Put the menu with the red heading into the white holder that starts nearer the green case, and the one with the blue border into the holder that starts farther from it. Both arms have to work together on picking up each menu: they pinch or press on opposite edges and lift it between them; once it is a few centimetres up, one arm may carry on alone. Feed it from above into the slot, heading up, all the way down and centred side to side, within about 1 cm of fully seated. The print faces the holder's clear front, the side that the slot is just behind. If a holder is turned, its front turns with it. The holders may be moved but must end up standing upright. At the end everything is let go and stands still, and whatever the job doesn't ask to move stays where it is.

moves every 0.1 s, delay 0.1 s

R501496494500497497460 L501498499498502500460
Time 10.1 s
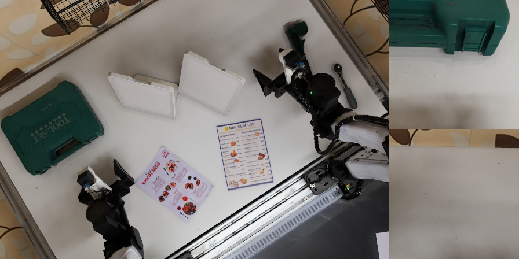C584 R549711324440531573578504563094 L429722247460556573585492552094

R503493488500494495460 L502496497496504500460
R499488474501489490460 L505491495493508501460
R495488463501484487473 L505485495491511502473
R490497455499482482483 L507483496489514502482
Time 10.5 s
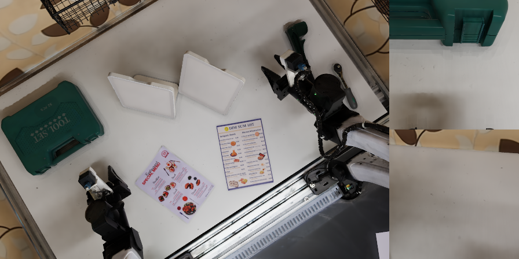C584 R550706320437532571575499566039 L430721245463559571587494550040

R486506450497480479500 L511487495487515501500
R483511450496480478500 L515493493485516500500
R484508453497481478500 L517496492484516500500
R484506455498482478500 L518495492484516500500
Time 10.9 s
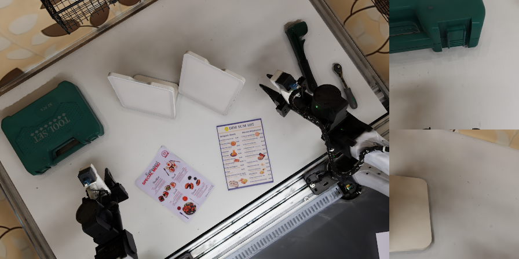C584 R544704305430542557558488580028 L432715245470565570592501539029

R485504457499483478500 L518494494484516500500
R486504458500483479500 L520493496485516501500
R487503459501484479500 L521493497485516500500
R488502460502484480500 L522493497485517500500
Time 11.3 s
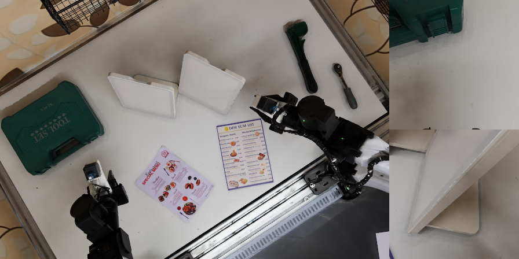C584 R537704291428556541536480591028 L436713244478574563596507526029

R487501461502484480500 L521493497485516500500
R486503463502484480500 L521494497485516500500
R486503463502484480500 L522498497484516500500
R486503462503484481500 L521501496483515500500
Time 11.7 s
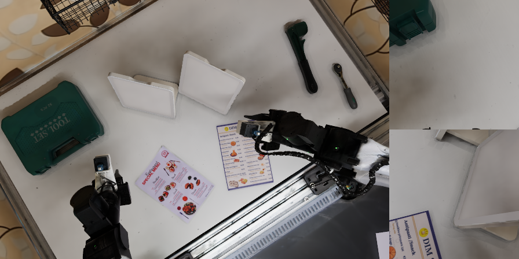C584 R532704279432567529516474595028 L440709245484580558599510512029

R486501462503484481500 L520501496483515500500
R486501462503484481500 L518500496484514501500
R486502463503484481500 L518499496484514501500
R486503463503484481500 L518500496484514501500
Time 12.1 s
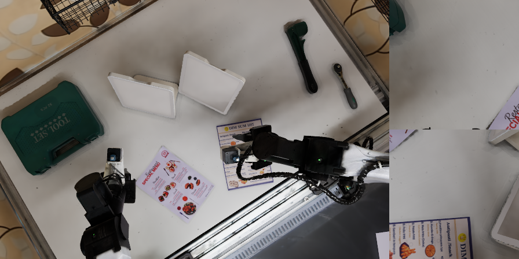C584 R524704264442580517489472595028 L447708247493588547599511494029

R487503463502484481500 L518500496483514501500
R487503463502484481500 L517502496483514501500
R487503462502483481500 L517502496483514501500
R488505461502482481500 L517504495483514501500
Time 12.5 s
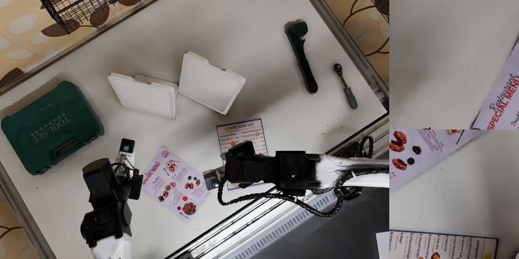C584 R517705252454589508467475591028 L452708249497593536597511479029

R489506461502482480500 L517504495483515501500
R490508461502481480500 L517506495484515502500
R490508460502481480500 L516507495484514502500
R492510460501481479500 L514510493483514502500
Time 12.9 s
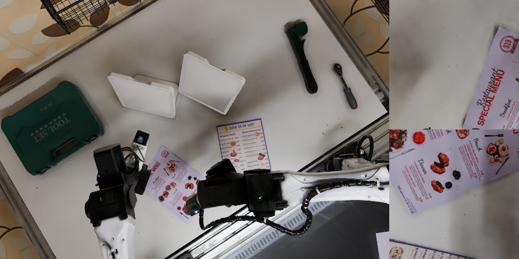C584 R508706240468595504448479583028 L457709250500597523593509464029

R495511462501482479500 L511511493484513501500
R502509473501486483500 L507509492487510501500
R507510478501488484500 L505508491488509501500
R508510482500489485500 L504507491490508501500
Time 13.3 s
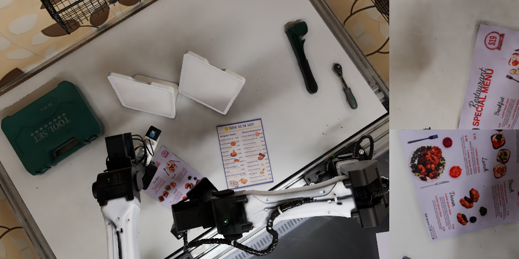C584 R502709229482598501433486573028 L460712251500599513588506452029

R504510482500489486500 L503507493490508500500
R505511483500490487500 L503507492491507500500
R507509485500492489500 L502505493492506500500
R509508488500493490500 L503504493493506500500
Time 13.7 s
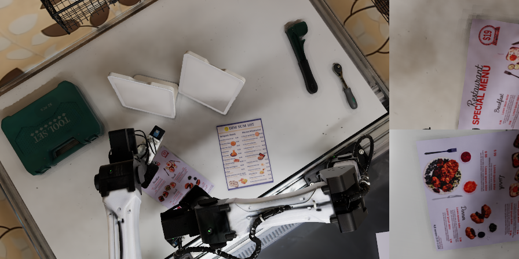C584 R499711225490599501426492567028 L461714251500600507585503447029

R509508490500493491500 L503503494493505500500
R509509492500494491500 L502503494493505500500
R508511492500494491500 L502504493493504500500
R508510492499494491500 L502504493493504500500
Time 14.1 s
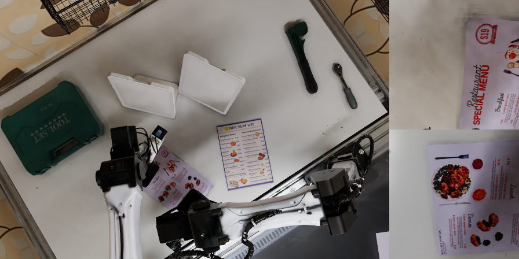C584 R499713223494600501423495563028 L461715251500600504583502444029

R508507493499495493500 L502503493494503500500
R509504494499496494500 L502501493495503500500
R510502495499497495500 L502500493495502499500
R509502495499498495500 L502500493495502499500
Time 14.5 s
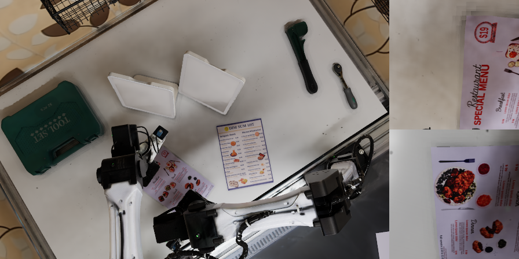C584 R499715222497600501421497561028 L461716251499600502582502442029

R509502495500498495500 L502500493495502499500
R509502495500498495500 L502500494496501499500
R508502496500498495500 L502501495497501500500
R505502497500499497500 L502500497
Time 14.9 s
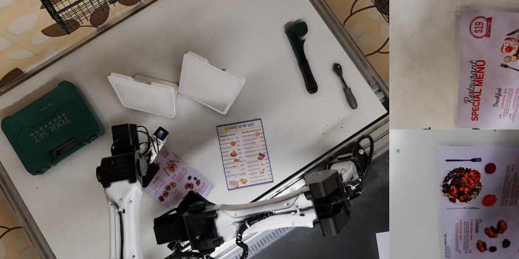C584 R500715222499600501420499560028 L461716250500600499581500441029

R503501499
hold
hold
hold
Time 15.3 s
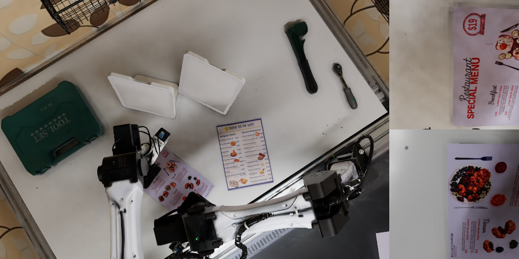C584 R501716221501600501419501559028 L462716249500600498580499441029

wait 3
R500512499 L502513501
R500523499 L504526501
R501532499 L504537500
R500533499 L504539499
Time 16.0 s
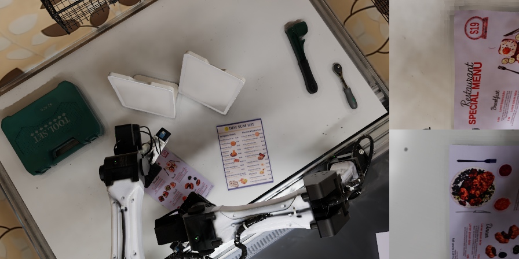C584 R502719221502600501419501559028 L462719249500600497580499440029

R497528499 L502532502
R496525499 L501524505503499500500
R496522499 L500520505503499500500
R497520499 L500519503
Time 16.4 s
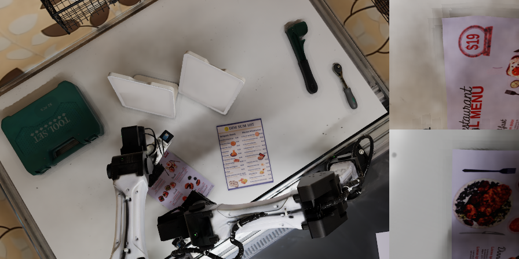C584 R502726221502600501419501559028 L463728249500600496580498440029

R498515500 L501515500
R499513500 L501513499
R500513500 L501512499
R501515501 L501513498
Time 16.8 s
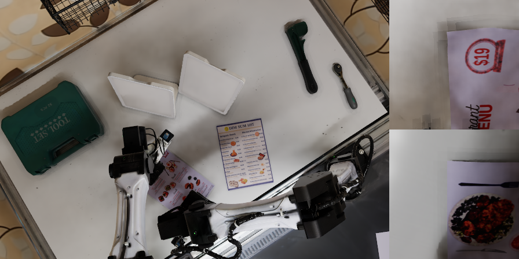C584 R501729220501600500419500559028 L463732250500600498580499440029

R502517501 L501515497
R502516501 L501515496
R502513501 L501514496
R502510501 L501514495
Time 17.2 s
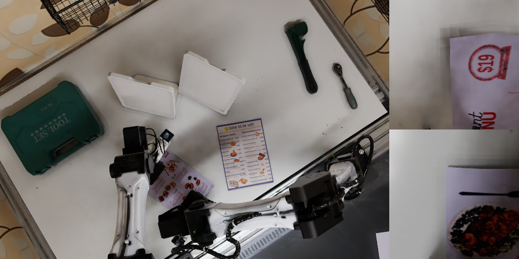C584 R501732220501600500419500559028 L463733250499600498580499440029

R503509501 L501514495
R503509501 L501513495
R503509501 L501514495
R503509501 L501514495
R503508501 L501513495
R503508501 L501513495
R503508501500500498479 L501514495499499500479
R503508501500500499479 L501514495499499499479
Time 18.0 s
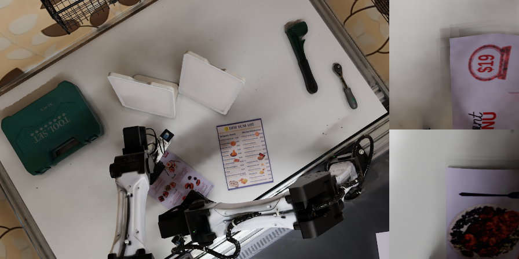C584 R501732220500600501419499559023 L463733250500600498580499440024

R505509500499500498489 L499513497500499500490
R505509502 L499511498
R505508502 L499511498
R505508502 L499511497
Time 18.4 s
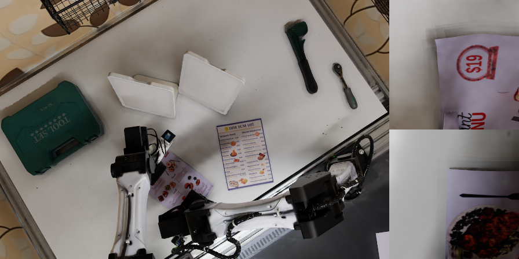C584 R501732220500600500419500559008 L464733249500600497579498439009

R505508502 L499511497
R505508502 L499511497
R505508502 L499511497
R505508502 L499511497
R505508502 L499511497
R505508502 L499511497
R505508502 L499511497
R505508502 L499511497
R502498501 L500496498
R498487501 L502482499
R497470502 L503462498
R495455503 L503444499
R498441503 L503429497
R501435504 L503422497
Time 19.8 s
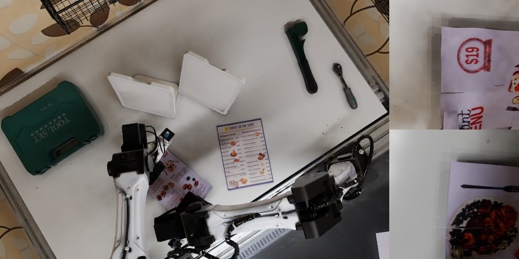C584 R499728220500600501419500559008 L464727250500600496579498439009

R504451504 L503445495
R506469505 L503470494
R508485504 L503490493
R504488503 L503495497
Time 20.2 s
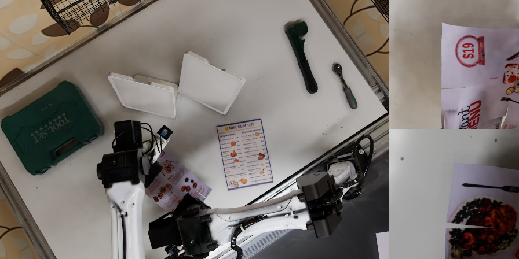C584 R498714220501600501419500559008 L464709250499600497579499439009

R501488502 L503495499
R500488502 L503495499
R499488502 L503495499
R498489502 L502495499
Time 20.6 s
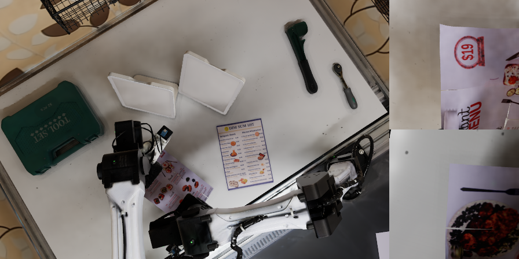C584 R500714220503600501419502559008 L464709249499600497580499439009

R498490501 L502496499
R499492500 L502498499
R499493500
R498496500 L501502500
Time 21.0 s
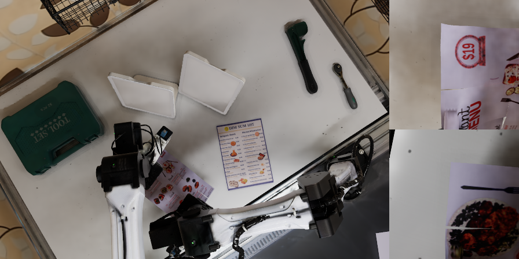C584 R500712220502600501419501559008 L464707249500600498580499440009

L500502500
L500502500
R499502500
R499502500
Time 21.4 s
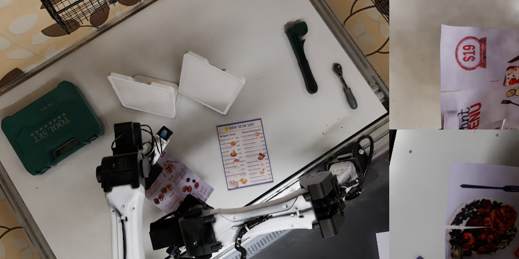C584 R500711220501600500419501558008 L464707249500600498580499440009

hold
R499502500
hold
hold
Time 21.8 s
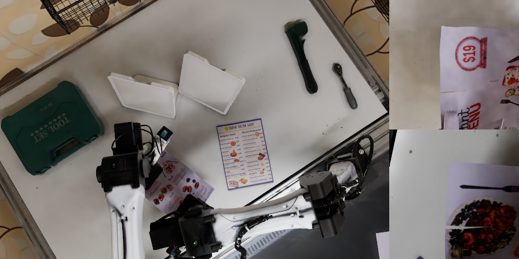C584 R500711220501600500419501558008 L464707249500600498580499440009

hold
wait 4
R505500502499502502520 L501497500503502502500
R509500505498503504520 L503493498506504503500
R519497510497506509512 L506484496512507506500
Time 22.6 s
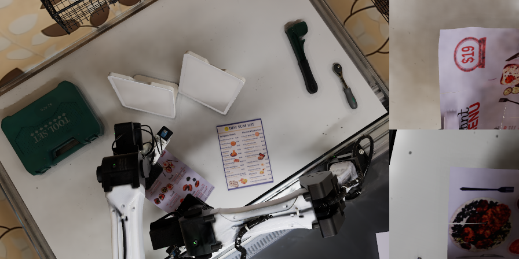C584 R500712220501600500419501559021 L465708249500600499580499440009

R523490515495509515500 L507473496518510509500
R521486517494511519500 L505467499522512511500
R514485517493512522500 L503467502523512513500
R509489518492513523500 L500470505523512513500
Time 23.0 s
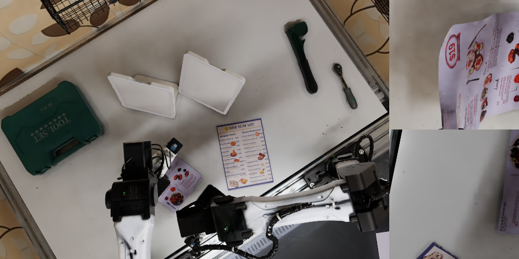C584 R511710225491600496423495563027 L469701246496599514574513434009

R510493519492513522500 L500472506522512514500
R509493522492513521500 L498471508522512514500
R506491523492512522500 L498469510523512514500
R503491524492512522500 L497468512524512514500
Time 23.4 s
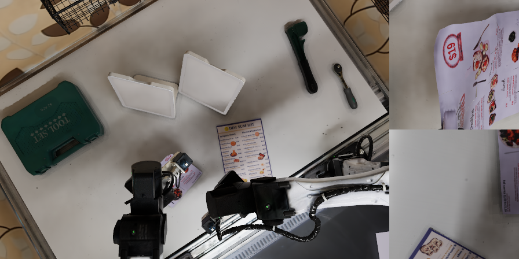C584 R518708233471595492432486572027 L471694245490593536564533431009

R503491525493512521500 L497467514524512514500
R500490526493511521500 L497466517525512514500
R499489528492511521500 L497465519525512514500
R497488529492511521500 L497464520525512514500
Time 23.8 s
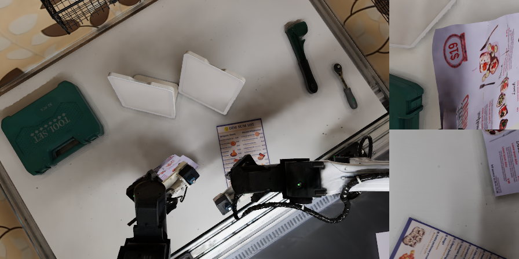C584 R522706242453587490445479581027 L471687246487582556552554433009

R496487528492510521500 L497462522526512514500
R493486527493509521500 L497460523527512514500
R492485527493508521500 L496459524527512514500
R491483527493508521500 L497457526528512514500
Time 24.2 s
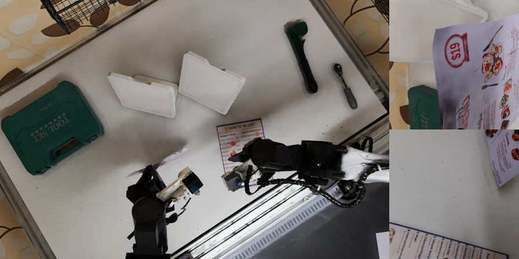C584 R523703252436577492460477589027 L472680250488567573537571441009

R490482526493508522500 L496455528528512513500
R489480525493508522500 L497454529529512513500
R488478525493508522500 L497452530529512513500
R488476526493509522500 L498451531530513513500
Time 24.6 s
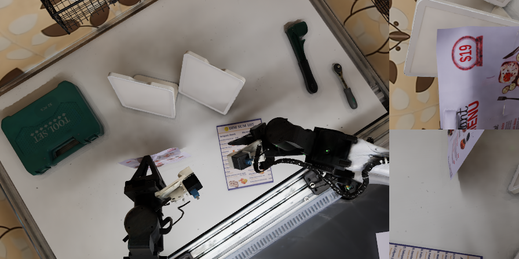C584 R522700261424565494472476593027 L471674255491552585525584452009

R488474526493509523500 L498450531530513513500
R488473525493509523500 L499451533530513513500
R487471525493509523500 L500452534529513513500
R486470524493509523500 L500451534530514513500
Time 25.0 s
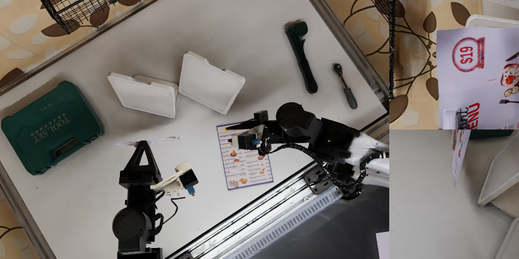C584 R519695271412548500488478597027 L470664265499528596510595472009

R486471524493509523500 L499450534530513513500
R487472524492510522500 L499447534531513513500
R488470524492510522500 L501443535532513513500
R488467524492511523500 L501437536534513514500
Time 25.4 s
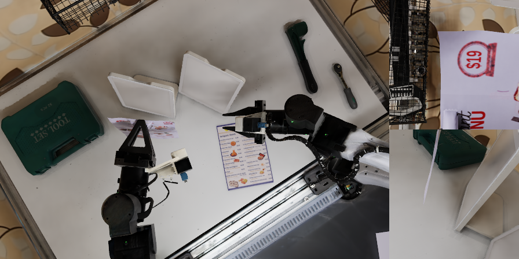C584 R515688279405531506501483599027 L470659276510510599500599489009

R488467524492511523500 L501434536535513514500
R490469521493511521500 L502437535531510512500
R491469520494511520500 L502441534526507510500
R494471518495511518500 L502447529521505508500
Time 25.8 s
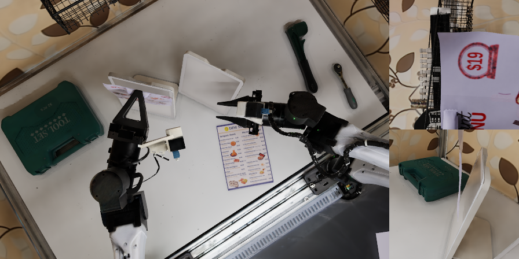C584 R511680284402514512510491599027 L470649290523489597492599513009

R494474515495510516500 L502451524515502506500
R495476512495509515500 L502458520510501504500
R496480509496508512500 L500469514507499503500
R497484506498506509500 L500476510503499502500
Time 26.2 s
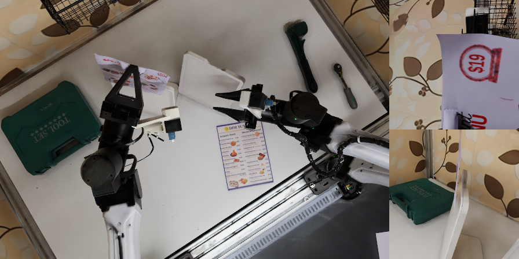C584 R509675288402504519519497598027 L470635298528477593488595527009

R498487504499504507500 L499484507
R499490504499503506500 L498487506
R499492503499503505500 L498486506
R499492503499503504500 L498487505
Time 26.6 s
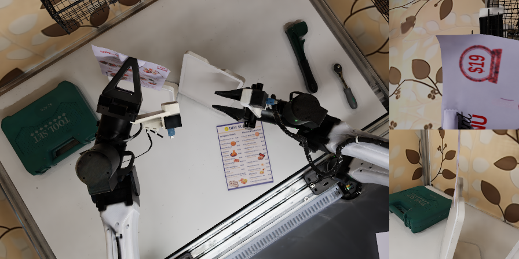C584 R509673289402501521521499598027 L471630299529476593488595528009

R499494502500502503500 L498485504
R499496501 L498485504
R500497500 L498485504502498500500
L499484503502498501500
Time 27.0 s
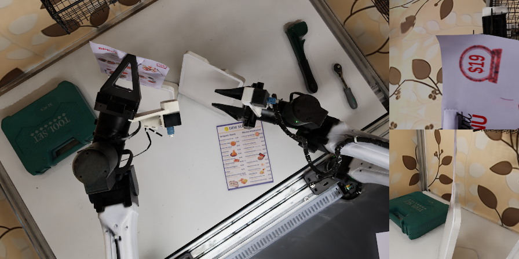C584 R509672290403498523523500597027 L471628299529477593488595527009

L499486503502498501500
L499489503502498500500
L498491503502498500500
L498492503502497500500
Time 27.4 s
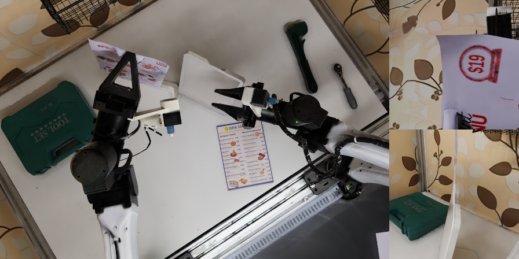C584 R509672290403498523523500597027 L471626299529477593488595527009

L497491503502497500500
L497491503502497501500
L496492502502497501500
L496497502
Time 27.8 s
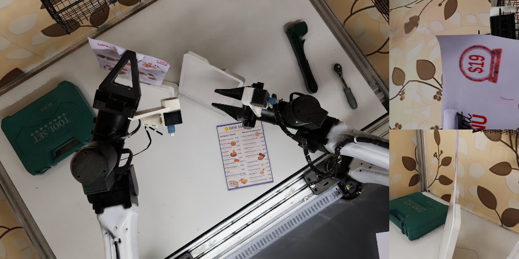C584 R509672290403498523523500597027 L471625299529477593488595528009

L497502503
L498502502
hold
hold
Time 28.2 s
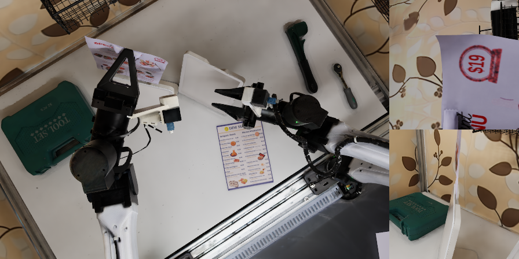C584 R509671290403497523523500597027 L470624300527476593486595528009

L501498499
L501498499
L501498499
L501498499
hold
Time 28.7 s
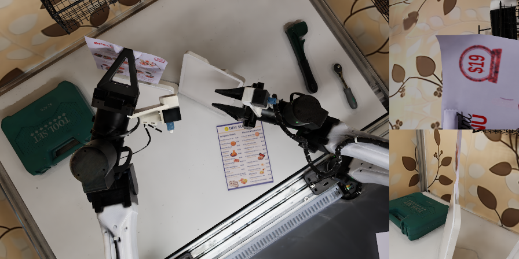C584 R509671290403498523523500597027 L470624300527476593486595528009

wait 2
L501500499501502499500
L502502499502502499500
L503504499502502499500
L503506499
L503510500
L503514500498502498500
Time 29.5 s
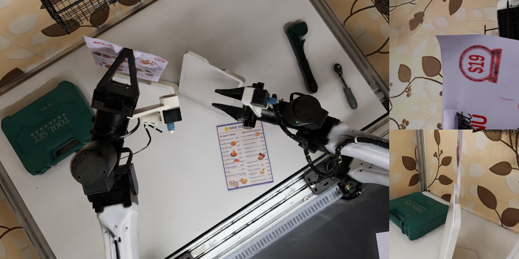C584 R509672290403498523523500597027 L471623300527474593486594531009

L503514501498502498500
L503513501498502498500
L502510500
L502510500498502498500
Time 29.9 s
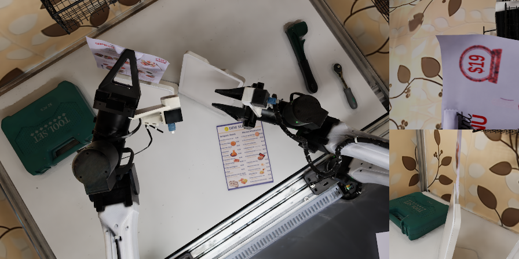C584 R509672290403498523523500597027 L471624300528474592486594531009

L502510501498502498500
L501511501498502498500
L501509501
L501506500
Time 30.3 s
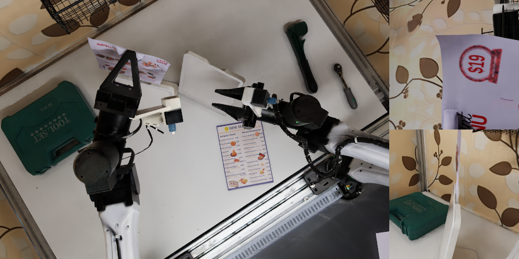C584 R509672290403498523523500597027 L472625300528474592487594530009

L500503501
hold
hold
hold
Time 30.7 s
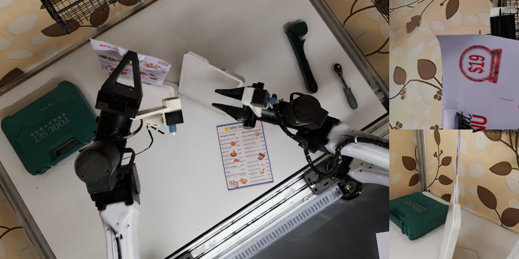C584 R509672290403498523523500597027 L472626300529474592488595530009

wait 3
L500502498
L501505497
L501505497
L501504497
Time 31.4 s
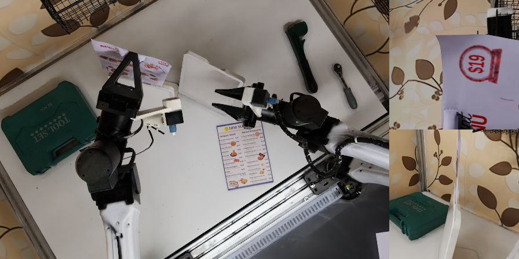C584 R509671290403498523523500597027 L472628300529475592488595529009

L500502497
L500503497
L500504497
L500501498
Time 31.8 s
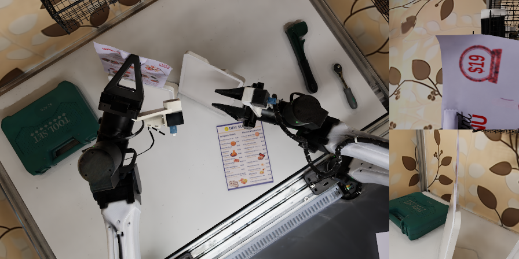C584 R509671290403498523523500597027 L472630300529476593489595529009

L500499498
L500498498
hold
hold
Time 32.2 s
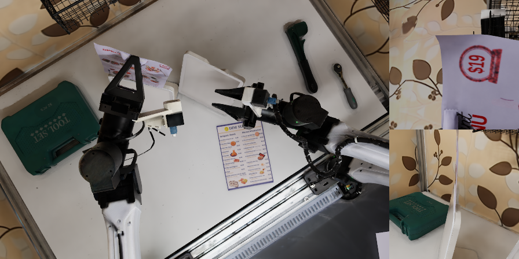C584 R509671290403498523523500597027 L472631299529475592488595529009

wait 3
L501498499
L500498499
L500498499
L504498498
L508499497
L510500497499499499500
L509498496499499498500
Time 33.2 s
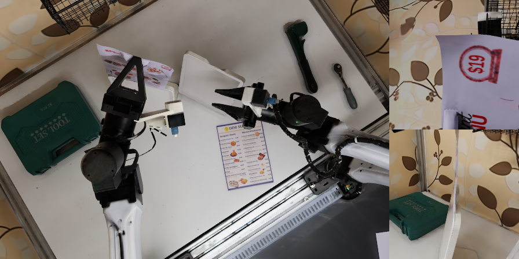C584 R509671290403498523523500597027 L473632300530476592489595528009

L499497497499498496500
L489499498497497494500
L483503500495498491500
L480506501493498489500
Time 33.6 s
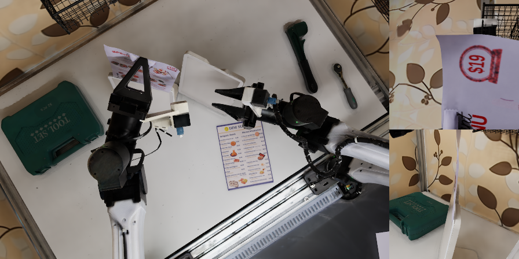C584 R509671290403498523523500597027 L475634300529477593492596527009

L477513503492498488500
L477519504490499488500
L484523504490499491500
L489527505489500493500
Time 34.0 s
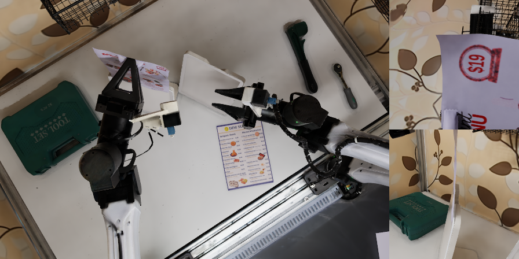C584 R509671290403498523523500597027 L469635300525478594500597522009

L494531504485500497500
L495533503482500499500
L495534501480500501500
L496531498481500503500
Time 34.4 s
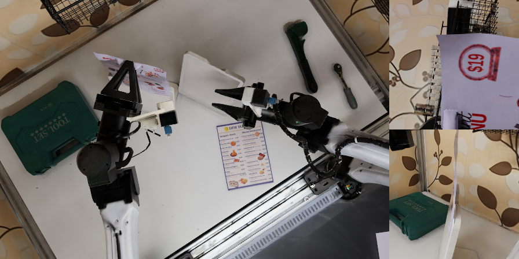C584 R509671290403498523523500597027 L467643301524489596503599510009

L497526495482500505500
L498519493484500505500
L498515492485501506500
L498512492486501506500
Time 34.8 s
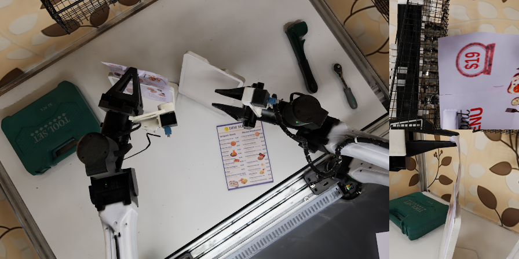C584 R509671290403498523523500597027 L467654301524507597501600492009

L498512493485501506500
L498513493485501506500
L498513494485501505500
L498516496484500505500
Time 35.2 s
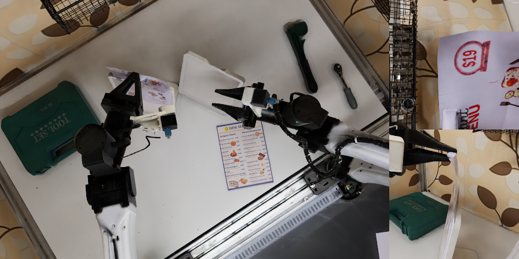C584 R509671290403498523523500597027 L467660299524524594496597476009

L498520497483500505500
L498525499482500505500
L499530500482500505500
L499531500482500505500
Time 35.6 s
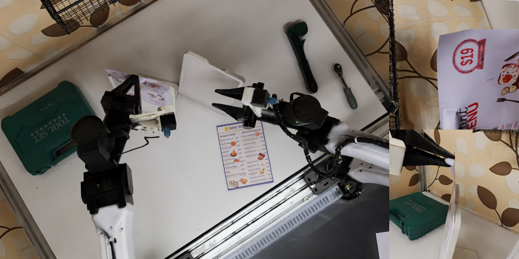C584 R509671290403498523523500597027 L465664299522537590492593464009

L501526499485500504500
L502519499490501503500
L501515499494501502500
L501513500496501501500
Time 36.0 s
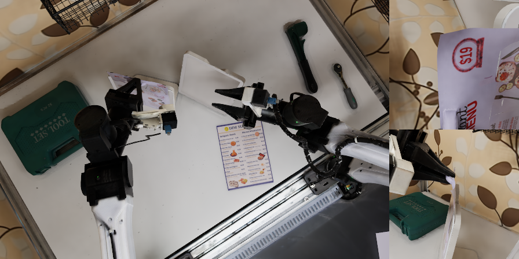C584 R509671290403498523523500597027 L465671299521549585489587453009

L501513502497501501500
L501515502497501501500
L501515502497501501500
L502512501
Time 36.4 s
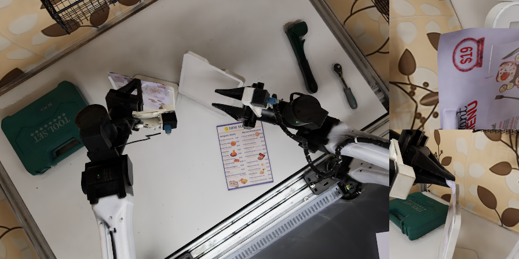C584 R509671290403498523523500597027 L465672299520550584489587451009

L502508501
L502506501
L502506501
L502506501
L502506501
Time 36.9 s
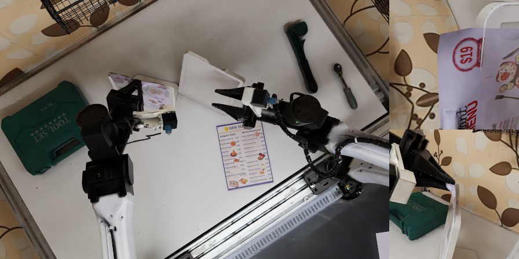C584 R509671290403498523523500597027 L465674299520551584489586450009

L501505501
L500502501
hold
hold
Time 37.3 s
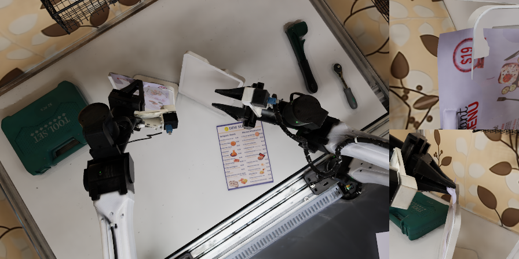C584 R509671290403498523523500597027 L466675299521552583488586450009

hold
L499495498500500500520
L499491495500500500520
L499491495500500500512
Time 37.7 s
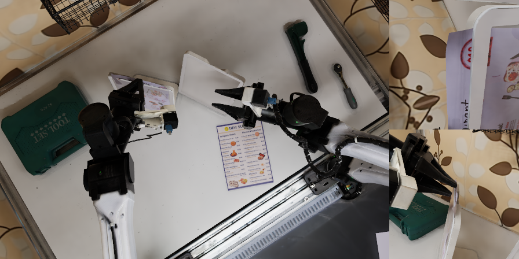C584 R509671290403498523523500597027 L466675299521552583488586450016

L499491495
L499490496
L500490496
L500489497
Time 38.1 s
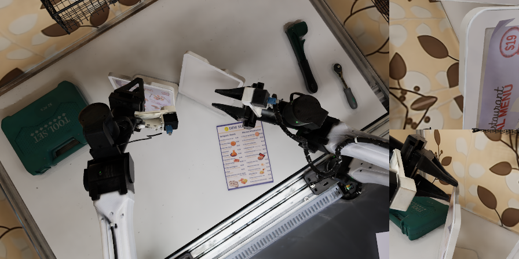C584 R509671290403498523523500597027 L466676298521553582488585448028

L501488498
L501488499
L501490499
L501495500
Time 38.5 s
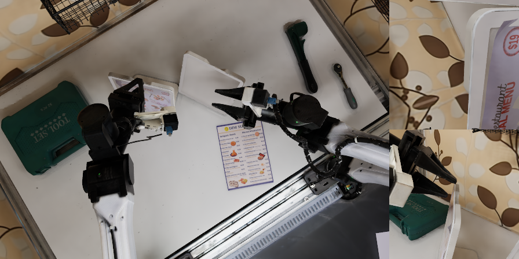C584 R509671290403498523523500597027 L466675298521553582488585449028

hold
L501502500
L500502500
L500502500
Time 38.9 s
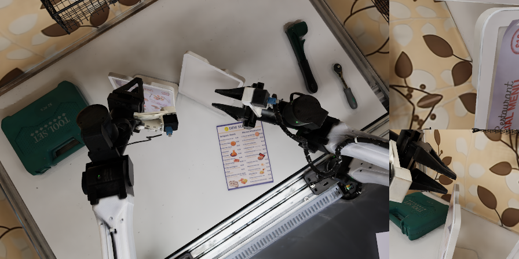C584 R509671290403498523523500597027 L466673298521552583487586450028

L500502500
L500502500
L500502500
L500502500
L500502500
L500502500
L500502500
L500502500
L500502500
L500502500
L500502500
hold
L500502500
L500502500
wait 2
R506499497499499496500
R511499494499499493500
R520502486499498485500
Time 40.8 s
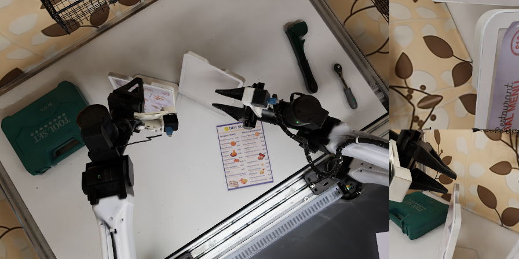C584 R510671289403498523523500597027 L466673298521552583487586450028

R525511480499496478500
R527525475497495472500
R526539471495495467500
R524550467494495464500
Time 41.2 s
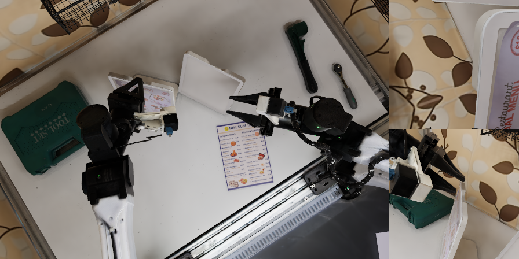C584 R517665283402508521520494598027 L466673298521552583487586450028

R524553466494495463500
R526552468495496463500
R528550470496497464500
R529548470497498464500
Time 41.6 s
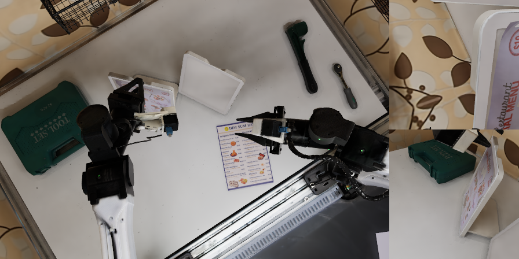C584 R522672271407536512510492599027 L466673298521552583487586450028

R530546471498498465500
R531544472499499465500 L503496493497499499500
R531544474499499466500 L506491484494498498500
R529543477499500468500 L518496478491497497500
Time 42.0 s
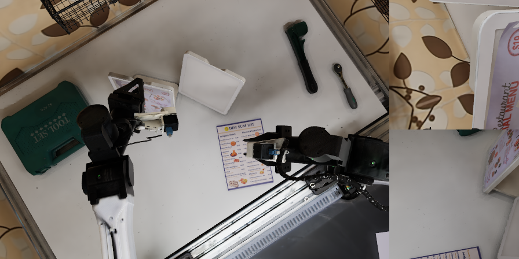C584 R528680260420560506501491600027 L466674297521553582488585448028

R528540482499501470500 L527496474489495497500
R525534485500502474500 L534498474489495497500
R524530486500502476500 L534509475487494497500
R523529485500502476500 L530519477485492497500
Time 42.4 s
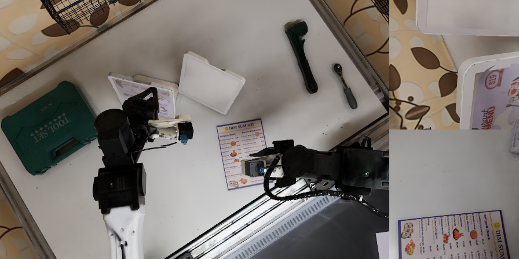C584 R533689252437578503494492599027 L476673291523559577490580441028

R522527486500502477500 L527523480484491497500
R522527485500501477500 L528523481485491497500
R523527486500501477500 L528522483485491497500
R522526486500501478500 L527523484486491497500
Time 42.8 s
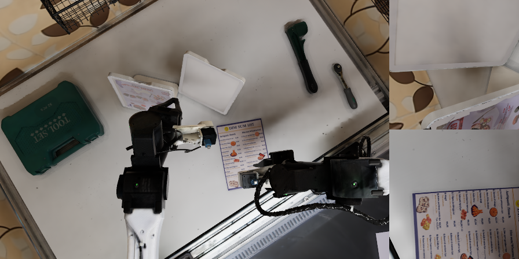C584 R537695246453588501489493599027 L488680286522569569494571430028

R522527486501501477500 L527525485485491497500
R522528486501501477500 L527529487484491497500
R522527487501501478500 L526532488484491498500
R522528490501501478500 L527533489484491498500
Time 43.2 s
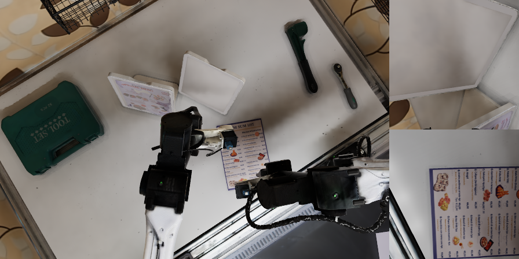C584 R540700240467594499486496599027 L497685282522576562499564423028

R521528490501500477500 L528529491485491498500
R520528490501500478500 L527525493486492498500
R518525493501500480500 L528524495486492498500
R518521496500500482500 L528525495487492498500
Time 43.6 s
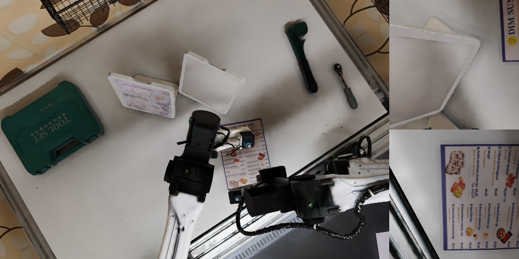C584 R543708236484599500483497599027 L508696278521584550503550414028

R516518498500500484500 L527525494487492498500
R515513499500500488500 L525527495487492498500
R514508500500500490500 L521524497488492498500
R514505501500500492500 L517521499490493498500
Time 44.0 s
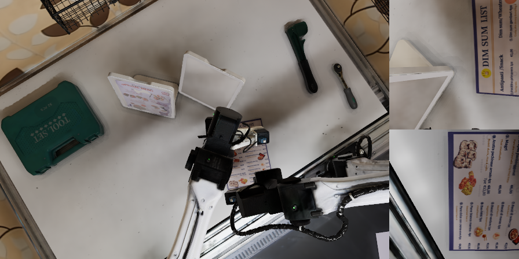C584 R544713235494600500482499598027 L519705276521590538509537408028

R514505501500500492500 L514517498491494499500
R513505501501501492500 L512513499492496499500
R513505502501501492500 L511511500494496499500
R512505502501501493500 L508510500494497499500
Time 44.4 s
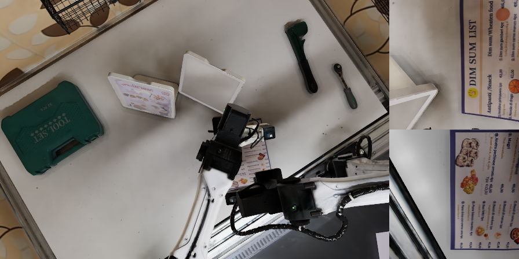C584 R544713235496600500482500598027 L524711276521592532514530406028

R509503501501500495500 L507510499495498499500
R506501501 L507508500495498499500
R503501501 L507508500495499499500
L507508501495499499500
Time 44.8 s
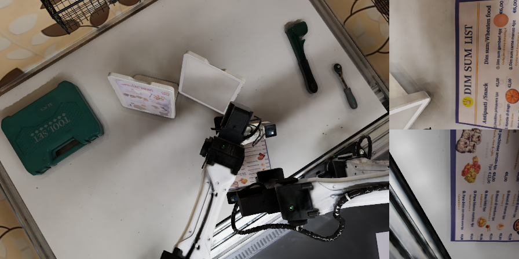C584 R546714235500600500482500598027 L525714276521593529515527405028

L506507500496499499500
L504505498496499499500
L503502498497499499500
L503501498
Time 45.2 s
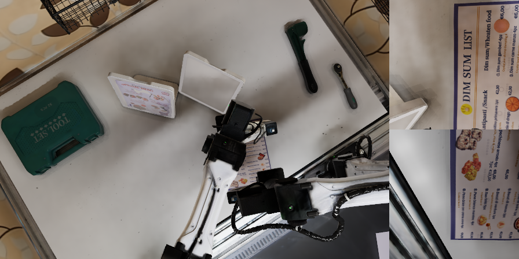C584 R547714235501600500482500598027 L526716276521594528517524404028

L503501499
L503501499
L502501499
L501502498
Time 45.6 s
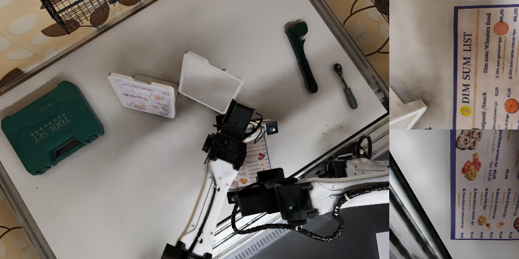C584 R547714235501600500482500598027 L527716277522594527517523404028

L500501498
hold
hold
hold
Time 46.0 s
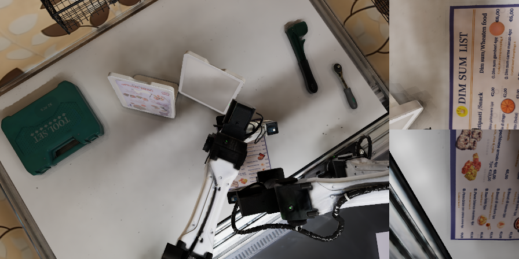C584 R547714235501600500482500598027 L527716276522594525517522404028

hold
R498513499 L507510507
R497526499 L513521513
R499536499 L515530515
R501538499 L513530515
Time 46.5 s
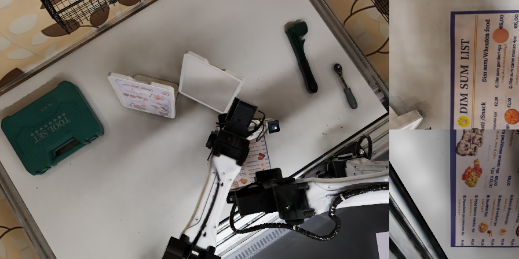C584 R546718235501600500482500598027 L529720277521595524517521404028

R499531499 L510522514
R497525499 L507514515504500499500
R497521499 L505509514505500499500
R500519499 L504508511504500499500
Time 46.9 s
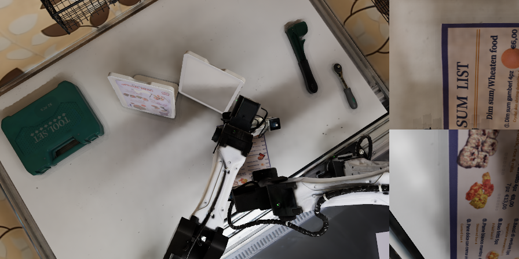C584 R546727235502600500483500598027 L532729279521595522516519403028

R502514500 L503505509504500500500
R503513500 L502506507503500500500
R503512500 L501506505503500500500
R505514501 L500509505
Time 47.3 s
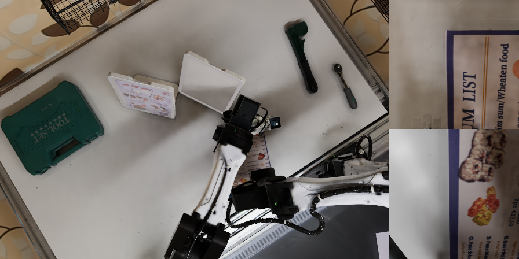C584 R545730235501600500483500598027 L533731281522595523516520403028

R506515501 L499512504
R506514501 L498515502
R506511501 L498515500
R506509501 L497514499
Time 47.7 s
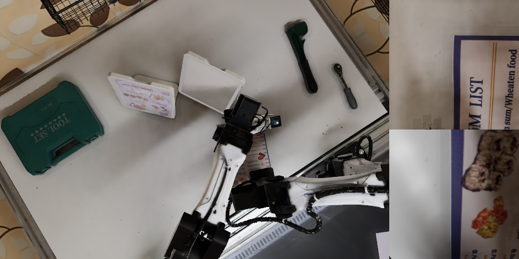C584 R545732235501600500483500598027 L533731282523594525517522404028

R506509501 L497514499
R506509501 L497514499
R506509501 L497514499
R506509501 L497514499
R506509501 L497513499
R506509501 L497513499
R506509501 L497514499
R506509501500500499480 L497514499500500501480
R506509501500500499480 L497513499500500501480
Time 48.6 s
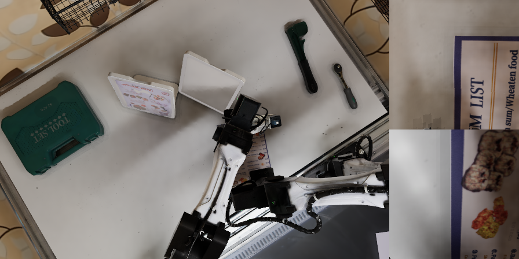C584 R545732235500600501483499598023 L534732282523594525517522404023

R506509499499500498489 L496513500500499502489
R507509499 L495511502
R507509499 L494511502501499503500
R507509499 L494511502501499503500
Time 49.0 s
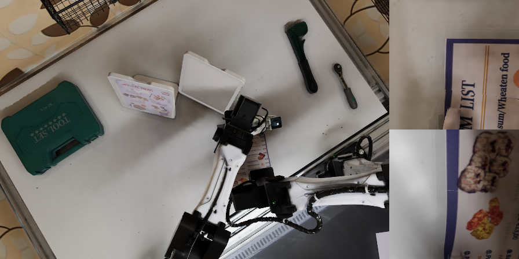C584 R545732235500600501483499598008 L534732281524594524516521404009

R507509500 L494511502501499503500
R507509499 L494511502501499503500
R507509499 L494511502501499503500
R507509499 L494511502501499503500
R507509499 L494511502501499503500
R507509499 L494511502501499503500
R507509500 L494511502501499503500
R507509499 L494511502501499503500
R503498501 L497499501501499503500
R500488502 L501486500501499503500
R500471503 L501467499501499503500
R499455504 L500448497
R501443504 L498432498
R503436504 L496420497
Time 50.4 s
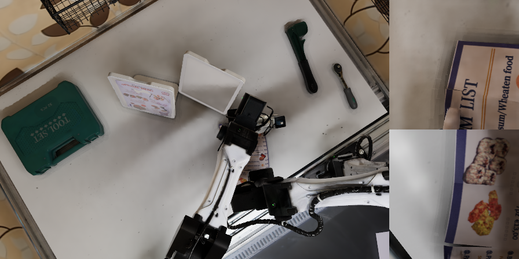C584 R543725235500600501483499599008 L535726281522595523515520403009

R508454503 L496432497
R511474503 L495451496503498500500
R511491502499499497500 L495471496503498500500
R507494502 L495481496
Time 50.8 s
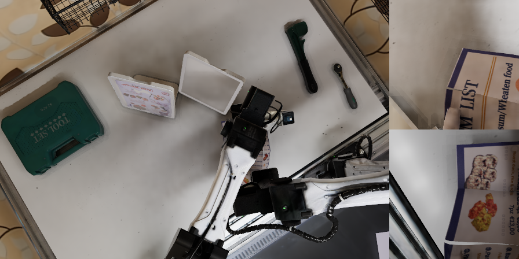C584 R543713235500600501484499599008 L536712282522595523515520403009

R504494501 L495482497
R503494501 L496482498
R502494501 L497483498
R500495502 L498487499
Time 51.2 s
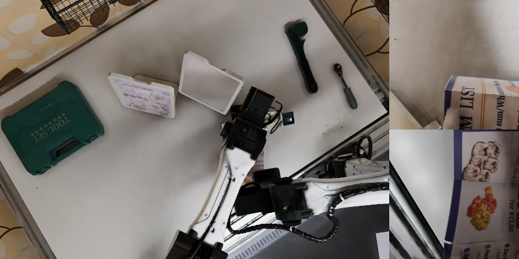C584 R544712235502600500483500599008 L535710281521595524516521404009

R500497501 L498494499
R499498501
L499504499
L500504499
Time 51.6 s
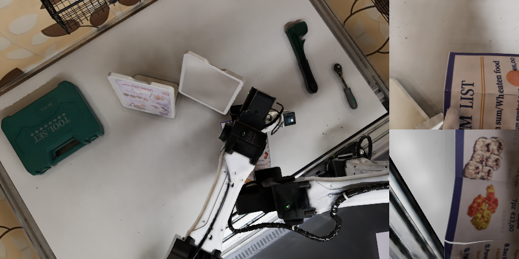C584 R545712236501600500483500598008 L535707281521594526517523404009

L500504500
L500503500
L500503500
L500503500
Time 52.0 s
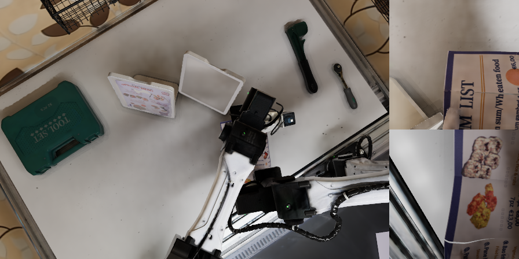C584 R544711236501600500483500598008 L534707281521594526517523404009

L500503500
L501502501
hold
hold
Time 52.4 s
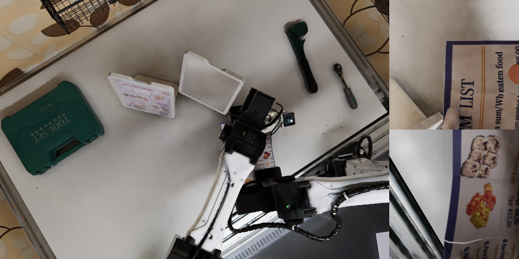C584 R544711236501600500483500598008 L534707281521594526517522404009

hold
hold
hold
R500500501501501503520 L493492497501501499500
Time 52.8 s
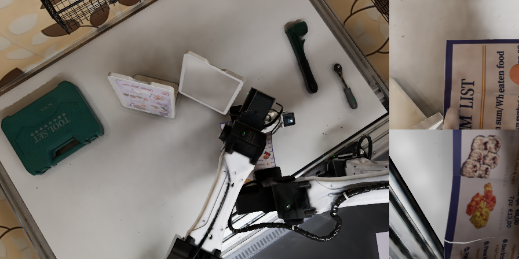C584 R544711236501600500483500598008 L534707281521594526517522404009

R501500503501502506520 L486484494502501499500
R503500504502503509512 L478472490506503499500
R506504506502504510500 L475457489512505498500
R505506507503505511500 L471446492517506497500
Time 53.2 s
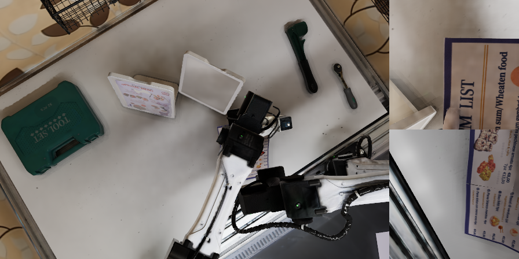C584 R545709236494600499484500599027 L531707277520595525515522404009

R502507506503504508500 L480455499515505497500
R501505508504505510500 L483458502518507498500
R502505511504506513500 L484462503520509499500
R503505510503505511500 L486471501516508500500
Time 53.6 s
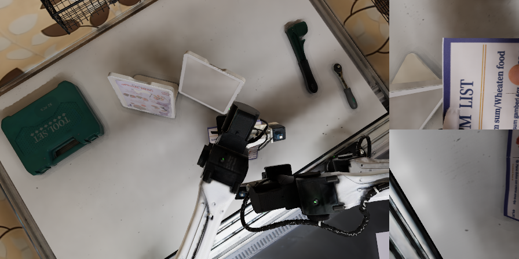C584 R547709238484599501488497599027 L525694275524590536512535407009

R503503512504505513500 L486461506521509499500
R501502514504506515500 L487456510525510498500
R505502518505507517500 L486457509527511498500
R505499520504508518500 L488452512529512497500
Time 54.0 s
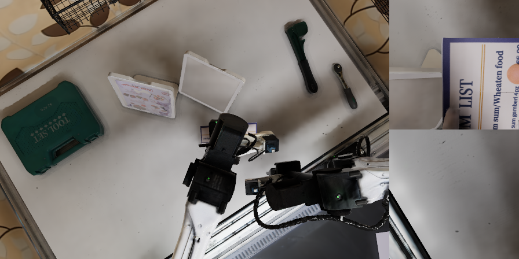C584 R549709241470595504492493599027 L520687274527583548505549413009

R502497523504509519500 L492451515531513497500
R502497524505509519500 L494452516531513497500
R502495525505508519500 L495454517532513498500
R501493525505507519500 L496453518532513498500
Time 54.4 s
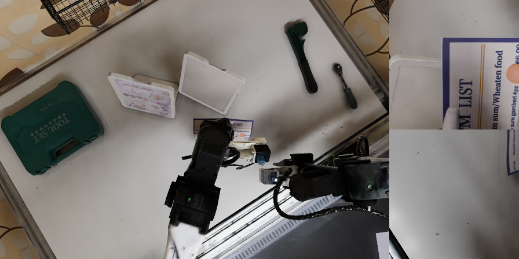C584 R553707247452587509502491600027 L516677276534570563498568427009

R500491527505507519500 L496453519533513498500
R500491526506506518500 L497452519533513498500
R499489525506505518500 L497451518534513498500
R497488523505503518500 L498450517534513498500
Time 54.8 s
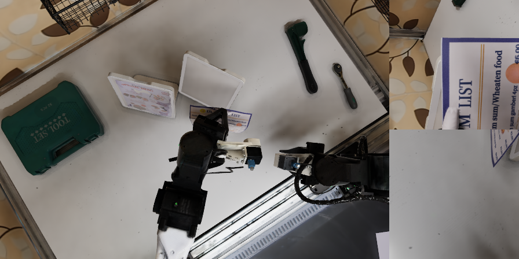C584 R555703255437576517513488598027 L514671281541555573493582443009

R495486523504502519500 L498449517535514498500
R494484521504501519500 L498449516535514498500
R492482519504499519500 L499451517535513498500
R490480517505497519500 L500457518534513499500
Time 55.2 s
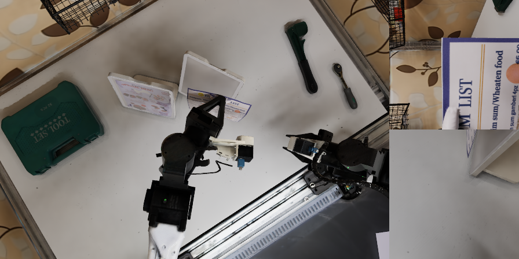C584 R557698266426561530528487595027 L513659287552530580491595471009

R487478518505497520500 L501464519532513499500
R486475517505496521500 L500466519532513500500
R484472518506496522500 L499464518532512499500
R484469519507497523500 L500458518534512499500
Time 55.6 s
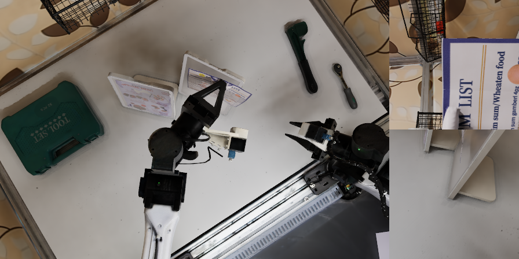C584 R558693273421549536536490593027 L513654293560511579491599493009

R482467520507497524500 L501449522533511499500
R482465522507498524500 L502444525531509500500
R481465523506499523500 L503445523523506500500
R481465523506500523500 L503450518515503500500
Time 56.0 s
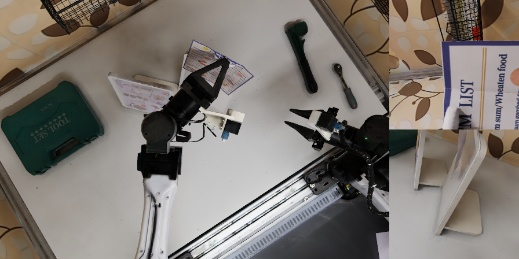C584 R555685281413529541541493591027 L514644303569489572494597521009

R480465521506502522500 L500460510508501500500
R481465521506503522500 L499470505503500500500
R484468518505504519500 L499482504
R487473515505504517500 L499488505
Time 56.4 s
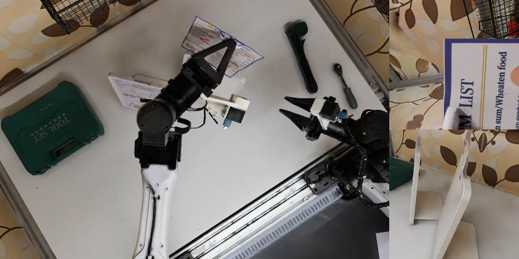C584 R549678287410513543543498590027 L515630306571480568494594533009

R492480510504503513500 L498491505
R496487506504502509500 L498493505
R498492504502502506500 L498495505
R498496502501501504500 L498496505
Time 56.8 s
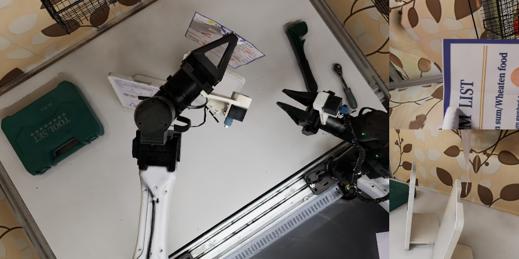C584 R547673290411503545545499589027 L515626306571481568494594533009

R498500502 L497498505
R498501501 L497499504
R498501501 L497501504
L497500504
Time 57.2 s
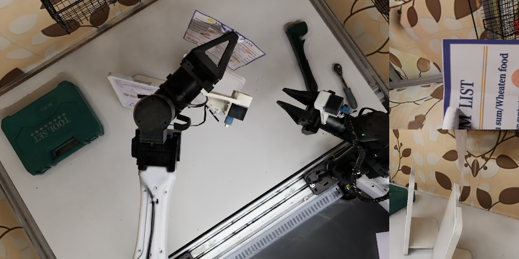C584 R547672291411501545545500589027 L515625307571482568494595531009

L497500504
L498499503
L499500502
hold
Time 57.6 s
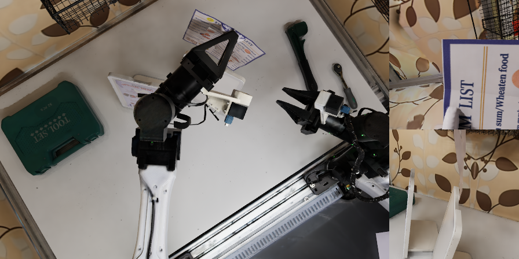C584 R547671291411499546546500589027 L515625307571482568494595531009

hold
hold
hold
hold
hold
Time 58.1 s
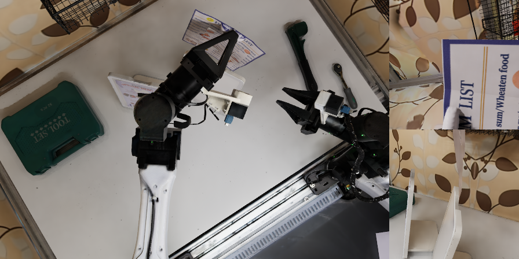C584 R547671291411499546546500589027 L515625307571482568494595531009

hold
hold
hold
hold
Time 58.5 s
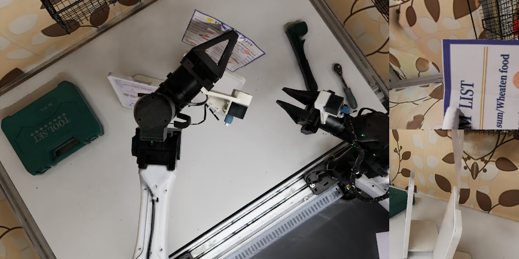C584 R547671291411499546546500589027 L515625307571482568494595531009

hold
hold
hold
hold
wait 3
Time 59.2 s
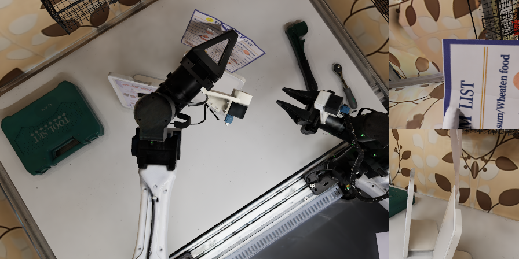C584 R547672291411499546546500589027 L515625307571482569494595531009

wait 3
L501501500
L502503500501498500500
L503504499501497500500
L505507499501496500500
L505509498500496500500
L507506496501496501500
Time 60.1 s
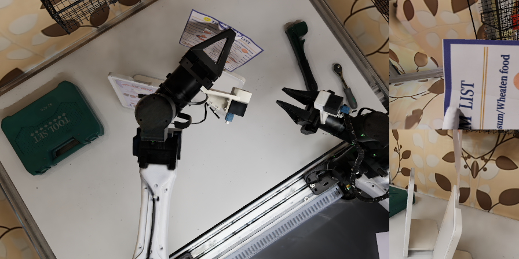C584 R547672291411500546546500589027 L514627309568482571494595530009

L506500494502497501500
L503495493503498502500
L502492492504499502500
L502491491504500502500
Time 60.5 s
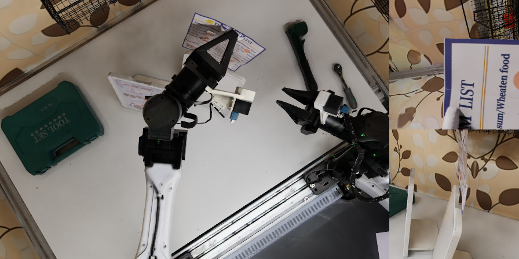C584 R547672291411500546546500589027 L516630310566483573494596528009

L502491491503500501500
L502492491503500501500
L502491491503500501500
L502491492503500501500
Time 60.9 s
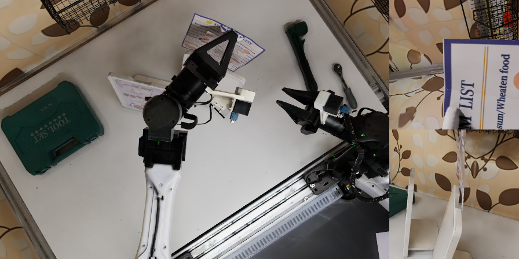C584 R547672291411500546546500589027 L516630309566483573493595529009

L501493495
L500498498
L500503501
L500505502
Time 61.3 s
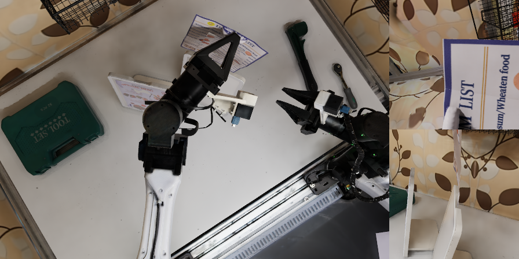C584 R547672291411500546546500589027 L516626307566481573492594532009

L500504502
L500503502
L500503502
L500503502
L500503502
L500503502
L500502502
L500502502
L500503502
L500502501
L500502501
L500502501
L500502501
L500502501
L500502501
hold
L500504501
L500507501
L500507502
L500510501
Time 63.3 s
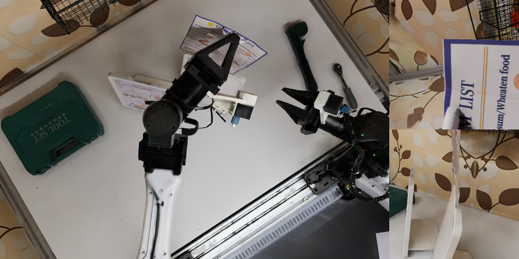C584 R547672291411500546546500589027 L516627307566481573492595531009

L500511501
L500513501
L500510501
L500506500
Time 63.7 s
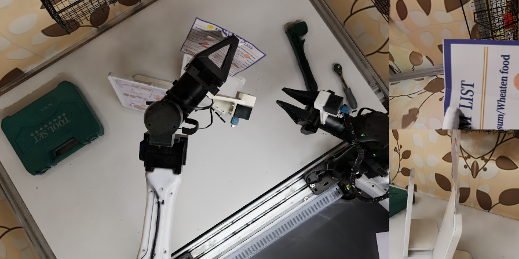C584 R547672291411500546546500589027 L516630307566483573492595530009

L500504500
L500503500
L500502501
L500502501
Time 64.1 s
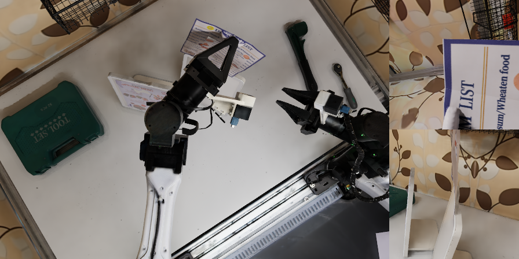C584 R547672291411500546546500589027 L516631307566482573492595530009

L500502501
L500503501
L500503501
L500502500
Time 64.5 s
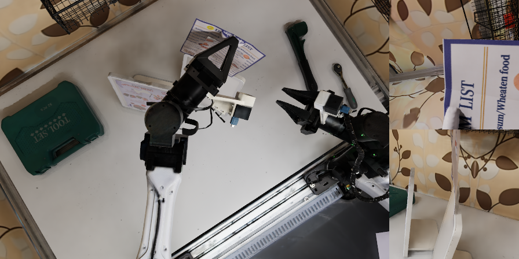C584 R547672291411500546546500589027 L516631307566481573492595531009

hold
hold
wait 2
L505500497
L510500495
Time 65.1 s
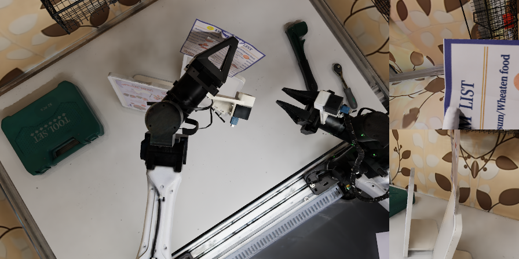C584 R547672291411500546546500589027 L516632307566481573492595531009

L511499494
L511496493500500500500
L508493493
L507492492501499500500
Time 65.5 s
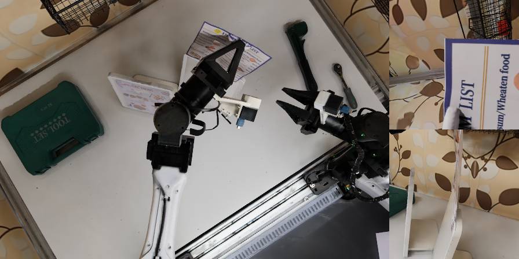C584 R547672291411500546546500589027 L519635307566483573493595529009

L505491492
L501491493500499499500
L496490494500499499500
L495490494
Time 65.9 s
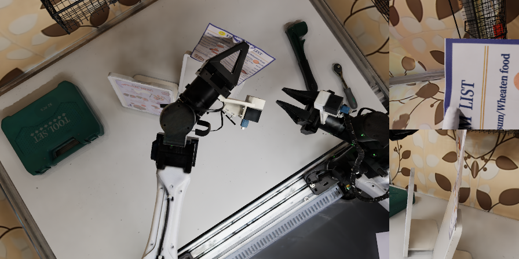C584 R547672291411500546546500589027 L522637307566484573493596527009

L496488493
L497487493
L497486493
L498485493
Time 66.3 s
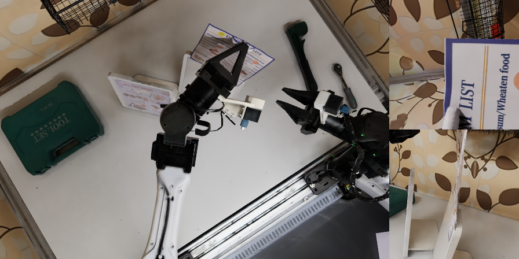C584 R547672291411500546546500589027 L521638307566485574493596526009

L498485493
L499486493
L499489494
L499494497
hold
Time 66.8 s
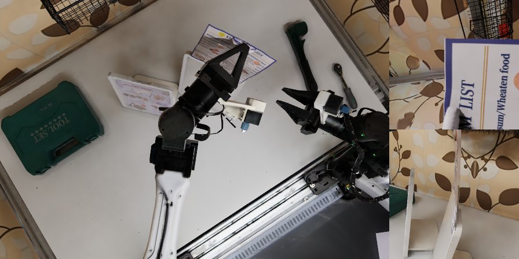C584 R547672291411500546546500589027 L521633305566483573493596529009

L500504502
L500504502
L500503502
L500502502
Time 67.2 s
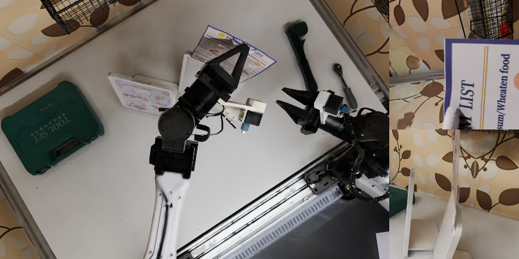C584 R547672291411500546546500589027 L521633305566483573494596528009

L500502501
L500502501
L500502501
L500502501
L500502501
L500502501
L500502501
L500502501
L500502501
L500502501
L500502501
L500502501
L498505502
L496508503
L492513505497500498500
L487516507496500496500
L484518509494500493500
L484517508493501492500
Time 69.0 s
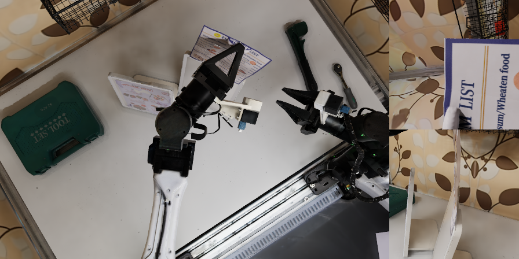C584 R547672291411500546546500589027 L519636306565484574494596526009

L489512505495501493500
L492509503496502494500
L494508502497502495500
L493509502497502495500
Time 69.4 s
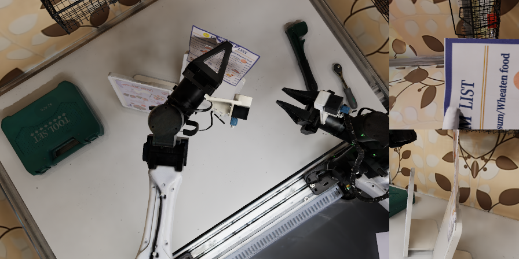C584 R547672291411500546546500589027 L514640308562484577501598519009

L493511502497502496500
L495512502496502497500
L497512502496502498500
L498512501496502499500
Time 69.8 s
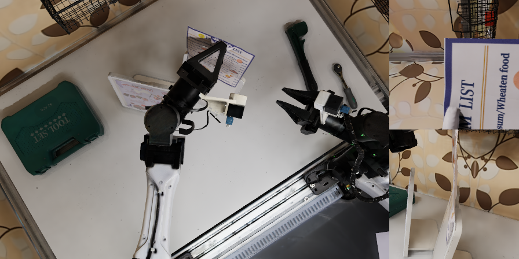C584 R547672291411500546546500589027 L512642309562484577505599516009

L498511501496502499500
L499510501497502500500
L499509501497501500500
L500509501
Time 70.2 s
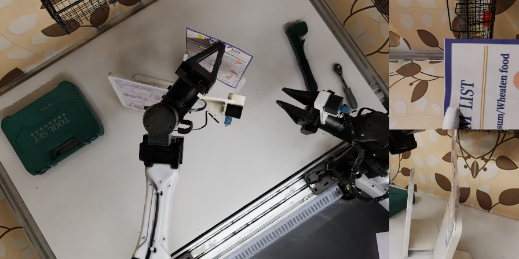C584 R547672291411500546546500589027 L511643309562485577506599515009

L500509501
L500508500
L500508501
L500506501
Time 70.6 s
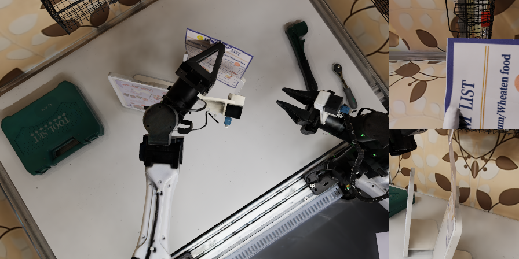C584 R547672291411500546546500589027 L512644309562485577506599514009

L500504501
hold
hold
hold
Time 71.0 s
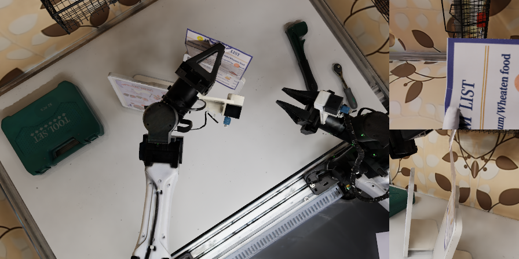C584 R547672291411500546546500589027 L511645309562487577506599512009

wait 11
L500505499496500502500
L500510499492500504500
L499515498488500506500
L499514496487501507500
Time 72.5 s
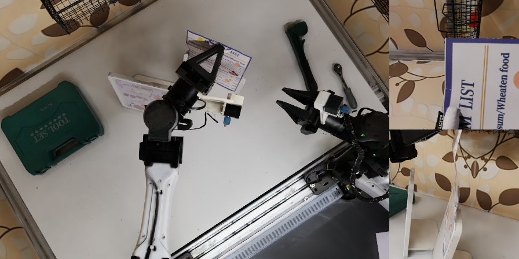C584 R547672291411500546546500589027 L512648310563490577505600508009

L498509493488501508500
L498501491490501508500
L499495490491501508500
L498495489491501508500
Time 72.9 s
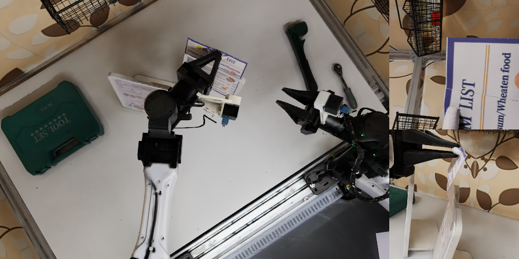C584 R547672291411500546546500589027 L511659310563510577499599488009

L498500490489501508500
L499505491487501509500
L499511492486501509500
L499517493484500509500
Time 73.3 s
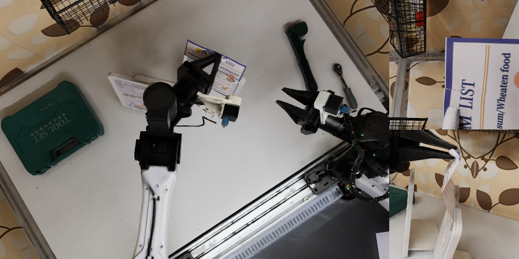C584 R547672291411500546546500589027 L511659309562522575493597478009

L500524495483500509500
L500531496482500509500
L501537498481500509500
L501541498481500509500
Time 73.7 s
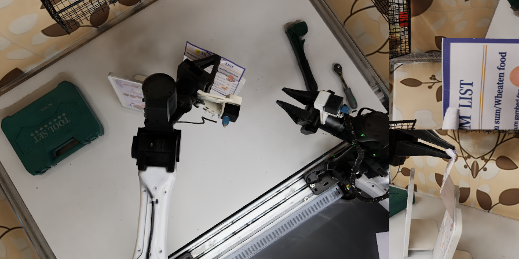C584 R547672291411500546546500589027 L510660308561532572487594469009

L500543497481500509500
L500543496484500507500
L500529496490500505500
L501514497496501504500
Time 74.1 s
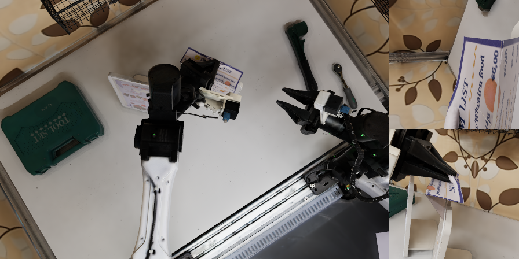C584 R547672291411500546546500589027 L510670308559546567482588456009

L502516498496500503500
L502519498496500503500
L502519498496500503500
L501519498496500503500
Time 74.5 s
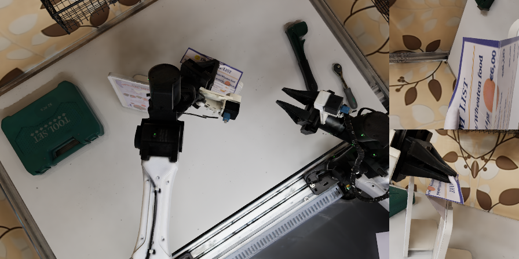C584 R547672291411500546546500589027 L510670308559546567482588456009

L501519498495500503500
L501518497495500503500
L500518497495500503500
L500518497495500503500
L500518497495500502500
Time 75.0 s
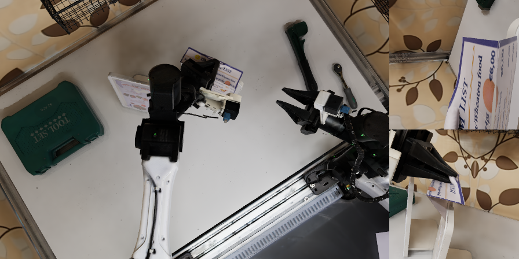C584 R547672291411500546546500589027 L511670309559545567481588457009

L500517497495500502500
L500516497495500501500
L499514498495500501500
L499513498495500500500
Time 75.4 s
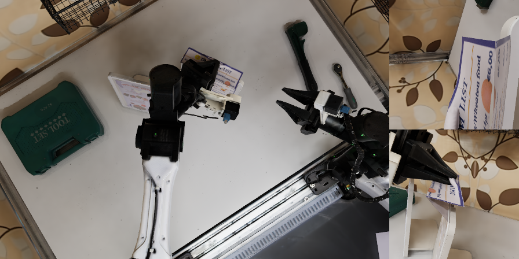C584 R547672291411500546546500589027 L511671309559546567480588457009

L499512498495499500500
L500511498495499500500
L500511498495500500500
L500510498496500500500
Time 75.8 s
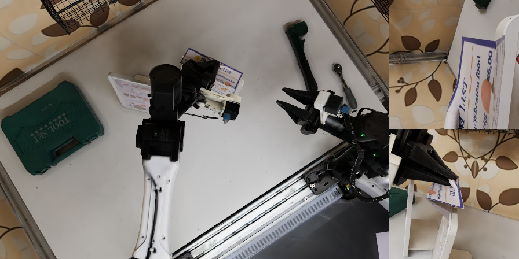C584 R547672291411500546546500589027 L511671309558546567480588457009

L500509498496500500500
L501507498497500500500
L500504499
hold
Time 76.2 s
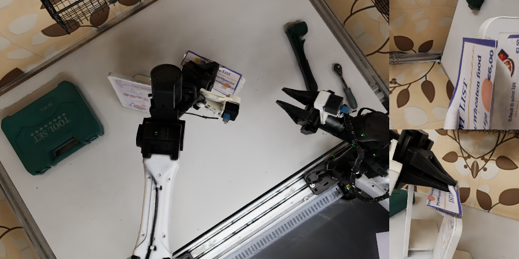C584 R547672291411500546546500589027 L510674308558549565479586453009

L500497501
L501491502503500499500
L501490501503500499500
L501490501503500499500
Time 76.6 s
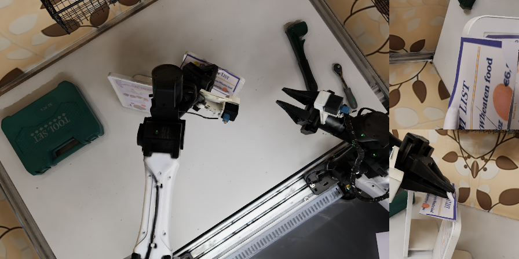C584 R547672291411500546546500589027 L510677308557552564479584450009

L501490501503500499500
L501484502506501498500
L501477502508501497500
L502470503514502495500
L504463502518503492500
L504456504523503491500
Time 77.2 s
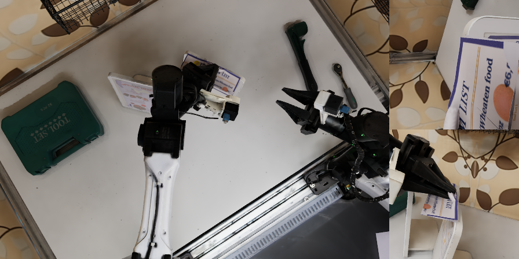C584 R547672291411500546546500589027 L511677308558549565480586453009

L504449506526503490500
L505443508528503490500
L506437509529504490500
L506433509530504490500
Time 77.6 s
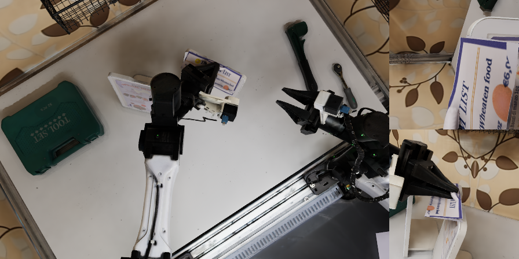C584 R547672291411500546546500589027 L511677309561539569486591461009

L506431510531504490500
L505437509528504490500
L505444508525504492500
L504458505519504494500
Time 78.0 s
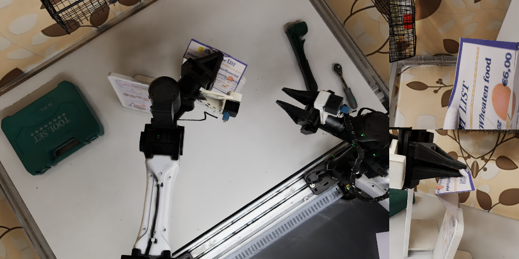C584 R547672291411500546546500589027 L513667312564521574493597479009

L502467503514503496500
L501467500513503497500
L501466499512502498500
L501467499512502498500
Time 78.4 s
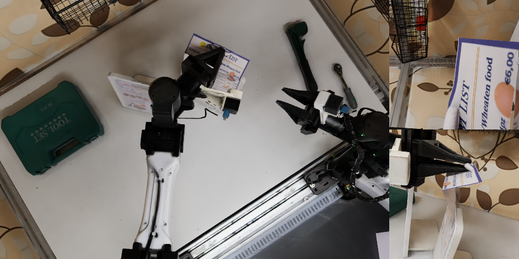C584 R547672291411500546546500589027 L514664314566514574497599485009

L501469499511502499500
L500471499510502499500
L500475499508501499500
L499481499506500499500
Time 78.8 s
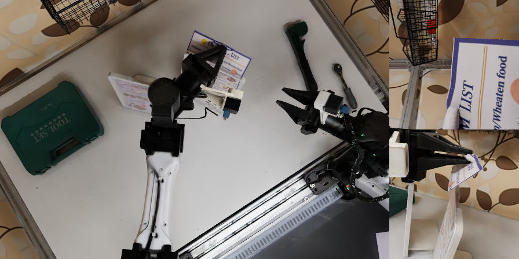C584 R547672291411500546546500589027 L514661314567510574497599489009

L499489499503500500500
L499494499
L499495499
L499498499
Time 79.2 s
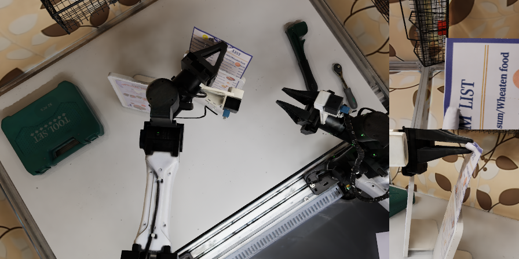C584 R547672291411500546546500589027 L514657314567505574498600495009

hold
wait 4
L499498499
L499498499
L499498499
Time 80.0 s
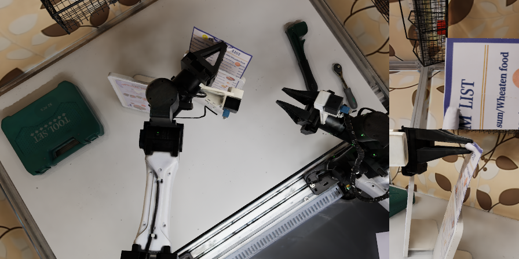C584 R547672291411500546546500589027 L514657314567506574498600494009

L500498499
hold
hold
hold
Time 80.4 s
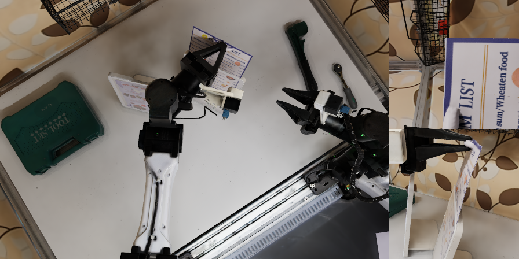C584 R547672291411500546546500589027 L514656314567505574498600494009

hold
L500506499
L499510498
L499516497
L498521496499500501500
L498522496498499501500
L497521496497499502500
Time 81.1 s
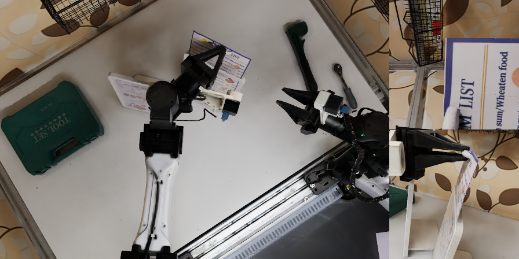C584 R547672291411500546546500589027 L514660313567507574498600493009

L497520495495499503500
L496520495493499504500
L496524495489498505500
L496528495486498506500
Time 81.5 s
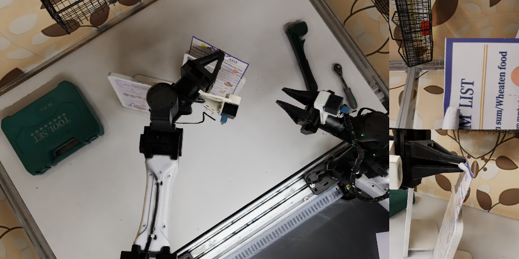C584 R547672291411500546546500589027 L513664312567512573495599489009

L497526496488498505500
L497524497488498505500
L497518497490498505500
L498514498491498504500
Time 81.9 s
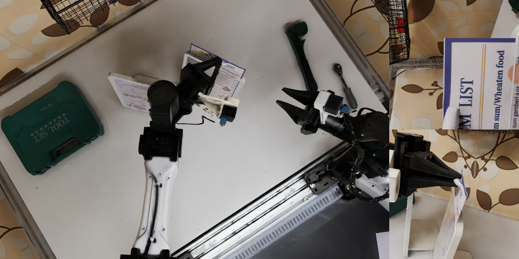C584 R547672291411500546546500589027 L512671310565524572490597477009

L499511498493498504500
L499511498493499503500
L500508498495499503500
L501507498496500502500
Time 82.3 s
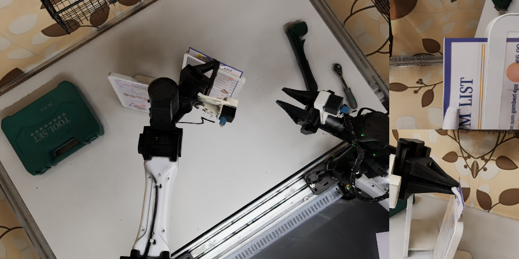C584 R547672291411500546546500589027 L511675309563531571487595470009

L501507498497500502500
L502505499
L502503500
L502501500
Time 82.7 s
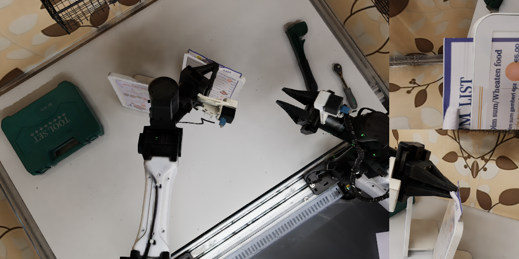C584 R547672291411500546546500589027 L511676309562534570485593467009

L502500500
L502500500
L503500500
L502500501
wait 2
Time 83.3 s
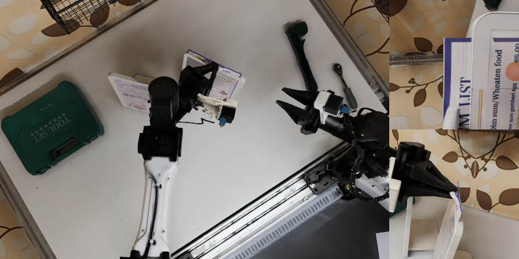C584 R547672291411500546546500589027 L511676309562535571485593467009

L500502500
L500503500
L500503500
L500503500
L500503500
L500503500
L501503500
L501502500
L500502500
L499502500
L500502500
L501502500
L501502500
L500502500
L500502500
L499502500
L501504499
L503505498
L504506497
L504507497
L503503498
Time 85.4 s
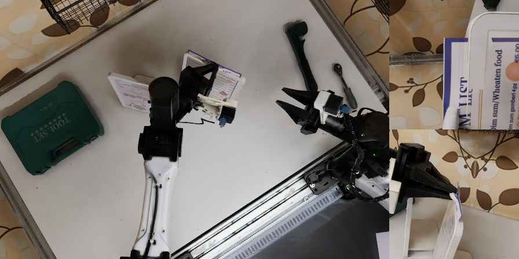C584 R547672291411500546546500589027 L511678309562536570485593466009

L503499499
L502497499
L502497499
L502497499
L502497499
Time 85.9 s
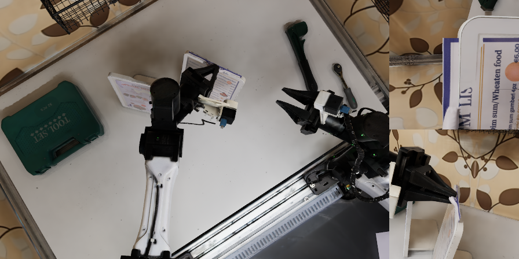C584 R547672291411500546546500589027 L511679308562536570485593466009

L502497499
L502497499
L501497499
L501497499
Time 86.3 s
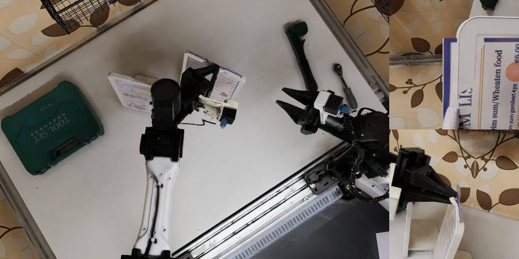C584 R547672291411500546546500589027 L511679309561535571485593467009

L501497499
L501497499
L501497499
L500498499
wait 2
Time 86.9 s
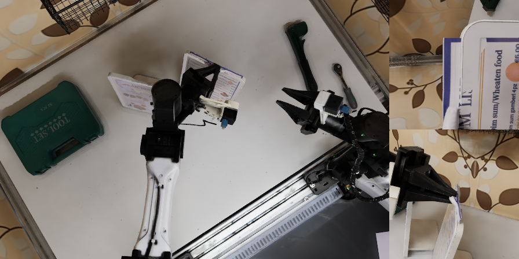C584 R547672291411500546546500589027 L512678308562535571485593467009

hold
hold
L496495498500500500515
L494490495500500500515
L491485490500500500510
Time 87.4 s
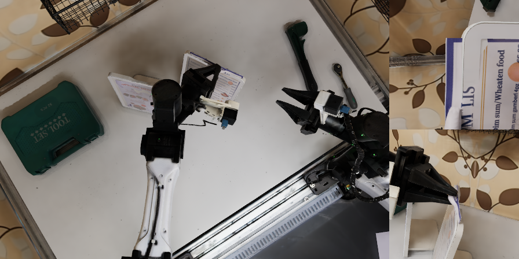C584 R547672291411500546546500589027 L512678308562535571485593467018

L489483485
L480481478
L474480473
L473484472497501500500
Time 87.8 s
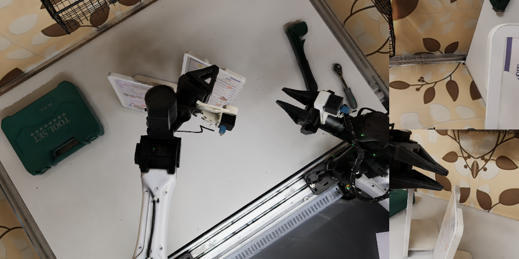C584 R547672291411500546546500589027 L510670304562533572486594470023

L478490475497502501500
L484497479496503501500
L488504483495503501500
L492508488495502501500
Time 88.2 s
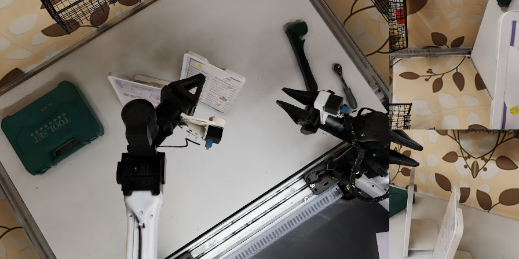C584 R547672291411500546546500589027 L501661297561531573487595470023

L493508489496502501500
L493506490497502501500
L492505491498502501500
L491503491
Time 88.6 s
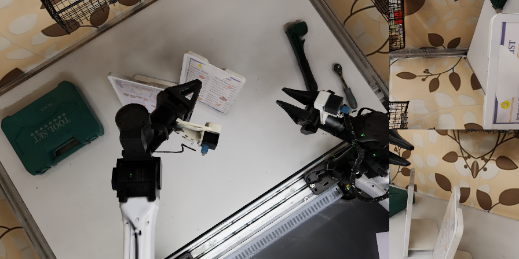C584 R547672291411500546546500589027 L500661294561533572487594469023

L492503491
L493503491498502501500
L494504493497502501500
L495506495497502501500
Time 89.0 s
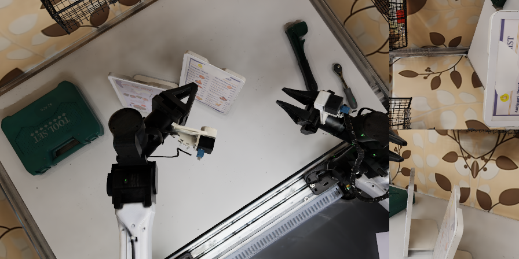C584 R547672291411500546546500589027 L498660292561532572486594469023

L497507497497501501500
L498506498
L498505498
L497505498
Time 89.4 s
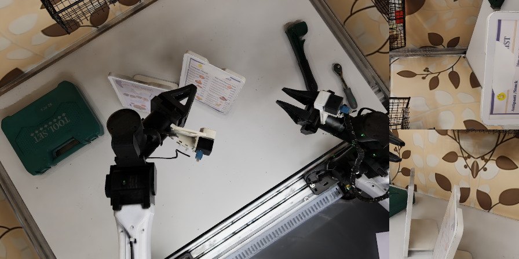C584 R547672291411500546546500589027 L497660291562533571486594468023

L498505498
L498503499
L499502500
hold
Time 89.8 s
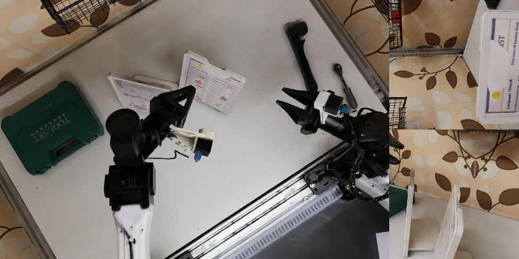C584 R547672291411500546546500589027 L497661290561535571485593467023

hold
hold
hold
hold
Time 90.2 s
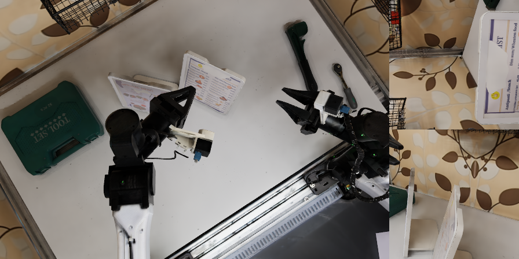C584 R547672291411500546546500589027 L497661290562535570485593467023

hold
hold
hold
hold
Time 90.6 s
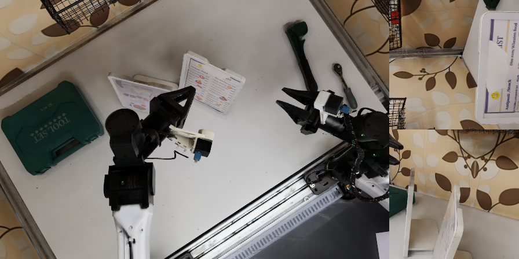C584 R547672291411500546546500589027 L497661290562535570485593467023

hold
hold
hold
hold
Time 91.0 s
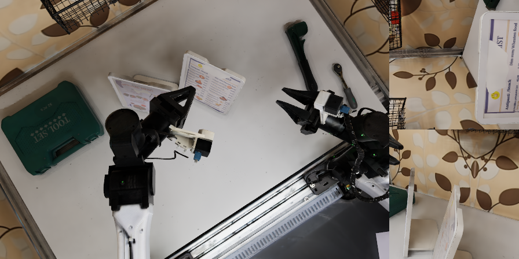C584 R547672291411500546546500589027 L497661290562535570485593467023

hold
hold
hold
hold
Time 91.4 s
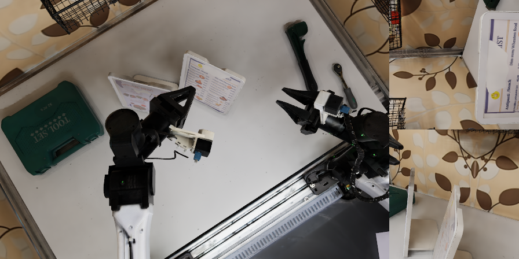C584 R547672291411500546546500589027 L497661290562535570485593467023

done
